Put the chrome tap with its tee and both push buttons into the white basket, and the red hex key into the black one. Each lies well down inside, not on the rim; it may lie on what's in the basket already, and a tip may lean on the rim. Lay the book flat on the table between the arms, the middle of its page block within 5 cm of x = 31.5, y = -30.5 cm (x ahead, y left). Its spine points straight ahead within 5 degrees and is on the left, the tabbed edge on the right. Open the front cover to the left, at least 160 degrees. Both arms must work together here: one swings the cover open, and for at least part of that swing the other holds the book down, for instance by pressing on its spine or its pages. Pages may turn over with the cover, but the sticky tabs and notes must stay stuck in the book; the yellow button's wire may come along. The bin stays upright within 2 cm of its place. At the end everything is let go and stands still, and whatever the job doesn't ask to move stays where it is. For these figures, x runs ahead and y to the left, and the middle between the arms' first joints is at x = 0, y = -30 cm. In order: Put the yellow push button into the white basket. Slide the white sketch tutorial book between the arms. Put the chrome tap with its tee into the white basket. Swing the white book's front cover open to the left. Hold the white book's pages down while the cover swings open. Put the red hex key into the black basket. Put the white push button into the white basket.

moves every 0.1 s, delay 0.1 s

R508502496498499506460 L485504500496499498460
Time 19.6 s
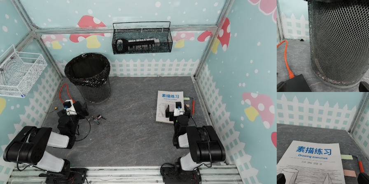C550 R563687378511515598598485491093 L409685380492511599599491509094

R515503492495499512460 L471507500493499496460
R516503491495499514460 L468507500492499495465
R513505490494497517476 L468507501491500494486
R511512489491495519485 L471510503490502493492
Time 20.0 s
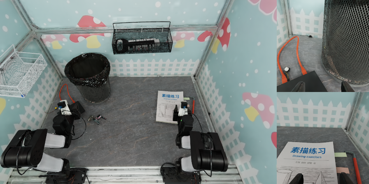C550 R570685376513516598599493488040 L399687379487517598598490515045

R510515489490495518500 L475509503491502493500
R510512489491494520500 L474511502490503492500
R510510490491493521500 L473511501489503492500
R508507492492493519500 L475507501491503493500
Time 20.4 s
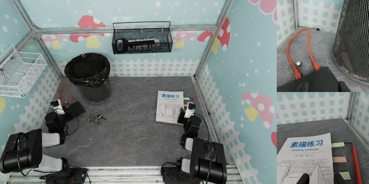C550 R576689372509526596599508488031 L388690380486527595597485518041

R507502493493493520500 L474507502490503493500
R507501493494492521500 L473510502489503493500
R506501494495494518500 L477509502490503494500
R507501493494493519500 L475514501488502494500
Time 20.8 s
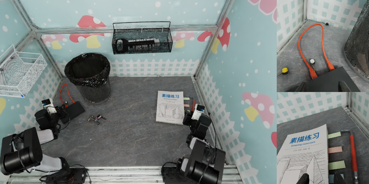C550 R583691369503533594596526488031 L377691380486536592596481522041

R508502492493492520500 L474519500485502493500
R507500493495494517500 L476516500487501494500
R507502492494493520500 L477516501485500495500
R505506490492492523500 L481518501482500496500
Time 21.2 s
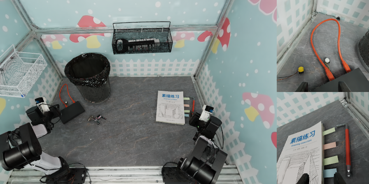C550 R588691366496537593591540488031 L367694381486547587594479527041

R506508490491492526500 L481519502479499497500
R504509490492492526500 L482519501478497498500
R493515491492489527500 L487521498476496499500
R488519493492489528500 L491522497475495500500
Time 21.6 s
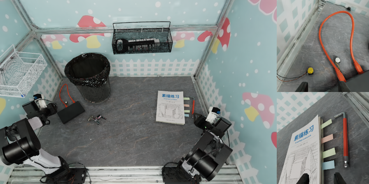C550 R594695363483543589578561486031 L360697384485562577593482533041

R483519497494488526500 L495522496475495501500
R481515499496489523500 L499519496477495502500
R483510500498490519500 L500517494480496502500
R486505501499492516500 L499515493483496502500
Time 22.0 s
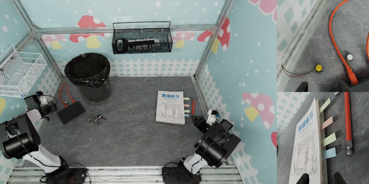C550 R590703363465544583563577486031 L359701385480576562592492539041

R488502502500493513500 L499512494486497502500
R489502502501493511500 L499510496488497502500
R489502502501494510500 L500507497490498502500
R490502503501494510500 L500506498491498501500
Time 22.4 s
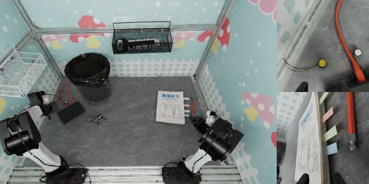C550 R589705363459542581556582486031 L359703385478581554591497542041

R490501503501494510500 L500505499491498501500
R491499503501494508500 L499505499492498501500
R491497502501495506500 L500504499494498500500
R491496501502496505500 L500503497496499500500
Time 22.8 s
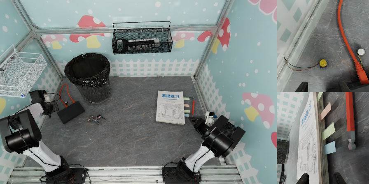C550 R588707364455540580551585486031 L359704385476584549590501543041

R492496501502496504500 L500502498497499500500
R493496501502497504500
R493496501502497504500
R494497501501497503500
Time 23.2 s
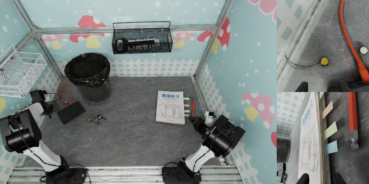C550 R587707364453539579550586487031 L359705384475585547590503543041

R497497501501498502500
R499498500
hold
hold
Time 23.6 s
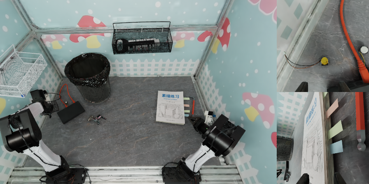C550 R586706364450537579548587490031 L359705384475585546590503543041

hold
hold
hold
L495503512502500500500
L491506523504500501500
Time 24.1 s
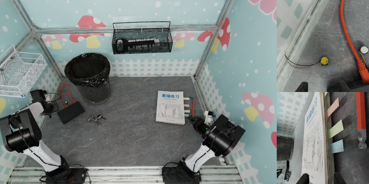C550 R586706364450537578548587490031 L359705385475585546590503544041

L492506522504500501500
R497503501 L492507521504500502500
R494506502 L492507519505500502500
R494506501 L492504517505500502500
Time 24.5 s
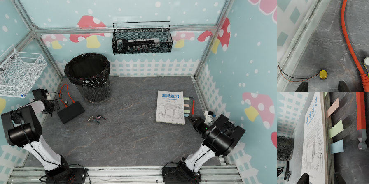C550 R586706364450537579549587491031 L356709391475585547590503544041

R492508501 L493506514504500502500
R493508501499500500500 L494506512503500501500
R493509501 L494506513503500501500
R494509501 L497506507
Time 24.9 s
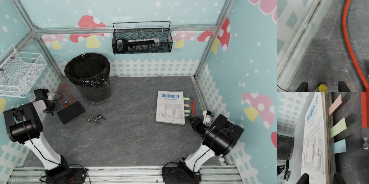C550 R584707365449536578549587491031 L355712393475584547590503544041

R494508500 L499505501501500500500
R495507500 L501504498
R495507500 L503506495499500499500
R496507501 L504508493
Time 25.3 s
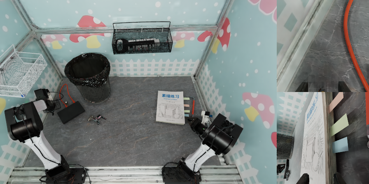C550 R582708365449535578548587492031 L355713394474584548590502544041

R496508501498501500500 L504510492497500499500
R498507500 L504510492
R500507500 L503508493
R500506499 L503508493
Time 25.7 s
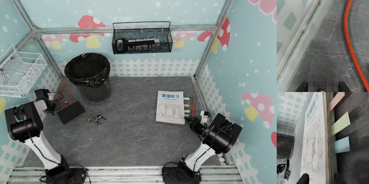C550 R581709365448535578548587492031 L355714394474584547590503544041

R500505499 L503508493
R500505499 L503508493
R500505499 L503508493
R499504499 L503507494
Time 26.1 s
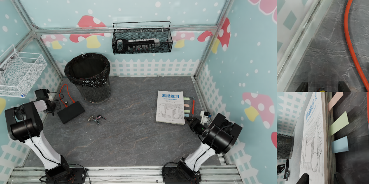C550 R581710365449536578548587491031 L355715393475585547590503544041

R500502500 L502505496
L501502498
hold
hold
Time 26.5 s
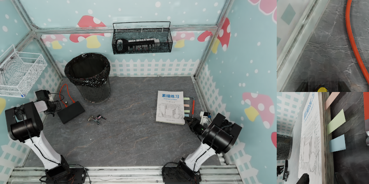C550 R581710365449537578548587490031 L356716392475585546590503544041

hold
hold
L500499500501501500460
L500500500501501500460
L500499501501500500482
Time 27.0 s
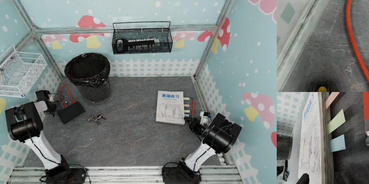C550 R581710365450537578548587490031 L356716392475586545590503544017

L499499501501500500486
L499499501500500500486
L499499501500500500486
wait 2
L502488492501500500490
L505477484501500501490
L504470472504501504490
L501464466507502507490
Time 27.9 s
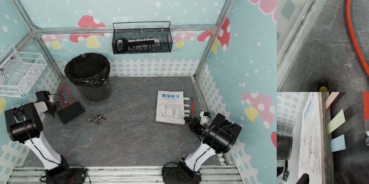C550 R581710365450537578548587490031 L357715389475586545590503544015

L496467472508502508490
L494468474511503511490
L497468474513504513490
L500469472513504514490
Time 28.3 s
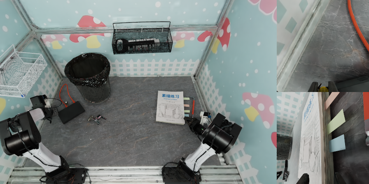C550 R581710365449537578548587490031 L358709377471582549590506543015

L505459479514505515490
L509452488515505515490
L512452491514505514490
L515452494511504513490
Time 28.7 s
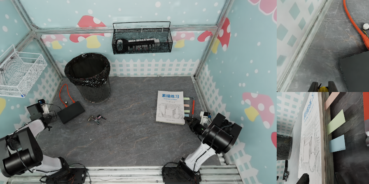C550 R581710365449537578548587490031 L362698367464571560591512540015

L519455497509503511490
L522456496507503510490
L521458494504502508490
L519460493503500507490
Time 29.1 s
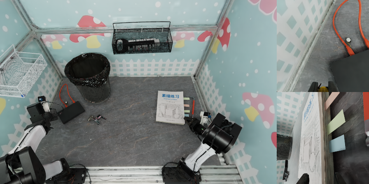C550 R581710365449537578548587490031 L368686367460562568591518537015

L517459494502500506490
R497500500 L514451497503500505490
R494500501 L511446498504499505490
R492500501 L510445499505499504490
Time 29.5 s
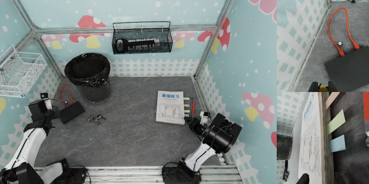C550 R581710365449537578548587490031 L375673367459558571591523534015

R493500500 L507461497503498503490
R494501499 L506462496503498502490
R495500500 L506459496503499502490
R494500500 L507450498504500502490
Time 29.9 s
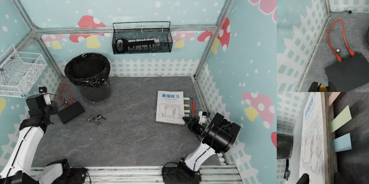C550 R579710366448536577547588491031 L378664367458556571591525533015

R495499500 L507443499505500502490
R496498500 L507445498505500502490
R496498499 L507450498503500502490
R496497499 L506454498502500502490
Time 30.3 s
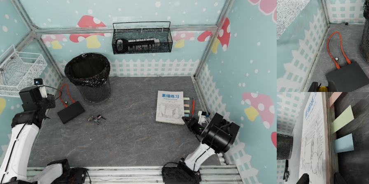C550 R578710366449536578548587491031 L380648368459552575591526533015

R496495498 L505454499502501502490
R495493498 L504452498
R495491498 L504451498503501502490
R495490498 L505450498503502502490
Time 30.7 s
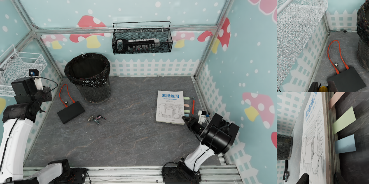C550 R578709366450537578549587490031 L382634370459549577591526532015

R494490498 L505453498502502502490
R493489498 L503452500502503502490
R492487498499499501500 L502453501502503502490
R492486498 L502454501502504502490
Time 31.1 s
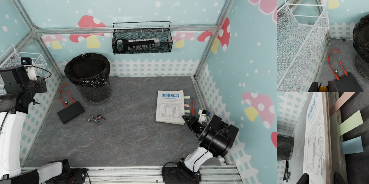C550 R578706366450537578549586491031 L382618372460546579591526531015

R493489498 L503467499501504502490
R492489500497497502485 L498468501501504501490
R490487501496494503485 L493467504501505501490
R488485503496492502492 L490461508502505501490
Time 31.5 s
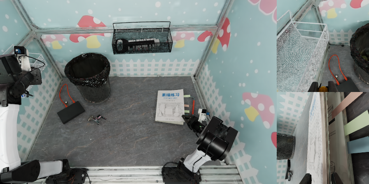C550 R576703367448538576548587489017 L382605374462544581592527529015

R485483502495489503500 L485467514503507501490
R481484501493486504500 L482475518503509500490
R481486500493485504500 L481484518503509499490
R480490498492485505500 L482494523502511498490
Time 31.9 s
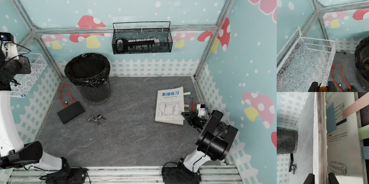C550 R574697370440541568550586492017 L373596381464541584593526527015

R479495494490485507500 L483501525503512497490
R479495493489486508500 L482503527504512497490
R482495493492489507500 L482505530504511497490
R485496491494493506500 L483502533506511498490
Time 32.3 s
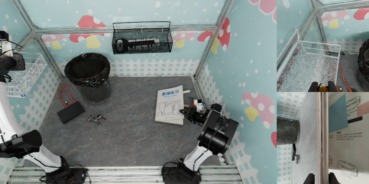C550 R571696372431544558549587492017 L366601388472545585596521521015

R488498491495495505500 L483501533507511499490
R491499493496497505484 L485501530507510499490
R493499496498498504484 L487499526507508500490
R494500496498499503494 L490496523507507500490
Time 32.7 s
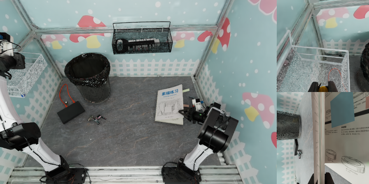C550 R569695371428544553547588491007 L360609398481547586598515514015

R495502496499499501494 L494491515507506501490
R495502496499499501495 L494489512507505502490
R496502496 L495490510507504502490
R496502496 L495490510506504502490
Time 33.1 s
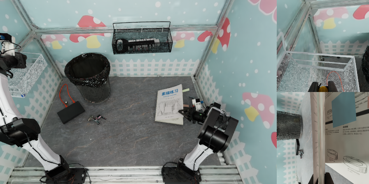C550 R568694370427543553546588491007 L357612403485547587599513510015

R496502497 L494492510506503502490
R497502497 L494495509505503501490
R498502498 L494495508504503501490
L494495508504503501490
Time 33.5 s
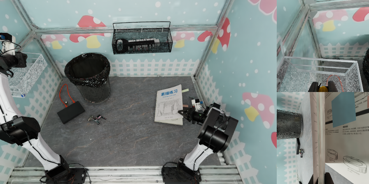C550 R567695370426543552545589491007 L356612405487545588599512508015

L493497509504503501490
L495495505503502501490
L497490503504502502490
L498488501505501503490
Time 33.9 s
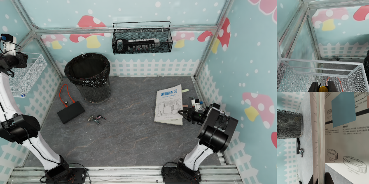C550 R567695370426543552545589491007 L355615408489546588599511507015

L499489499504501502490
L499490499504501502490
L500487498504501502490
L500487498504501502490
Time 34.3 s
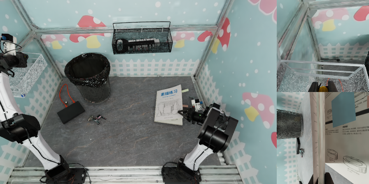C550 R567695370426543552545589491007 L354615408489545589599511507015

L500488498503501502490
L501489498503501502490
L501492499
L501500500
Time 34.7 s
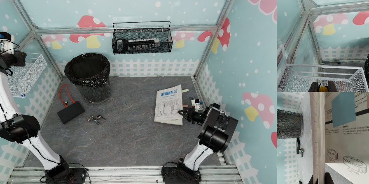C550 R567695370426543552545589491007 L354612408489542590599512506015

L500502499
L500502499
L500502499
L500502499
hold
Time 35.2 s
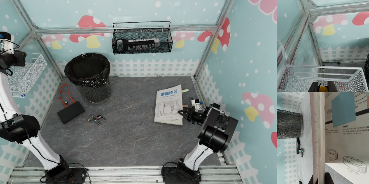C550 R567695370426543552545589491007 L354612408489542590599512506015

hold
hold
L501498499
L501497499
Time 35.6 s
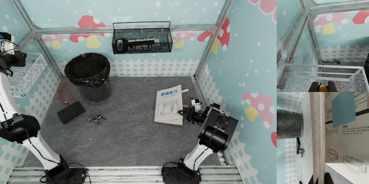C550 R567695370426543552545589491007 L354612408489543590599512506015

L501497499
L500498499
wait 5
L499511503497501500490
L497523505493503500490
L496534506489503499490
L494545508486502498490
L494553510484501497490
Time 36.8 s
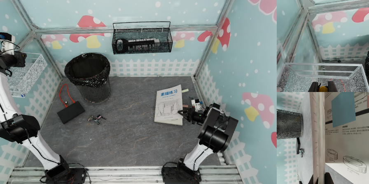C550 R567695370426543552545589491007 L354613408490544589599514504015

L494557510484500496490
L494554509485499496490
L495551509485499497490
L496542509488499497490
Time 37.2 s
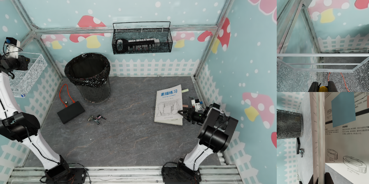C550 R567695370426543552545589491007 L353622408491552585599513502015

L497535508490499498490
L497528506492499498518
L498523506494499498518
L499523506494500498515
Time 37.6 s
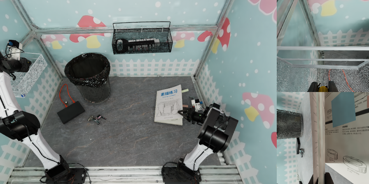C550 R567695370426543552545589491007 L352626409491556582599513502031

L499523506494500498500
L499522506494500498500
L500519505495500498500
L501511503497500498500
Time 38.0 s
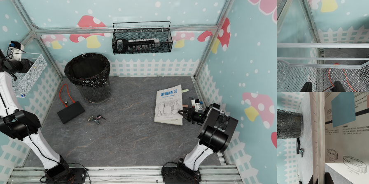C550 R567695370426543552545589491007 L352630410491559580599513502031

L501505500
L501493492501500499500
L502480484503499499500
L505463479507500500500
L509447474512500500500
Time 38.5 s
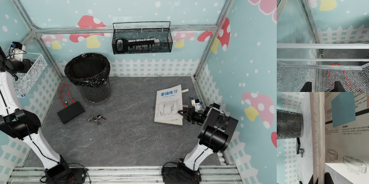C550 R567695370426543552545589491007 L352631410492560580599512501031

L521434470514501501515
L533425468516502503515
L531437475514503503509
L536450478511503502500
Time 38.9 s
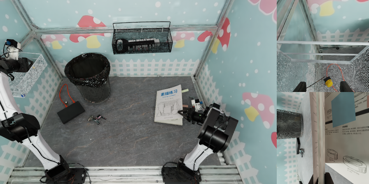C550 R567695370426543552545589491007 L355621404491555583599512503046

L541464481506504501500
L547473482503504500500
L536474483503502501500
L534477479503502501500
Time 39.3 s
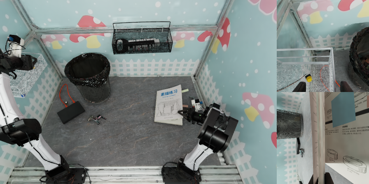C550 R567695370426543552545589491007 L368614401495553585599513497046

L535481475502502502500
L540485474500502502500
L542490474500503502500
L540495474500503502500
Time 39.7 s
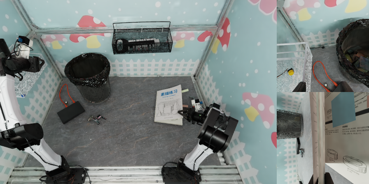C550 R567695370426543552545589491007 L379614396498557582599514492046

L534502474499502502500
L529506477499502502500
L526508479500503502500
L523512481501503502500
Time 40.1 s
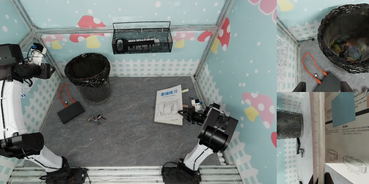C550 R567695370426543552545589491007 L392622389503565576598514485046

L515501487504502502500
L515500489505502502500
L515502489505503503500
L519512486503504502500
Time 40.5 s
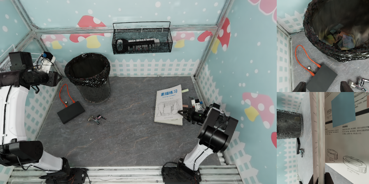C550 R567695370426543552545589491007 L398631384505570571597513480046

L519514486502504502500
L518515488503504502500
L517515489503504502500
L511505493505503502500
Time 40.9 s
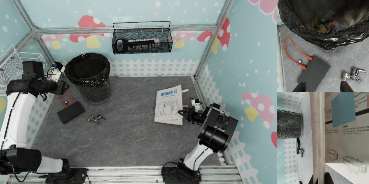C550 R567695370426543552545589491007 L405643379508576564596512473046

L511505494505503502500
L512508494505503502500
L516517491503504502500
L517520491501504501500
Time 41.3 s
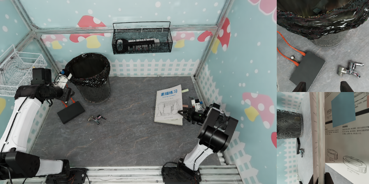C550 R567695370426543552545589491007 L409652375510580560594512469046

L516520493502504501500
L516520494502504501500
L516521494502504500500
L516520496502503500500
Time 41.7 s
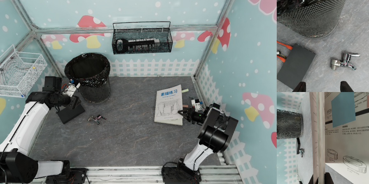C550 R567695370426543552545589491007 L415666370512585552592511462046

L516521497502503500500
L511509500503501499500
L511511502503501499500
L512515504502501499500
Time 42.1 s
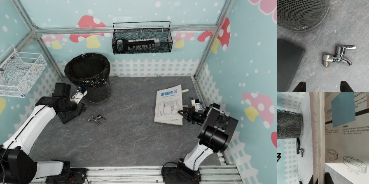C550 R567695370426543552545589491007 L420676367513588546589510456046

L516526502499502499500
L517531503497503499500
L517532505497502499500
L516529506498502498500
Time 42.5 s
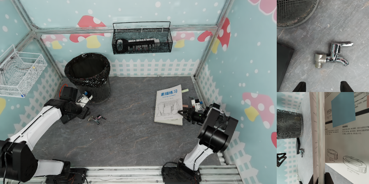C550 R567695370426543552545589491007 L424687365514591539587508451046

L512519507
L511514508501500498500
L510511509502500498500
L510511508501501498500
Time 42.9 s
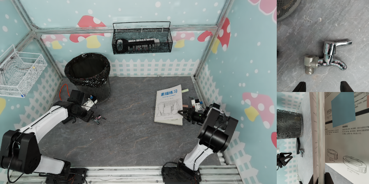C550 R567695370426543552545589491007 L428697365514593533585505448046

L508510506
L507507505501500498500
L507504505
L506503505501499497500
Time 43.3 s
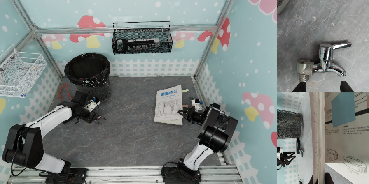C550 R567695370426543552545589491007 L430702365514594530584504446046

L506503505
L506503504501499497500
L507503504501500497500
L506501503
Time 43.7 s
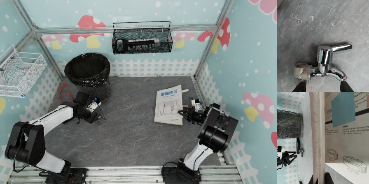C550 R567695370426543552545589491007 L431704366514595528584504446046

L505498503502499497500
L504496503502499497500
L504495503502499497500
L504495503502499497500
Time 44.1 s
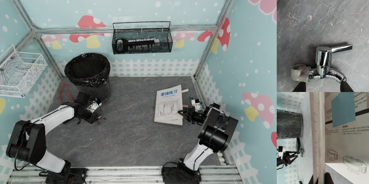C550 R567695370426543552545589491007 L431705366514595528584504446046

L504495503502499497500
L504495503502499497500
L503495502
L502496502
L501497501
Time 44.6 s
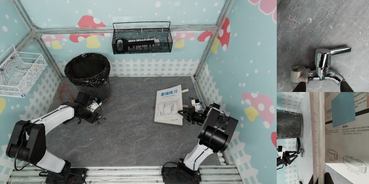C550 R567695370426543552545589491007 L432705366516595529584502446046

L501497501
L500497500
L500497500
L500498500
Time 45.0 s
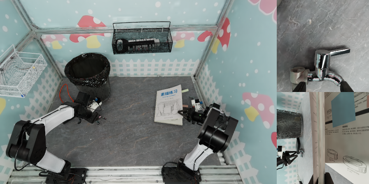C550 R567695370426543552545589491007 L432705366516594529585502447046

hold
hold
hold
L504505510501498500500
L508510518502496500500
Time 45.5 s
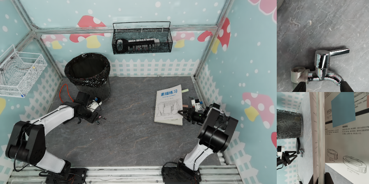C550 R567695370426543552545589491007 L432704367516594530585502447046

L508511519502496500500
L505516519501496501500
L502514518502496501500
L502513517503497501500
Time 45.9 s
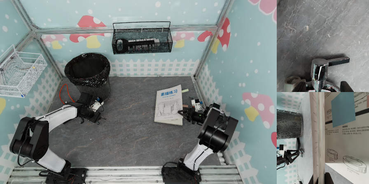C550 R567695370426543552545589491007 L435708369517594530586501448046

L501513514502498501500
L500514510
L499516507
L498517504
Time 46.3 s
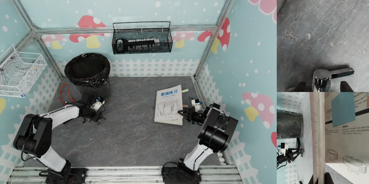C550 R567695370426543552545589491007 L436710372517593533586502450046

L498517502499499502500
L497515499497499503500
L496513497496499503500
L496511498497499503500
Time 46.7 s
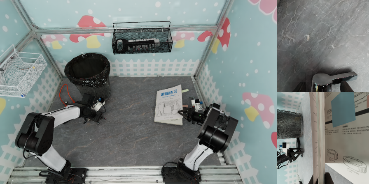C550 R567695370426543552545589491007 L436713372517593533586502450046

L496510498497499503500
L496510498497499503500
L496510498497499503500
L496510498497499503500
L496510498497499503500
L496508498498499502500
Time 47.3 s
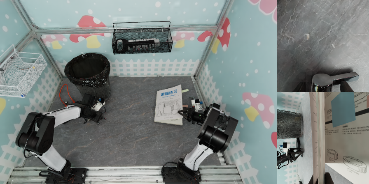C550 R567695370426543552545589491007 L436714372516593532586502450046

L497504499
L498503499
L499502500
hold
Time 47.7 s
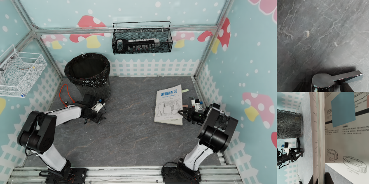C550 R567695370426543552545589491007 L435715372514594531587503450046

hold
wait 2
L500500500500500500460
L500499500500500500460
L500499500500500500474
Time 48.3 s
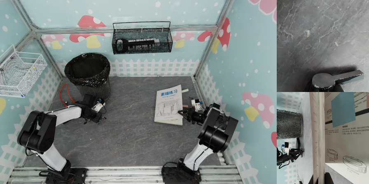C550 R567695370426543552545589491007 L435715372514594530587503450026

L500499500500500500476
L500499500500500500476
L500500500500500500476
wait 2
L498485497
L497471494
L494457491503499500490
L493444493508498499490
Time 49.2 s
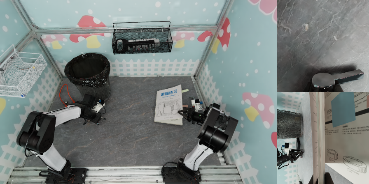C550 R567695370426543552545589491007 L434714369513595527587502450026

L494443500511498499490
L491444502513497499490
L488447501512496500490
L485444500513495500490
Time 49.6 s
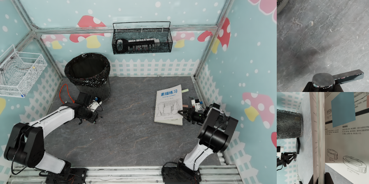C550 R567695370426543552545589491007 L433702366514594533587504451026

L488452503512496500490
L487450506513496499490
L486448508514495499490
L483442507515495499490
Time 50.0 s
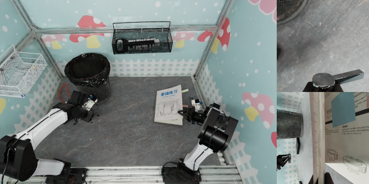C550 R567695370426543552545589491007 L429692363512591539589507455026

L482435509516495499490
L482433510517495499490
L482436509516495500490
L481439507515495500490
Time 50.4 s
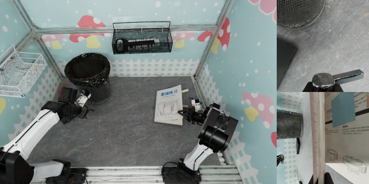C550 R567695370426543552545589491007 L424678364511587548592510461026

L481439506515496501490
L480437507516496501490
L485447506514498501490
L485446506515498501490
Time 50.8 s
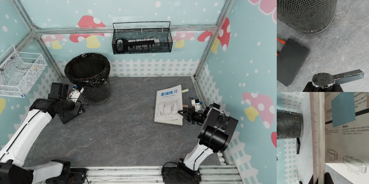C550 R567695370426543552545589491007 L419664365508583556594513468026

L484445506515497501490
L481438506517497501490
L486445506516498501490
L487444506516498501490
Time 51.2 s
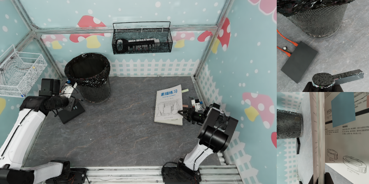C550 R567695370426543552545589491006 L413654366505579561595515474026

L487443505515499501490
L483437506517498500490
R493499497 L481434507518497500490
R486497493500499500495 L482437507517498501490
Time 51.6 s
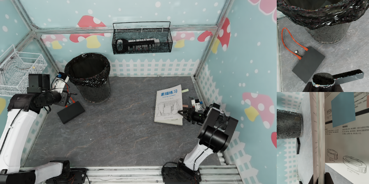C550 R567695370426543552545589491006 L409643367502574567596516478026

R480496490 L484439507516498501490
R472495487500497500495 L483439507516498501490
R467496484500497500495 L483438506516498501490
R465496483 L483439505516498501490
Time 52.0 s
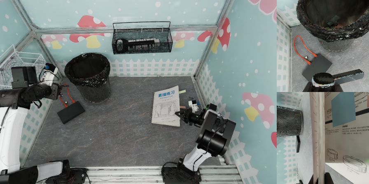C550 R561695367426543551546589492006 L403630368499568573597517485026

R464496483500498501495 L482439505516499502490
R465496485500498500495 L481440505516499502490
R465496486501498501495 L481439505516498502490
R476497491 L488451504514500502490
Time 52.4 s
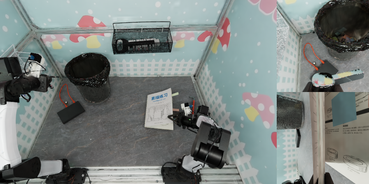C550 R549694360424544547547588493006 L396616370495562579598517493026

R475497490501499501495 L486453504514500502490
R471497489 L482454505514500502490
R464497485501498501495 L476449507516498502490
R460497482 L470453510516498502490
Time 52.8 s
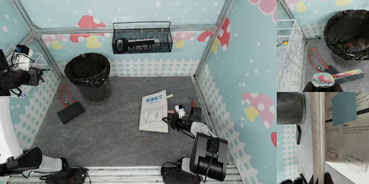C550 R539694356423544545547588494006 L389607372492557582599516498026

R462497484501498501495 L468460511515499501490
R465497487 L468465512513500501490
R465497488501499501495 L468475516511501501490
R465497488 L470482517510502501490
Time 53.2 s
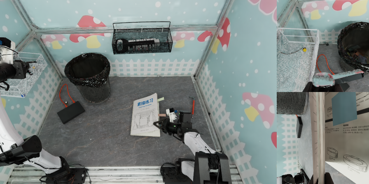C550 R524694349421545541547588496007 L375601376488552585599512507026

R466497487501499501495 L471487516509503502490
R465498486 L474487516509503503490
R465498487501499502495 L477485516510504505490
R466498487 L482482515510504506490
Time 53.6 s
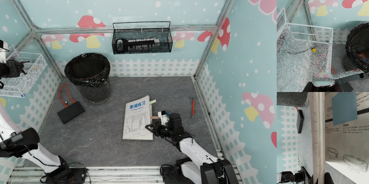C550 R512694343420545539548588497007 L365608381489556582599505509026

R476498491 L487477512511504507490
R481498493501501501495 L489476511511504507490
R484498494 L490477509511504507490
R484498493501499501495 L491476508511504508490
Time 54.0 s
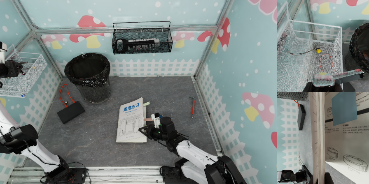C550 R504694340420545539548588497007 L361610383491557582600503509026

R486499494 L491476509511503508490
R488499495 L492476509511503508490
R489499494501497501495 L492477509511503508490
R489499494501497501495 L492477508510503508490
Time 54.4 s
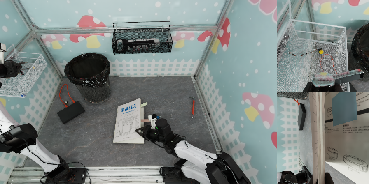C550 R500694339420545539548588497007 L359611384491557582600503509026

R490499494501497501495 L492478508510503507490
R489499493501496501495 L493479508509503507490
R491499493501496501495 L494477507510503507490
R493498494501496501495 L496473505510503508490
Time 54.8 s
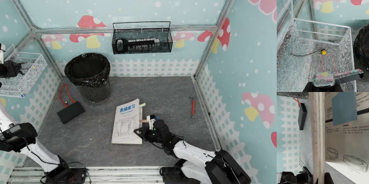C550 R498694338420545540548588497007 L357613386491558581600502510026

R495498495501496501495 L498471503511503508490
R496499495501496501495 L499471503511504508490
R496499495501496501495 L499474503510504508490
R496498495501495501495 L499474503510503508490
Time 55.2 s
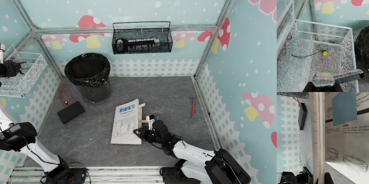C550 R497694338420545540547588497007 L356612386491557582600502509026

R497498495501495501495 L500475503509503508490
R497499496501496500495 L500478502508502507490
R497498496501496500495 L501482500506501505490
R497498496501496500495 L500490500504500503490
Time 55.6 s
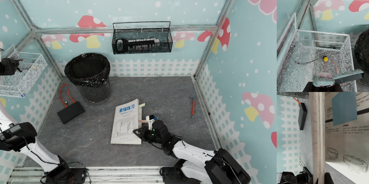C550 R497694338420545540547588497007 L356608387491551585600507507026

R498498496501496500495 L501494498
R498499496501496500495 L501496497
R499499497 L502499497
R499499499 L501502498
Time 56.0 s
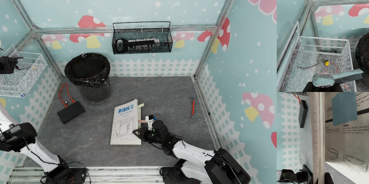C550 R496694337419544538548588499007 L356606387489548587599509507026

L500504499
R501499502 L499505500
R501499502 L499504500
R501499502
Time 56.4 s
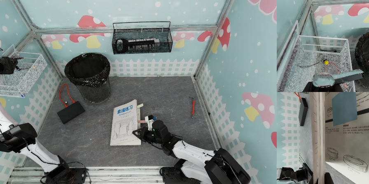C550 R496694337418544537547588500007 L356606387490549587599509507026

R501499502
R500499502 L500498500
R500499502
R500499502
R500499502
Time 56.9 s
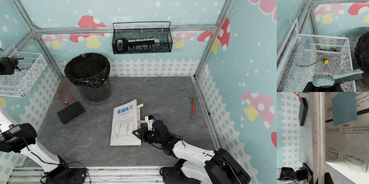C550 R496694337418544536548588500007 L356607387490549586599508507026

R500499502
R500499502
R500499502
L498509502495501503490
L496520504491502506490
R500499502 L494533506487503504490
L491550509483504498490
L490557510482504493490
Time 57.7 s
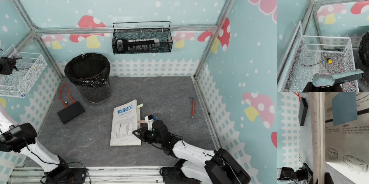C550 R496694337418545536548588499007 L355608386487551585599515507026

L492557509483504490490
L495551506484504495490
L497545504484505501490
L497542504484506505490
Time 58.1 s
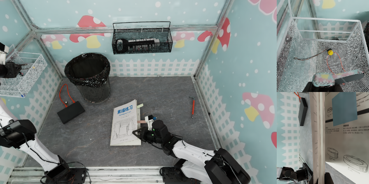C550 R496694337418545536548588499007 L353618388490561578599512503026

L497544505484506507490
L498539505486505504490
L500532504489504501490
L500521502493503500514
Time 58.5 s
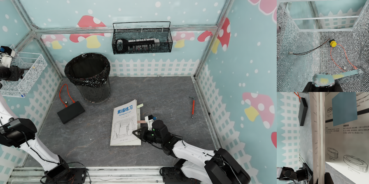C550 R496694337418545536548588499007 L352624388488567573598518499026

L500519502494502499514
L501519502494502498512
L502521501493502497500
L503522500493501496500
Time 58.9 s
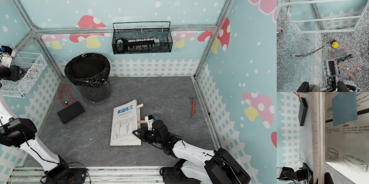C550 R496694337418545536548588499007 L351624389487566574598521498038

L503521500493501496500
L502519500494500496500
L501510499496500498500
L501492494502500499500
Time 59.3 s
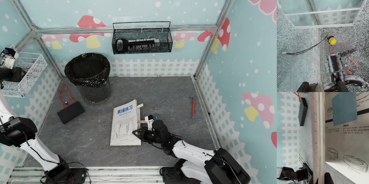C550 R496694337418545536548588499007 L352627389489569571598520496038

L502478489506500499500
L502477489507500499500
L506464486511500500500
L508454482514500501500
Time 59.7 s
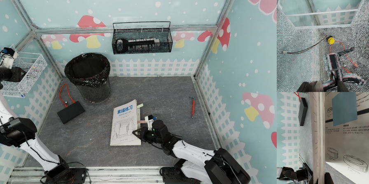C550 R496694337418545536548588499007 L352626388490569572598519496038

L510452482515500502500
L521448480515500502522
L532449480514500502522
L533457484511500501512
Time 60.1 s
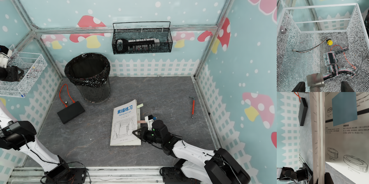C550 R496694337418545536548588499007 L354618384489563577598520498054

L538467487508500500500
L541475489505499499500
L544481487502498498500
L531483488502497499500
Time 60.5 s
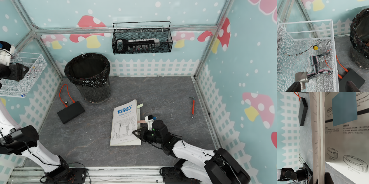C550 R496694337418545536548588499007 L366611381491559580598520496060

L530486486501496499500
L531489485501495499500
L538490483500495498500
L530488485501496499500
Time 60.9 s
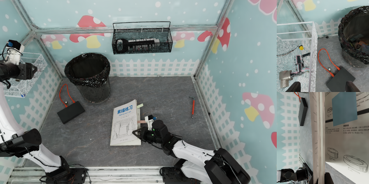C550 R496694337418545536548588499007 L378610379492562578598519495060

L527489484501494499500
L528495485500494498500
L534499484499494497500
L537502483499494497500
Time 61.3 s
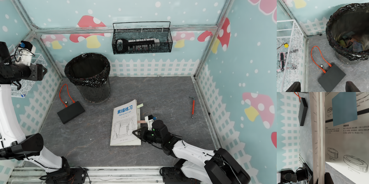C550 R496694337418545536548588499007 L390611377493565576598518494060

L534503482499493497500
L532506484499492496500
L518502488501492497500
R500502500 L517504489500492497500
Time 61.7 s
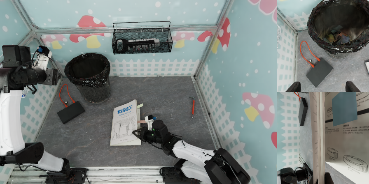C550 R496694337418545536548588499007 L407616372496570571598516490060

R500504499 L520506489500492496500
R500506499 L528509488499493496500
R501506498 L519504489501494496500
R500504497500500499525 L516504490501492496500
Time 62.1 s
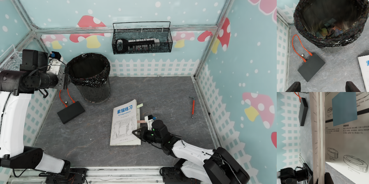C550 R496694337418544536547588499007 L416621370496574567598514490060

R500502495500502499525 L518507490501492495500
R499501494500503499519 L527511489500493495500
R499500493 L520506491501494495500
R497495492498504500500 L517505493501492495500
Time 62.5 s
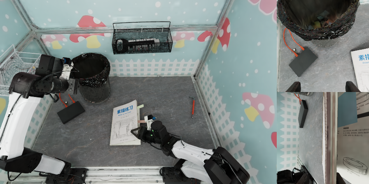C550 R495694337420544540549587503030 L427628366497579562599512490060

R494490490497507500500 L519507493501492495500
R492486488497509499500 L525513492499493495500
R490482492497510498500 L530516492498494494500
R489483498497511497500 L529516493498492494500
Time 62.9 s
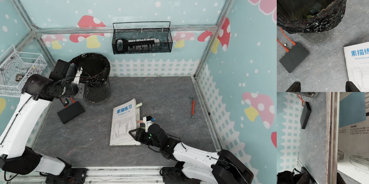C550 R491689334422543545550586505030 L436633363498581558599509491060

R490485500497511496500 L530518495497492494500
R495494500495509496500 L520513499498492495500
R497497500497511496500 L519513499498492495500
R496498500499513496500 L522514498498492495500
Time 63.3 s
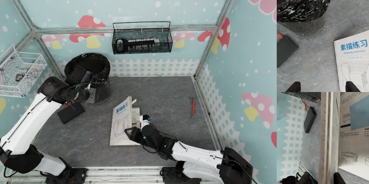C550 R487683334426544551553585505030 L444639361500585553599506492060

R492495499501515496500 L529518495497493495500
R495496501500512498500 L523513498498494496500
R496495503500513499500 L523514499497494496500
R496496503501514498500 L525514498497493496500
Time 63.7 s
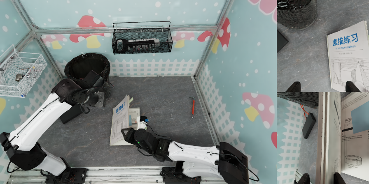C550 R484681333433544559557582504030 L453645358500588548600503493060

R491493501503514498500 L531518495495494495500
R494494501501512499500 L525513497497495496500
R497496502501511499500 L525512497497494495500
R497497502501511499500 L527512496496494495500
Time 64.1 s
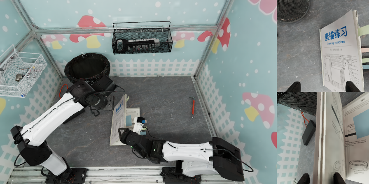C550 R480678334440542568560580504030 L462652356500590543600503495060

R495497501502511499500 L533515494495495494500
R497499500500509500500 L526511496496496495500
R500501500499507500500 L522508497497495495500
R501502500499506500500 L518503498498495495500
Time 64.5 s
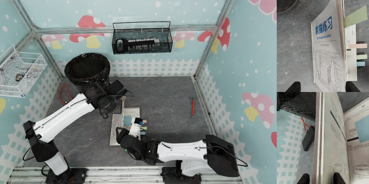C550 R478676334445539574561579503030 L470659354500593537600502496060

R500502500498505500500 L519503498498496495500
R499502499498504500500 L517504498498496495500
R500502499498504501500 L514503499498496496500
R500503498498503501500 L512500500499496496500
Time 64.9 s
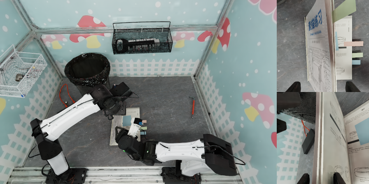C550 R477675334448538576562579503030 L475662353501594533600500498060

R501503498497503501500 L511499500500497496500
R500503498497503501500 L510499500500497496500
R499502498497503501500 L510499500500497497500
R499503498497502501500 L510500500499497497500
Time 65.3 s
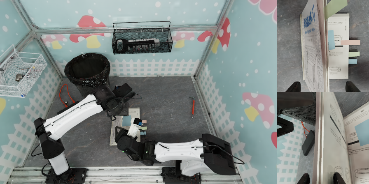C550 R477675334450538578562578502030 L478663352502595532600498499060

R500504498497502500500 L508499501499497498500
R501505497497502500500 L504497501500498498500
R501505497497502500500 L502495501501498498500
R502505497497501501500 L501494500501498498500
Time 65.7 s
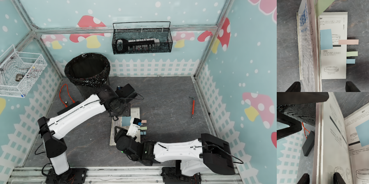C550 R476675334450537578562578502030 L481665352502595530600498499060

R502505497496501501500 L500495500501498498500
R501505497497501500500 L500495500501498498500
R501504498 L500495501
R500503498 L500495501
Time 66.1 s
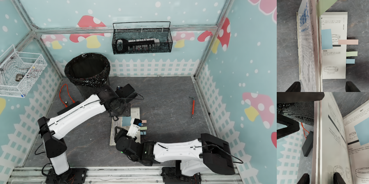C550 R477675334451538578561579500030 L481665352502595530600498500060

R501502500 L500495501
L499496500
L499497500
L499497500
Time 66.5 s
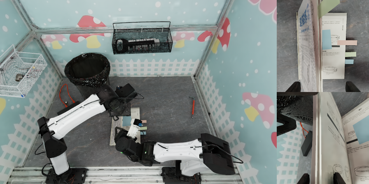C550 R477676334451539578562579499030 L481664352503595531600496501060

L499497500
L499498500
L499498500
L499498500
L499498500
L499498500
L499498500
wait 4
L502509504
L504517509501500499500
L505526512
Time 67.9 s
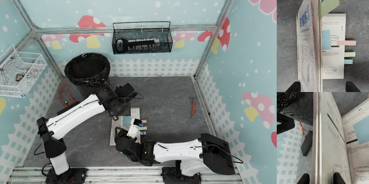C550 R477676334451539578562579499030 L481664352504595532600496501060

L505532513
R500500498 L505532515
R501499497 L505532516
R509494491499500503500 L496526510500500500481
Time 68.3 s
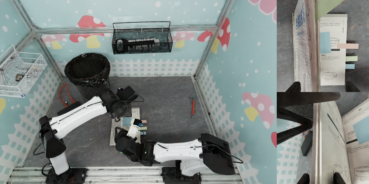C550 R477676334451539578562579499030 L482671355504595532600495501060

R516490485499500504500 L487520505499501501481
R530492480499500504500 L487513502498501501489
R541498480 L492505501
R541506485500503499500 L498502502
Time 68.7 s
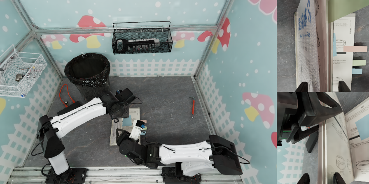C550 R482671328446536576557582501030 L479676356503595532600496502041

R541518493500504497500 L500506500
R541527500500504496500 L499507500
R533527503500504496500 L498507500
R526529510500504497500 L498507500
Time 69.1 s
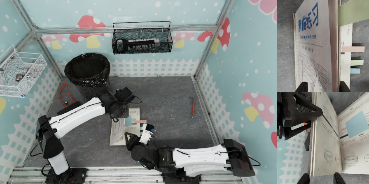C550 R491675325446537576557582501030 L479676356504595532600495501041

R520531517500503498500 L497506500
R518534519 L496504500
R514533517499498498470 L497503500
R507528515498494498470 L497502499
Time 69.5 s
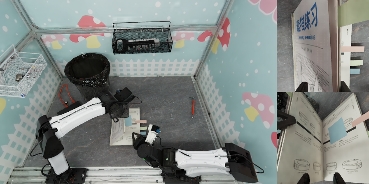C550 R499686330452540578561579497022 L480677357505595531600494500041

R502525511495489493488 L497502499
R497523505493485488500 L497502499
R493519500491481485500 L498502499
R493519498489480481500
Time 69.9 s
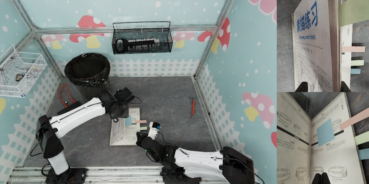C550 R502694336451548573567574497000 L479677357505595531600495500041

R493519497488480480500
R495521495488480479500
R498525494487480478500
R500526494487481477500
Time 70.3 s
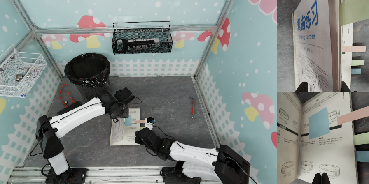C550 R500698337451564559580560501000 L479677357505595531600495500041

R501524494489484482500
R502523494492487486500
R504523493495492492500
R503521495497495495500
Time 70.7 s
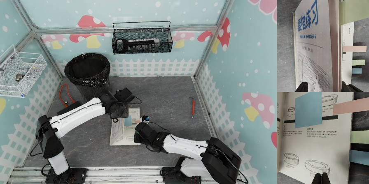C550 R499705337456578545588546508000 L479677356504595531600495501041

R502520497498498498500
R502521498
R503521499
R502518500
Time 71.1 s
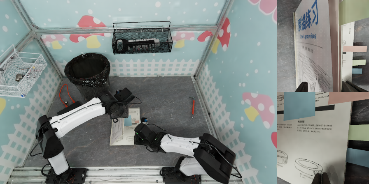C550 R499711336457580541590543510000 L479677356504595531600496501041

R501513501
R501509501
R504512498
R506515497
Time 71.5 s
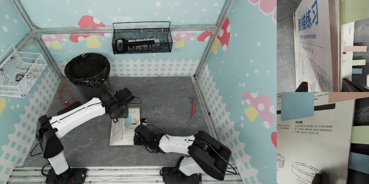C550 R498713337455579542589545511000 L479677356504595531600496501041

R508518496
R509521495497500497500
R511521493497500496500
R513521491496500495500
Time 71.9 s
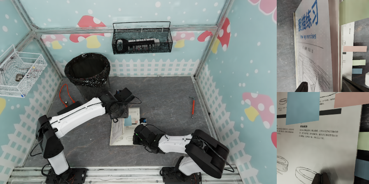C550 R496713339452576545587548512000 L479677356504595531600496501041

R515521490495501493500
R516521489494501493500
R516521489494501492500
R517521489494501492500
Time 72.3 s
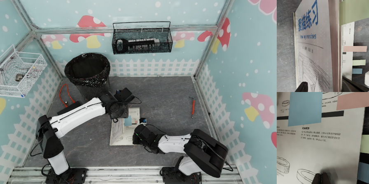C550 R496713339451574545586549513000 L479677356504595531600496501041

R517521489494501492500
R516521489494501493500
R516520489494501493500 L487494501503499496490
R516521489494501492500 L473489501505499492490
R516521489494501492500 L461484501507499489494
R516521489494501492500 L457478503509499485500
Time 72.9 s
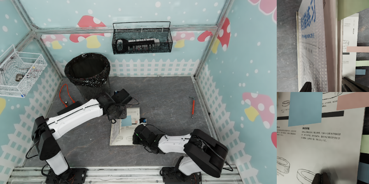C550 R496713339451574546586549513000 L474678356504595532600495502032

R516521489494501492500 L462478503511501482500
R516520489494501492500 L469484503510502482500
R516521489494501492500 L471491503510503482500
R516521489494501492500 L473494504510504481500
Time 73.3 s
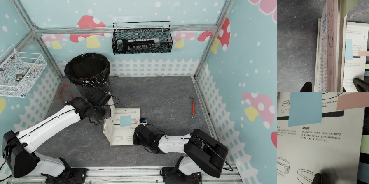C550 R496713339451574546586549513000 L456675356513591539598483507031

R516521489494501492500 L474497503511504481500
R516521489494501492500 L476499504511505481500
R516521489494501492500 L478501505512505481500
R517521489494501492500 L479503505512506481500
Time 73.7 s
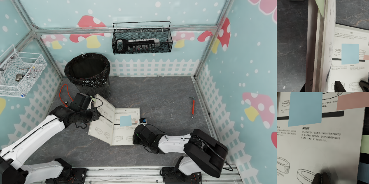C550 R496713339451574546586549513000 L442679355522587544595470511031

R516521489494501492500 L482507505512507481500
R516521489494501492500 L485508505512508480500
R516521489494501492500 L490506506512509481500
R516521489494501492500 L492508506513509481505
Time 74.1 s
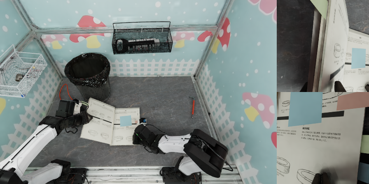C550 R496713339451574546586549513000 L429687355532582548589457515031

R517521489494501492500 L494510507514509481505
R517521489494501492500 L494510507514509482500
R516520489494501492500 L495512508515509482500
R516521489494501492500 L496515509515509481500
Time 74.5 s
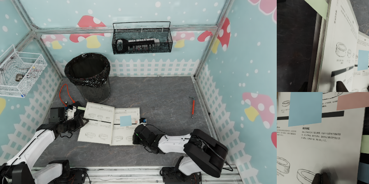C550 R496713339451574546586549513000 L421698354543575550580442517036

R517521489494501492500 L501506509515509485500
R516520489494501492500 L503502509515509486500
R516521489494501492500 L503499511517509487500
R516520489494501492500 L498499509515508487500
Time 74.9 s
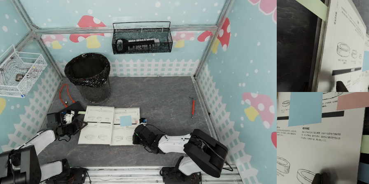C550 R496713339451574546586549513000 L418706354551569551573434516036

R517521489494501492500 L495499507514507489500
R517521489494501492500 L492489508515507491500
R516521489494501492500 L490485507514507493500
R516521489494501492500 L487479503513507494500
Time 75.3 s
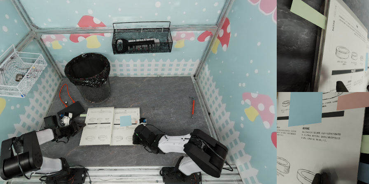C550 R496713339451574546586549513000 L414711354557563553567427515036

R516521489494501492500 L484473500512507495500
R516506489494501492500 L484463495510507495500
R516491489494501492500 L487456489508507495500
R517478490494501492500 L490450490508507496495
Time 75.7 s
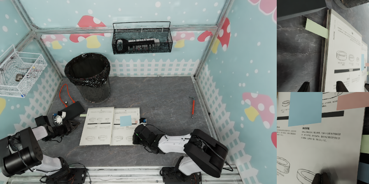C550 R497713338453576544587547512000 L404705355558560555566426511036

R514466494495501494500 L492445493509506498495
R518461503496502496530 L490454506513506501500
R526464508496503495530 L486465518515505504500
R528476506495502495521 L488477520515504504500
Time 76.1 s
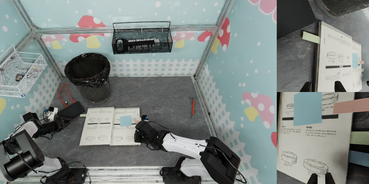C550 R501703339456579543589545509020 L399694356557560557570428506032

R532483505494501494500 L486484525515503505500
R535486507493501494500 L483486530517502508500
R539484511493501494500 L477485537520502510500
R526484507496499496500 L482484531518502509500
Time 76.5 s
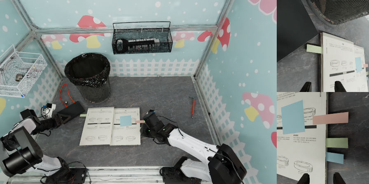C550 R512698343464584540592539500030 L394693361554559560574432500032

R525487507496498497500 L480485533518502510500
R528490507495499497500 L479485535518502511500
R535490513495501496500 L475485540519501513500
R537491515495501496500 L475485542519501514500
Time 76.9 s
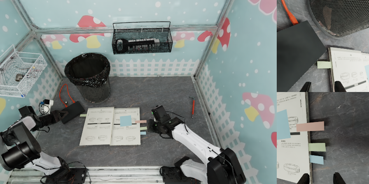C550 R523696347469588537594535495030 L388694369548557567580440494032

R536495514495499496500 L476484542519502515500
R537497514494499496500 L476483543519502515500
R524496508496497497500 L482483533516502512500
R523496510496497497500 L484484532515502512500
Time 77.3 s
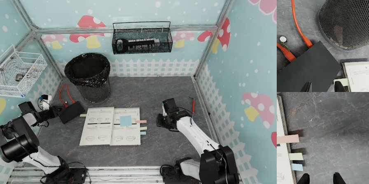C550 R536696353476592532595529487030 L380694379540555573587452489032

R527496511496498497500 L485484534515502514500
R535497516496501497500 L482485539515502516500
R527497512497500498500 L486485532514502513500
R525498511497499498500 L487487532512501514500
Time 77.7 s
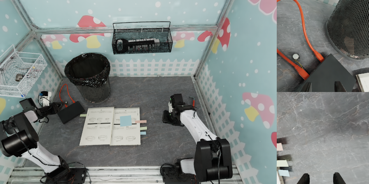C550 R546697357481594528596524484030 L375695387533555577592462487032

R527498513496499497500 L489489532511501516500
R534498517495501497500 L488491537510501519500
R539499518495502496500 L490493534508501520500
R539500516495502495500 L491494530506500520500
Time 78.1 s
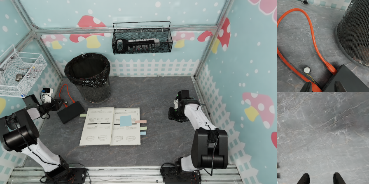C550 R557698362484596524596521480030 L372697395525556579596475488032

R540501515495501495500 L492495527504500520500
R528500510496500496500 L494493521504501516500
R529500510496501496500 L495494518502502515500
R531501511495501495500 L497496514499502514500
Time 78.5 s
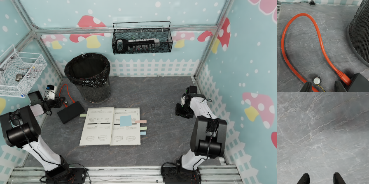C550 R568699367489597520596516476030 L370699401514561578599490490032

R538502515495503494500 L499498514497503515500
R530501510496502495500 L502497511498503511500
R529502509495502496500 L502499507495504510500
R531503510494502496500 L502501503493504510500
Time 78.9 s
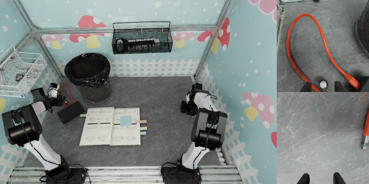C550 R579701372494599516596511473030 L370701403506568573599502490032

R538505515494503495500 L503501503491504511500
R539507513494503495500 L505501501490505510500
R533506508494502496500 L505502499490505508500
R526504506495502496500 L504502498491505506500
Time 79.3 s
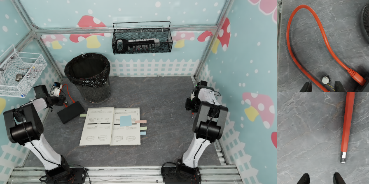C550 R589704378498599512595506470030 L370702403500575566599510488032

R521503504495502497500 L504502498493505504500
R517502503496501498500 L505500500495505503500
R515502501496501498500 L505499502497504502500
R513501500496501498500 L505497504498504502500
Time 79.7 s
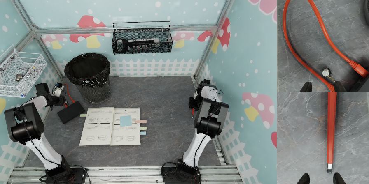C550 R596705381500599510595503468030 L370704400497582558598513486032

R509500498496501499500 L505495506500504501500
R505499498497501499500 L505496504498505502500
R503499496 L506498502495505503500
R502499496 L506499501492506503500
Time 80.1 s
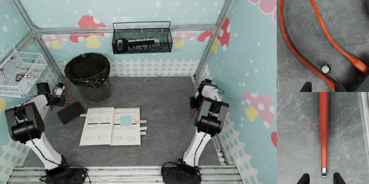C550 R598706382502600509595501468030 L370705399496585553598515484032

R501499496 L507500499491506504500
R501499496 L506500500494505502500
R501498497 L506500500497504501500
R501499499 L505498502500504499500
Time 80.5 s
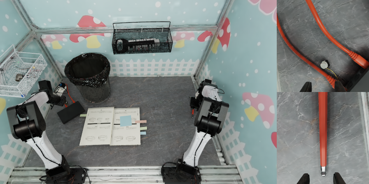C550 R598706381502600507595500468030 L370705398493589545597517481032

L504496505502504499500
L505495508503504499500
L504495508504503499500
L504495508504503499500
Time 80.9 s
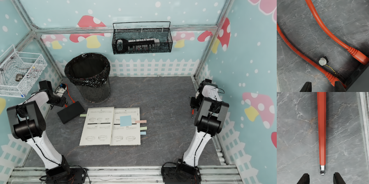C550 R598706381502600506595500468030 L370706397493590543596517479032

L504495507503503498500
L504496506503502499500
L503497505
L502499502
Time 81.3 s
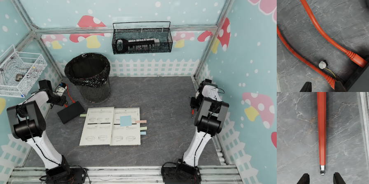C550 R598706381502600506595500468030 L371705399495589545596517478032

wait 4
L499501498
hold
L500501498
hold
L500501498
hold
hold
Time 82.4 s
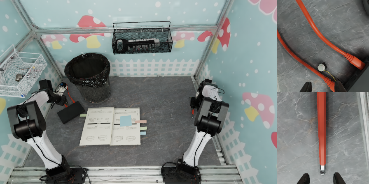C550 R598706381502600506595500468030 L371705399495589546596517477032

hold
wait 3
R502509502501500500500 L498506507
R503518503502499500500 L496513513502500501500
R503524503 L495518517
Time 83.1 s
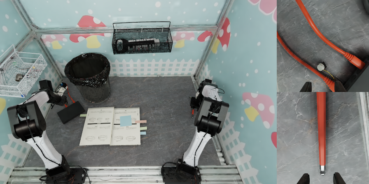C550 R599706381502600507595500467030 L371705399495589546596517477032

R502527501 L495520519
R501520501 L496513516502500501500
R500516502 L497507517503500501500
R499514501 L497503517504500501500
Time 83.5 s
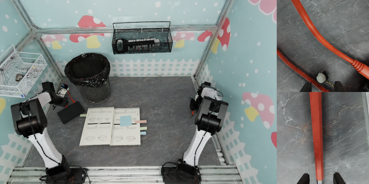C550 R600713382503600507594500467030 L371712402495589545596517477032

R498515499 L497505517503500501500
R498514498 L498505514
R497511496 L500505509
R497507495 L501505505500499500500
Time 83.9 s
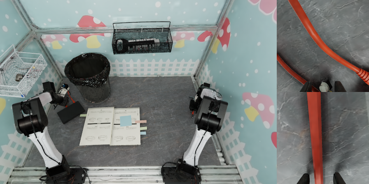C550 R600715382503600508594500467030 L370713404495588547596518477032

R496506494498498501500 L501506502499499500500
R496504494 L502508499498499499500
R496503495 L502508499
R496503495 L502508499
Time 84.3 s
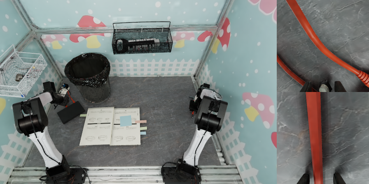C550 R600716382503600508594500467030 L370713405495588548596518478032

R497503495 L502508499
R496503495 L502508499
R497503495 L501507499
R497502497 L501506499
R498501498 L500502499
R498501498
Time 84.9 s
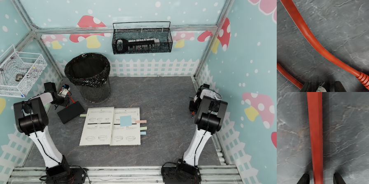C550 R600717381503600507595500468030 L371715404495589546596517478032

R498501498
R498501497
R498501498499500501470 L500499500500500500469
R498501497499500501470 L500499500500500500469
R498501498499500501488 L500499500500501500482
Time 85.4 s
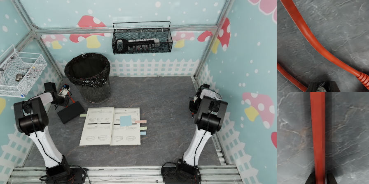C550 R599717382502600508595501468012 L371715404495589546596517478019

R499501497499500500491 L500499500500500500482
R499501497499500500491 L500499500500500500482
R500501497499500500491
R500501497
R500501497
R498487497 L501486492
R497472497500501501491 L503473484501500501490
R489457501503503504491 L509462471504497502490
R482442506507505506490 L513451463508495504490
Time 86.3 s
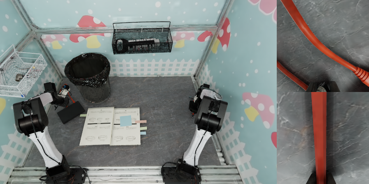C550 R599716381501600506595501468011 L372714401495589545596516478019

R474428517514508510490 L517445458514492507490
R468419527520511512490 L519443459518489508490
R474435526518509509490 L512458475515491507490
R469437525518509511490 L508456480516490507490
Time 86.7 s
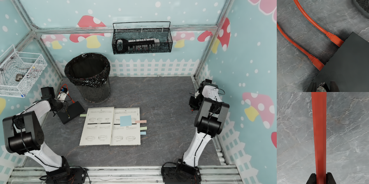C550 R593702382493599512592511462011 L379701385489585551596522485019

R466437524518510513490 L506453480517489507490
R462429527521512515490 L510444471518488507490
R471436525519509511490 L506451482515491505490
R470431527521509511490 L503446485515490505490
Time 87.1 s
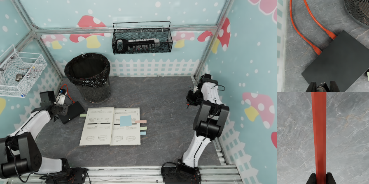C550 R584691386484596523586525456011 L384688377479576562595530496019

R468428528522510513490 L501448485512490504490
R462422530523512515490 L503437483513491504490
R470432525521509512490 L500447489512493503490
R469426527523509512490 L495440496513493503490
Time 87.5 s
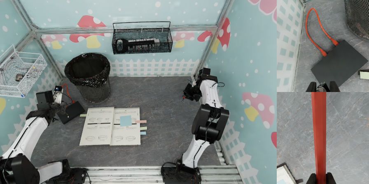C550 R574677391476590537577541451011 L386670373472566570594533507019

R468423529525510513490 L494439498512493502490
R475433527522508510490 L496451499509495502490
R470424529525508512490 L496440501511496502490
R469417530527510513490 L495436501511496502490
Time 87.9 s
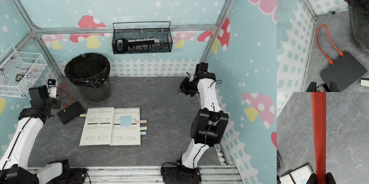C550 R567668395471584546569551449011 L385658373468560573593534513019

R476427526524508510490 L495447501510496502490
R471418527527508511490 L494444504511496502490
R481430522523506508490 L496468502506497501490
R476422524526508510490 L494456504507497501490
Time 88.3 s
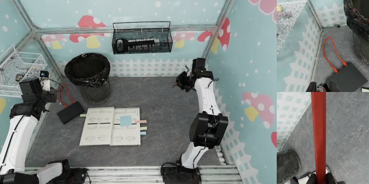C550 R560658400468576557559563449011 L384642375465553577592534518019

R482431520523506507490 L495465503507498501490
R476419523526508510490 L493450505509497502490
R483426519524506507490 L494463502507498501490
R478415522528508509490 L492449505509497501490
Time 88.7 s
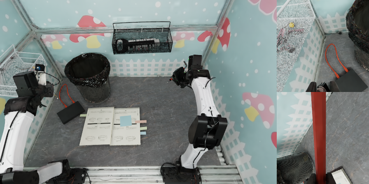C550 R553651404466569564550571450011 L384632377465549579592534520019

R485425517525507506490 L493463502508498501490
R479414520528509509490 L487452504509497501490
R486422516525507507490 L488466501507497501490
R492429513524506505490 L491473501506498501490
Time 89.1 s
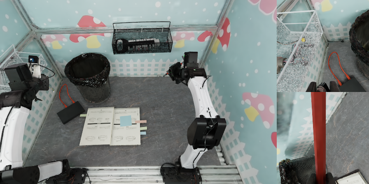C550 R547643408466561571543578454011 L382621379463544581591533523019

R487420515526508507490 L491465502507499501490
R489427512524507506490 L492470502506499501490
R478413517528508509490 L482450506510498502490
R485421514526506508490 L486464503508499501490
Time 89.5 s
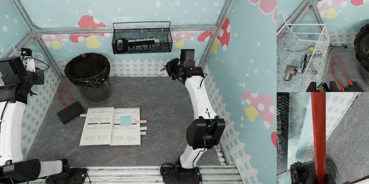C550 R543636411467554577536583457011 L380613380461541582591533526019

R481412518528509511490 L479453506510499502490
R488425515525508508490 L487467503507500502490
R482421519526510511490 L476460508508500502490
R477419523528511513490 L468457511508500503490
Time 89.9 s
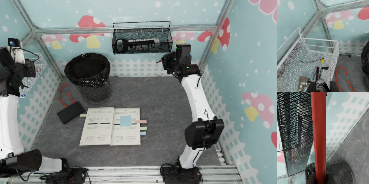C550 R536625414468543585529589466011 L374602383459535584590531531019

R483428521525510511490 L472464509507500503490
R484429520525509512490 L472476511506501502490
R487428519525510513490 L474486511504502502490
R487425520526511514490 L467484512505501502490
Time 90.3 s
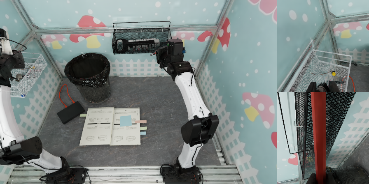C550 R529617420472532590520594473011 L364594387457531585589529535019

R482425522528510516490 L466492518504500501490
R482428522528510517490 L469500522502501500490
R486432521527510516490 L474504522501501500490
R488437523527510517490 L480510522500500499490
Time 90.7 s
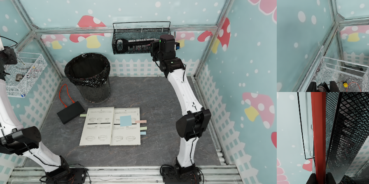C550 R522609428476518595509598483011 L353595393456531584589527536019

R490441521526509517490 L487512519500499498490
R492443518526508517490 L492509517501499498490
R497446509523507514490 L495502511
R499447505522506513490 L495499509503498499490
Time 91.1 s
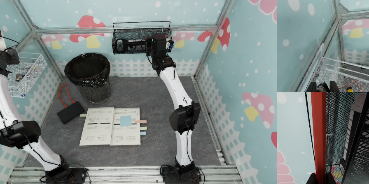C550 R516608438482507598499600493011 L348603400457536583590526536019

R500447502521505512490 L497498509503498500490
R500446501521504512490 L497500511502498499490
R499451500520503511490 L497501511502498500490
R498455499518502510490 L496499508502498500490
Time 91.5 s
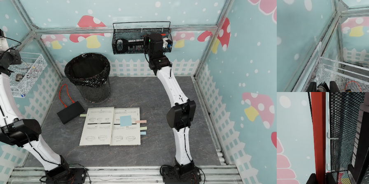C550 R516606442486500599494600499011 L348605402457539582590524536019

R498456498518502509490 L497498506502498500490
R498455497518502509490 L497498506502498500490
R498455497518502509490 L497499508502498500490
R499454495517502508490 L498498506502498500490
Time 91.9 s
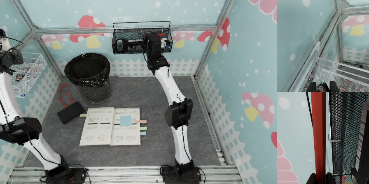C550 R514607446488496599490599503011 L347608404457541581590523537019

R500455492516501508490 L498494504503498501490
R501456489515501507490 L498491502504498501490
R501456488515501506490 L498490501504499502490
R501456488514501506490 L498490501504499502490
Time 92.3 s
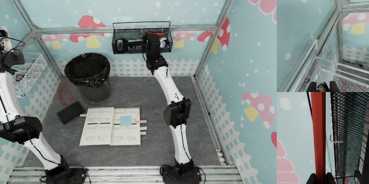C550 R514607447489494599489599505011 L347609405457542580590522537019

R501457488514500506490 L498490501504499502490
R501460489513500505490 L498490501504499502490
R501469492511500504490 L499491501503500502490
R502479494507500503490 L499494500
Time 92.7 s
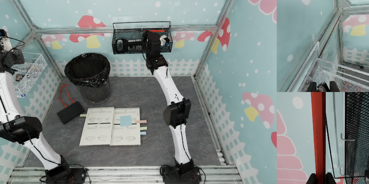C550 R514600446489487599486598512011 L347608405456540580590522538019

R501486496505500502490 L500496499
R500493498 L500497499
R500497498 L500498499
L500499499
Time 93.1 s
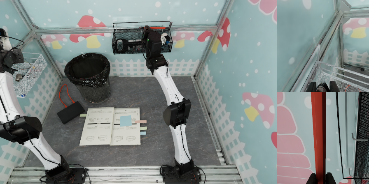C550 R514596445490481598484597518011 L347607406455538581589523539019

hold
hold
L500499498
L500499498
L501499499
L501499499
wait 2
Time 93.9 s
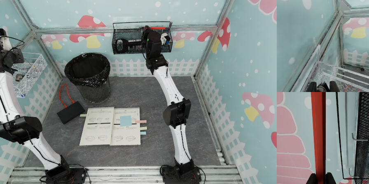C550 R514596445490481598484597517011 L347607406455538581589523539019

R500498498
R501497498
R501497498
R501496498
R501496498
R501497498
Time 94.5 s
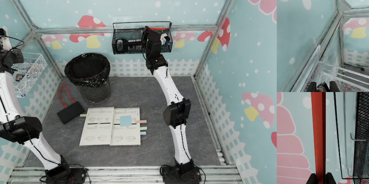C550 R514597445490481598484597517011 L347607406455538581589523538019

R501498499
hold
hold
hold
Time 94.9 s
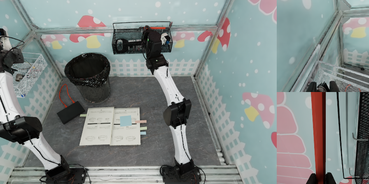C550 R514596444490481598484597518011 L347607406456539581589523538019

R500502501
L498510501497501497490
R499502501 L496522503494502494490
L495533505491504493490
L491546508488504492490
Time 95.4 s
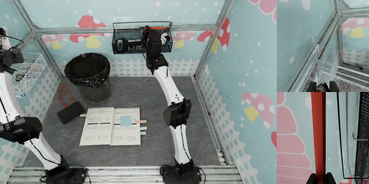C550 R514596444490481598484597518011 L348606405457539581590522537019

L490555510485504495490
L492557511484504499490
R500510502495499505490 L494553510485503497490
R500518502490499511490 L494545509487501494490
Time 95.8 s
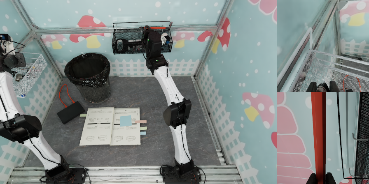C550 R514596444490481598483597517011 L346617406461550578592523531019

R500526503486498515490 L495536508491499491490
R500530503484498518490 L496535507491498490490
R500530502483499519490 L497532505492498491490
R501529502483499519490 L497525504494498492490
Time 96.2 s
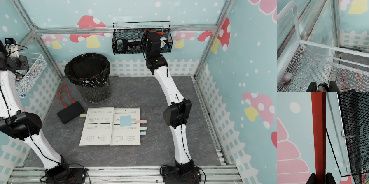C550 R514602445490491599470595506011 L346624407463557574593522529019

R501520501488500514490 L498520503496498494514
R501510500493500509490 L498517503497499495514
R501505501497501505514 L497516503497499496512
R501502501499501503514 L498516503497499496500
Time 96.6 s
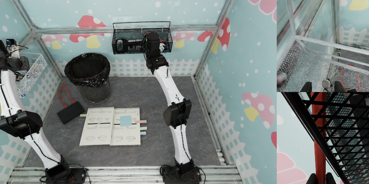C550 R514608445490501599458591495011 L346626407464559572593520530031

R501500501500501501512 L497515503497499496500
L497513503498499497500
L498509502
L498503500
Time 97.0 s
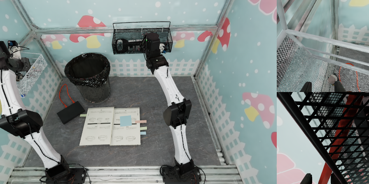C550 R514608445490501599457590495024 L346629408466562571594518530031

R500503502 L500489492501502504500
R500505502 L502477486502504507500
R488503502502500500500 L503463479506503508500
R477500502506500501500 L505449473510501509500
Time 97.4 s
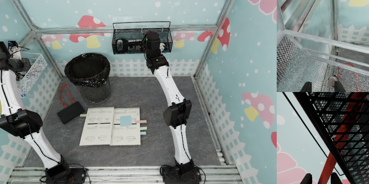C550 R514607444490500599456590495024 L345629408467562571594518529031

R478500502506500501500 L507453477510501507500
R477501502507500500500 L512448477513501506500
R480506504506501499500 L515449476513501504500
R482512506505502498500 L515454476512500502500
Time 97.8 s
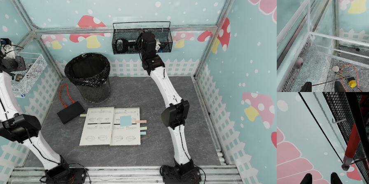C550 R507600442488490599453588504024 L347620401465556575594519530031

R484517501502502497500 L520454471511501500500
R487518495500502497500 L526459467509502499500
R492515491499502497500 L529466466506503498500
R499497479 L534474465504504497500
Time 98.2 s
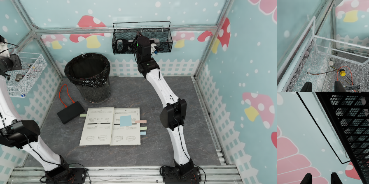C550 R501609442489492599455589502024 L352610393466551579594515531031

R504481469505501500500 L537479465503505496500
R505476464505501500500 L539484466501505495500
R505480462505501500500 L543486467501505495500
R503488464503501499500 L544488469500505495500
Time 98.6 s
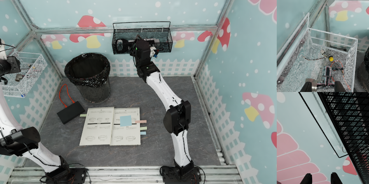C550 R501604434489489599454589505024 L359606385470552580595511529031

R502499468 L545492471499506495500
R501503480 L533492478500504497500
R501505484 L528494481500503497500
R501506486499501497500 L525496484500503497500
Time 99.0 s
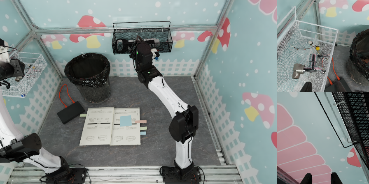C550 R501600424489486598453588507024 L370605378476554580597506524031

R501509485499501497500 L524496485500503498500
R500506485 L522494484
R501504486 L520492485501502499500
R501503489 L517491486
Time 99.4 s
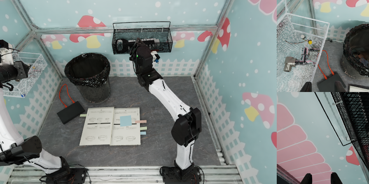C550 R501601419489486598453588507024 L376606375480557580598503522031

R501505490499501497500 L514492488
R501506491499501497500 L513490488502501501500
R501508491498500497500 L513490487
R501508492498500497500 L512490487
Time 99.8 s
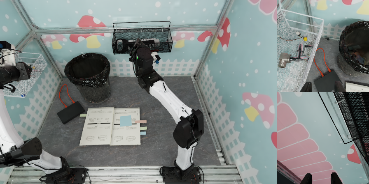C550 R501600417490485598453588508024 L379606373482559579598502521031

R500508495498500497500 L510490489503500501500
R500508497498500497500 L507491491
R499509499498500497500 L504492492
R499510499498500497500 L504493494
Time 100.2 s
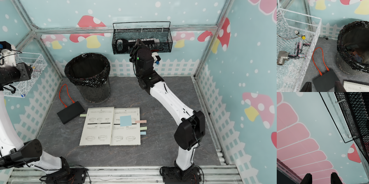C550 R502599415490485598453588509024 L380605372483558579598501520031

R499510499498500497500 L504492494
R499508499498500497500 L504492494502500502500
R500504499 L504493494
L503493495
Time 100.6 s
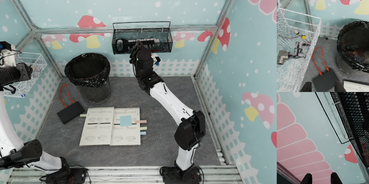C550 R501602415490487599454589507024 L381605371483558580598501521031

L501495497
L500498499
R499502501
R499502501
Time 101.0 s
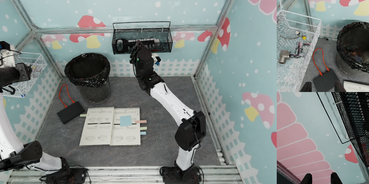C550 R502601415490486599455589507024 L381604370482557580598502521031

R499502501
R499502501
R499502501
hold
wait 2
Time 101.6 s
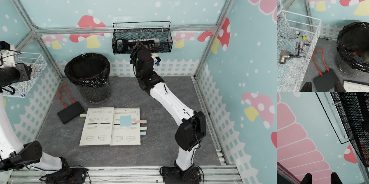C550 R502602415490487599455589507024 L381604370482557580598502521031

hold
hold
hold
hold
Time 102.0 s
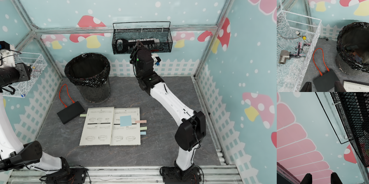C550 R502602415490487599455589507024 L381604370482557580598502521031

hold
hold
hold
hold
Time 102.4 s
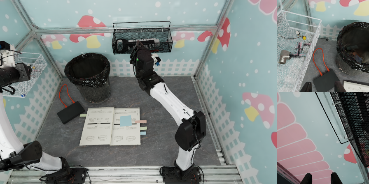C550 R502602415490487599455589507024 L381604370482557580598502521031

hold
hold
hold
hold
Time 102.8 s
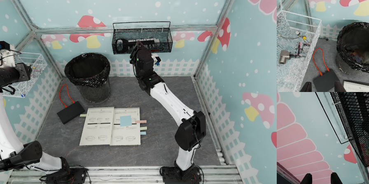C550 R502602415490487599455589507024 L381604370482557580598502521031

done
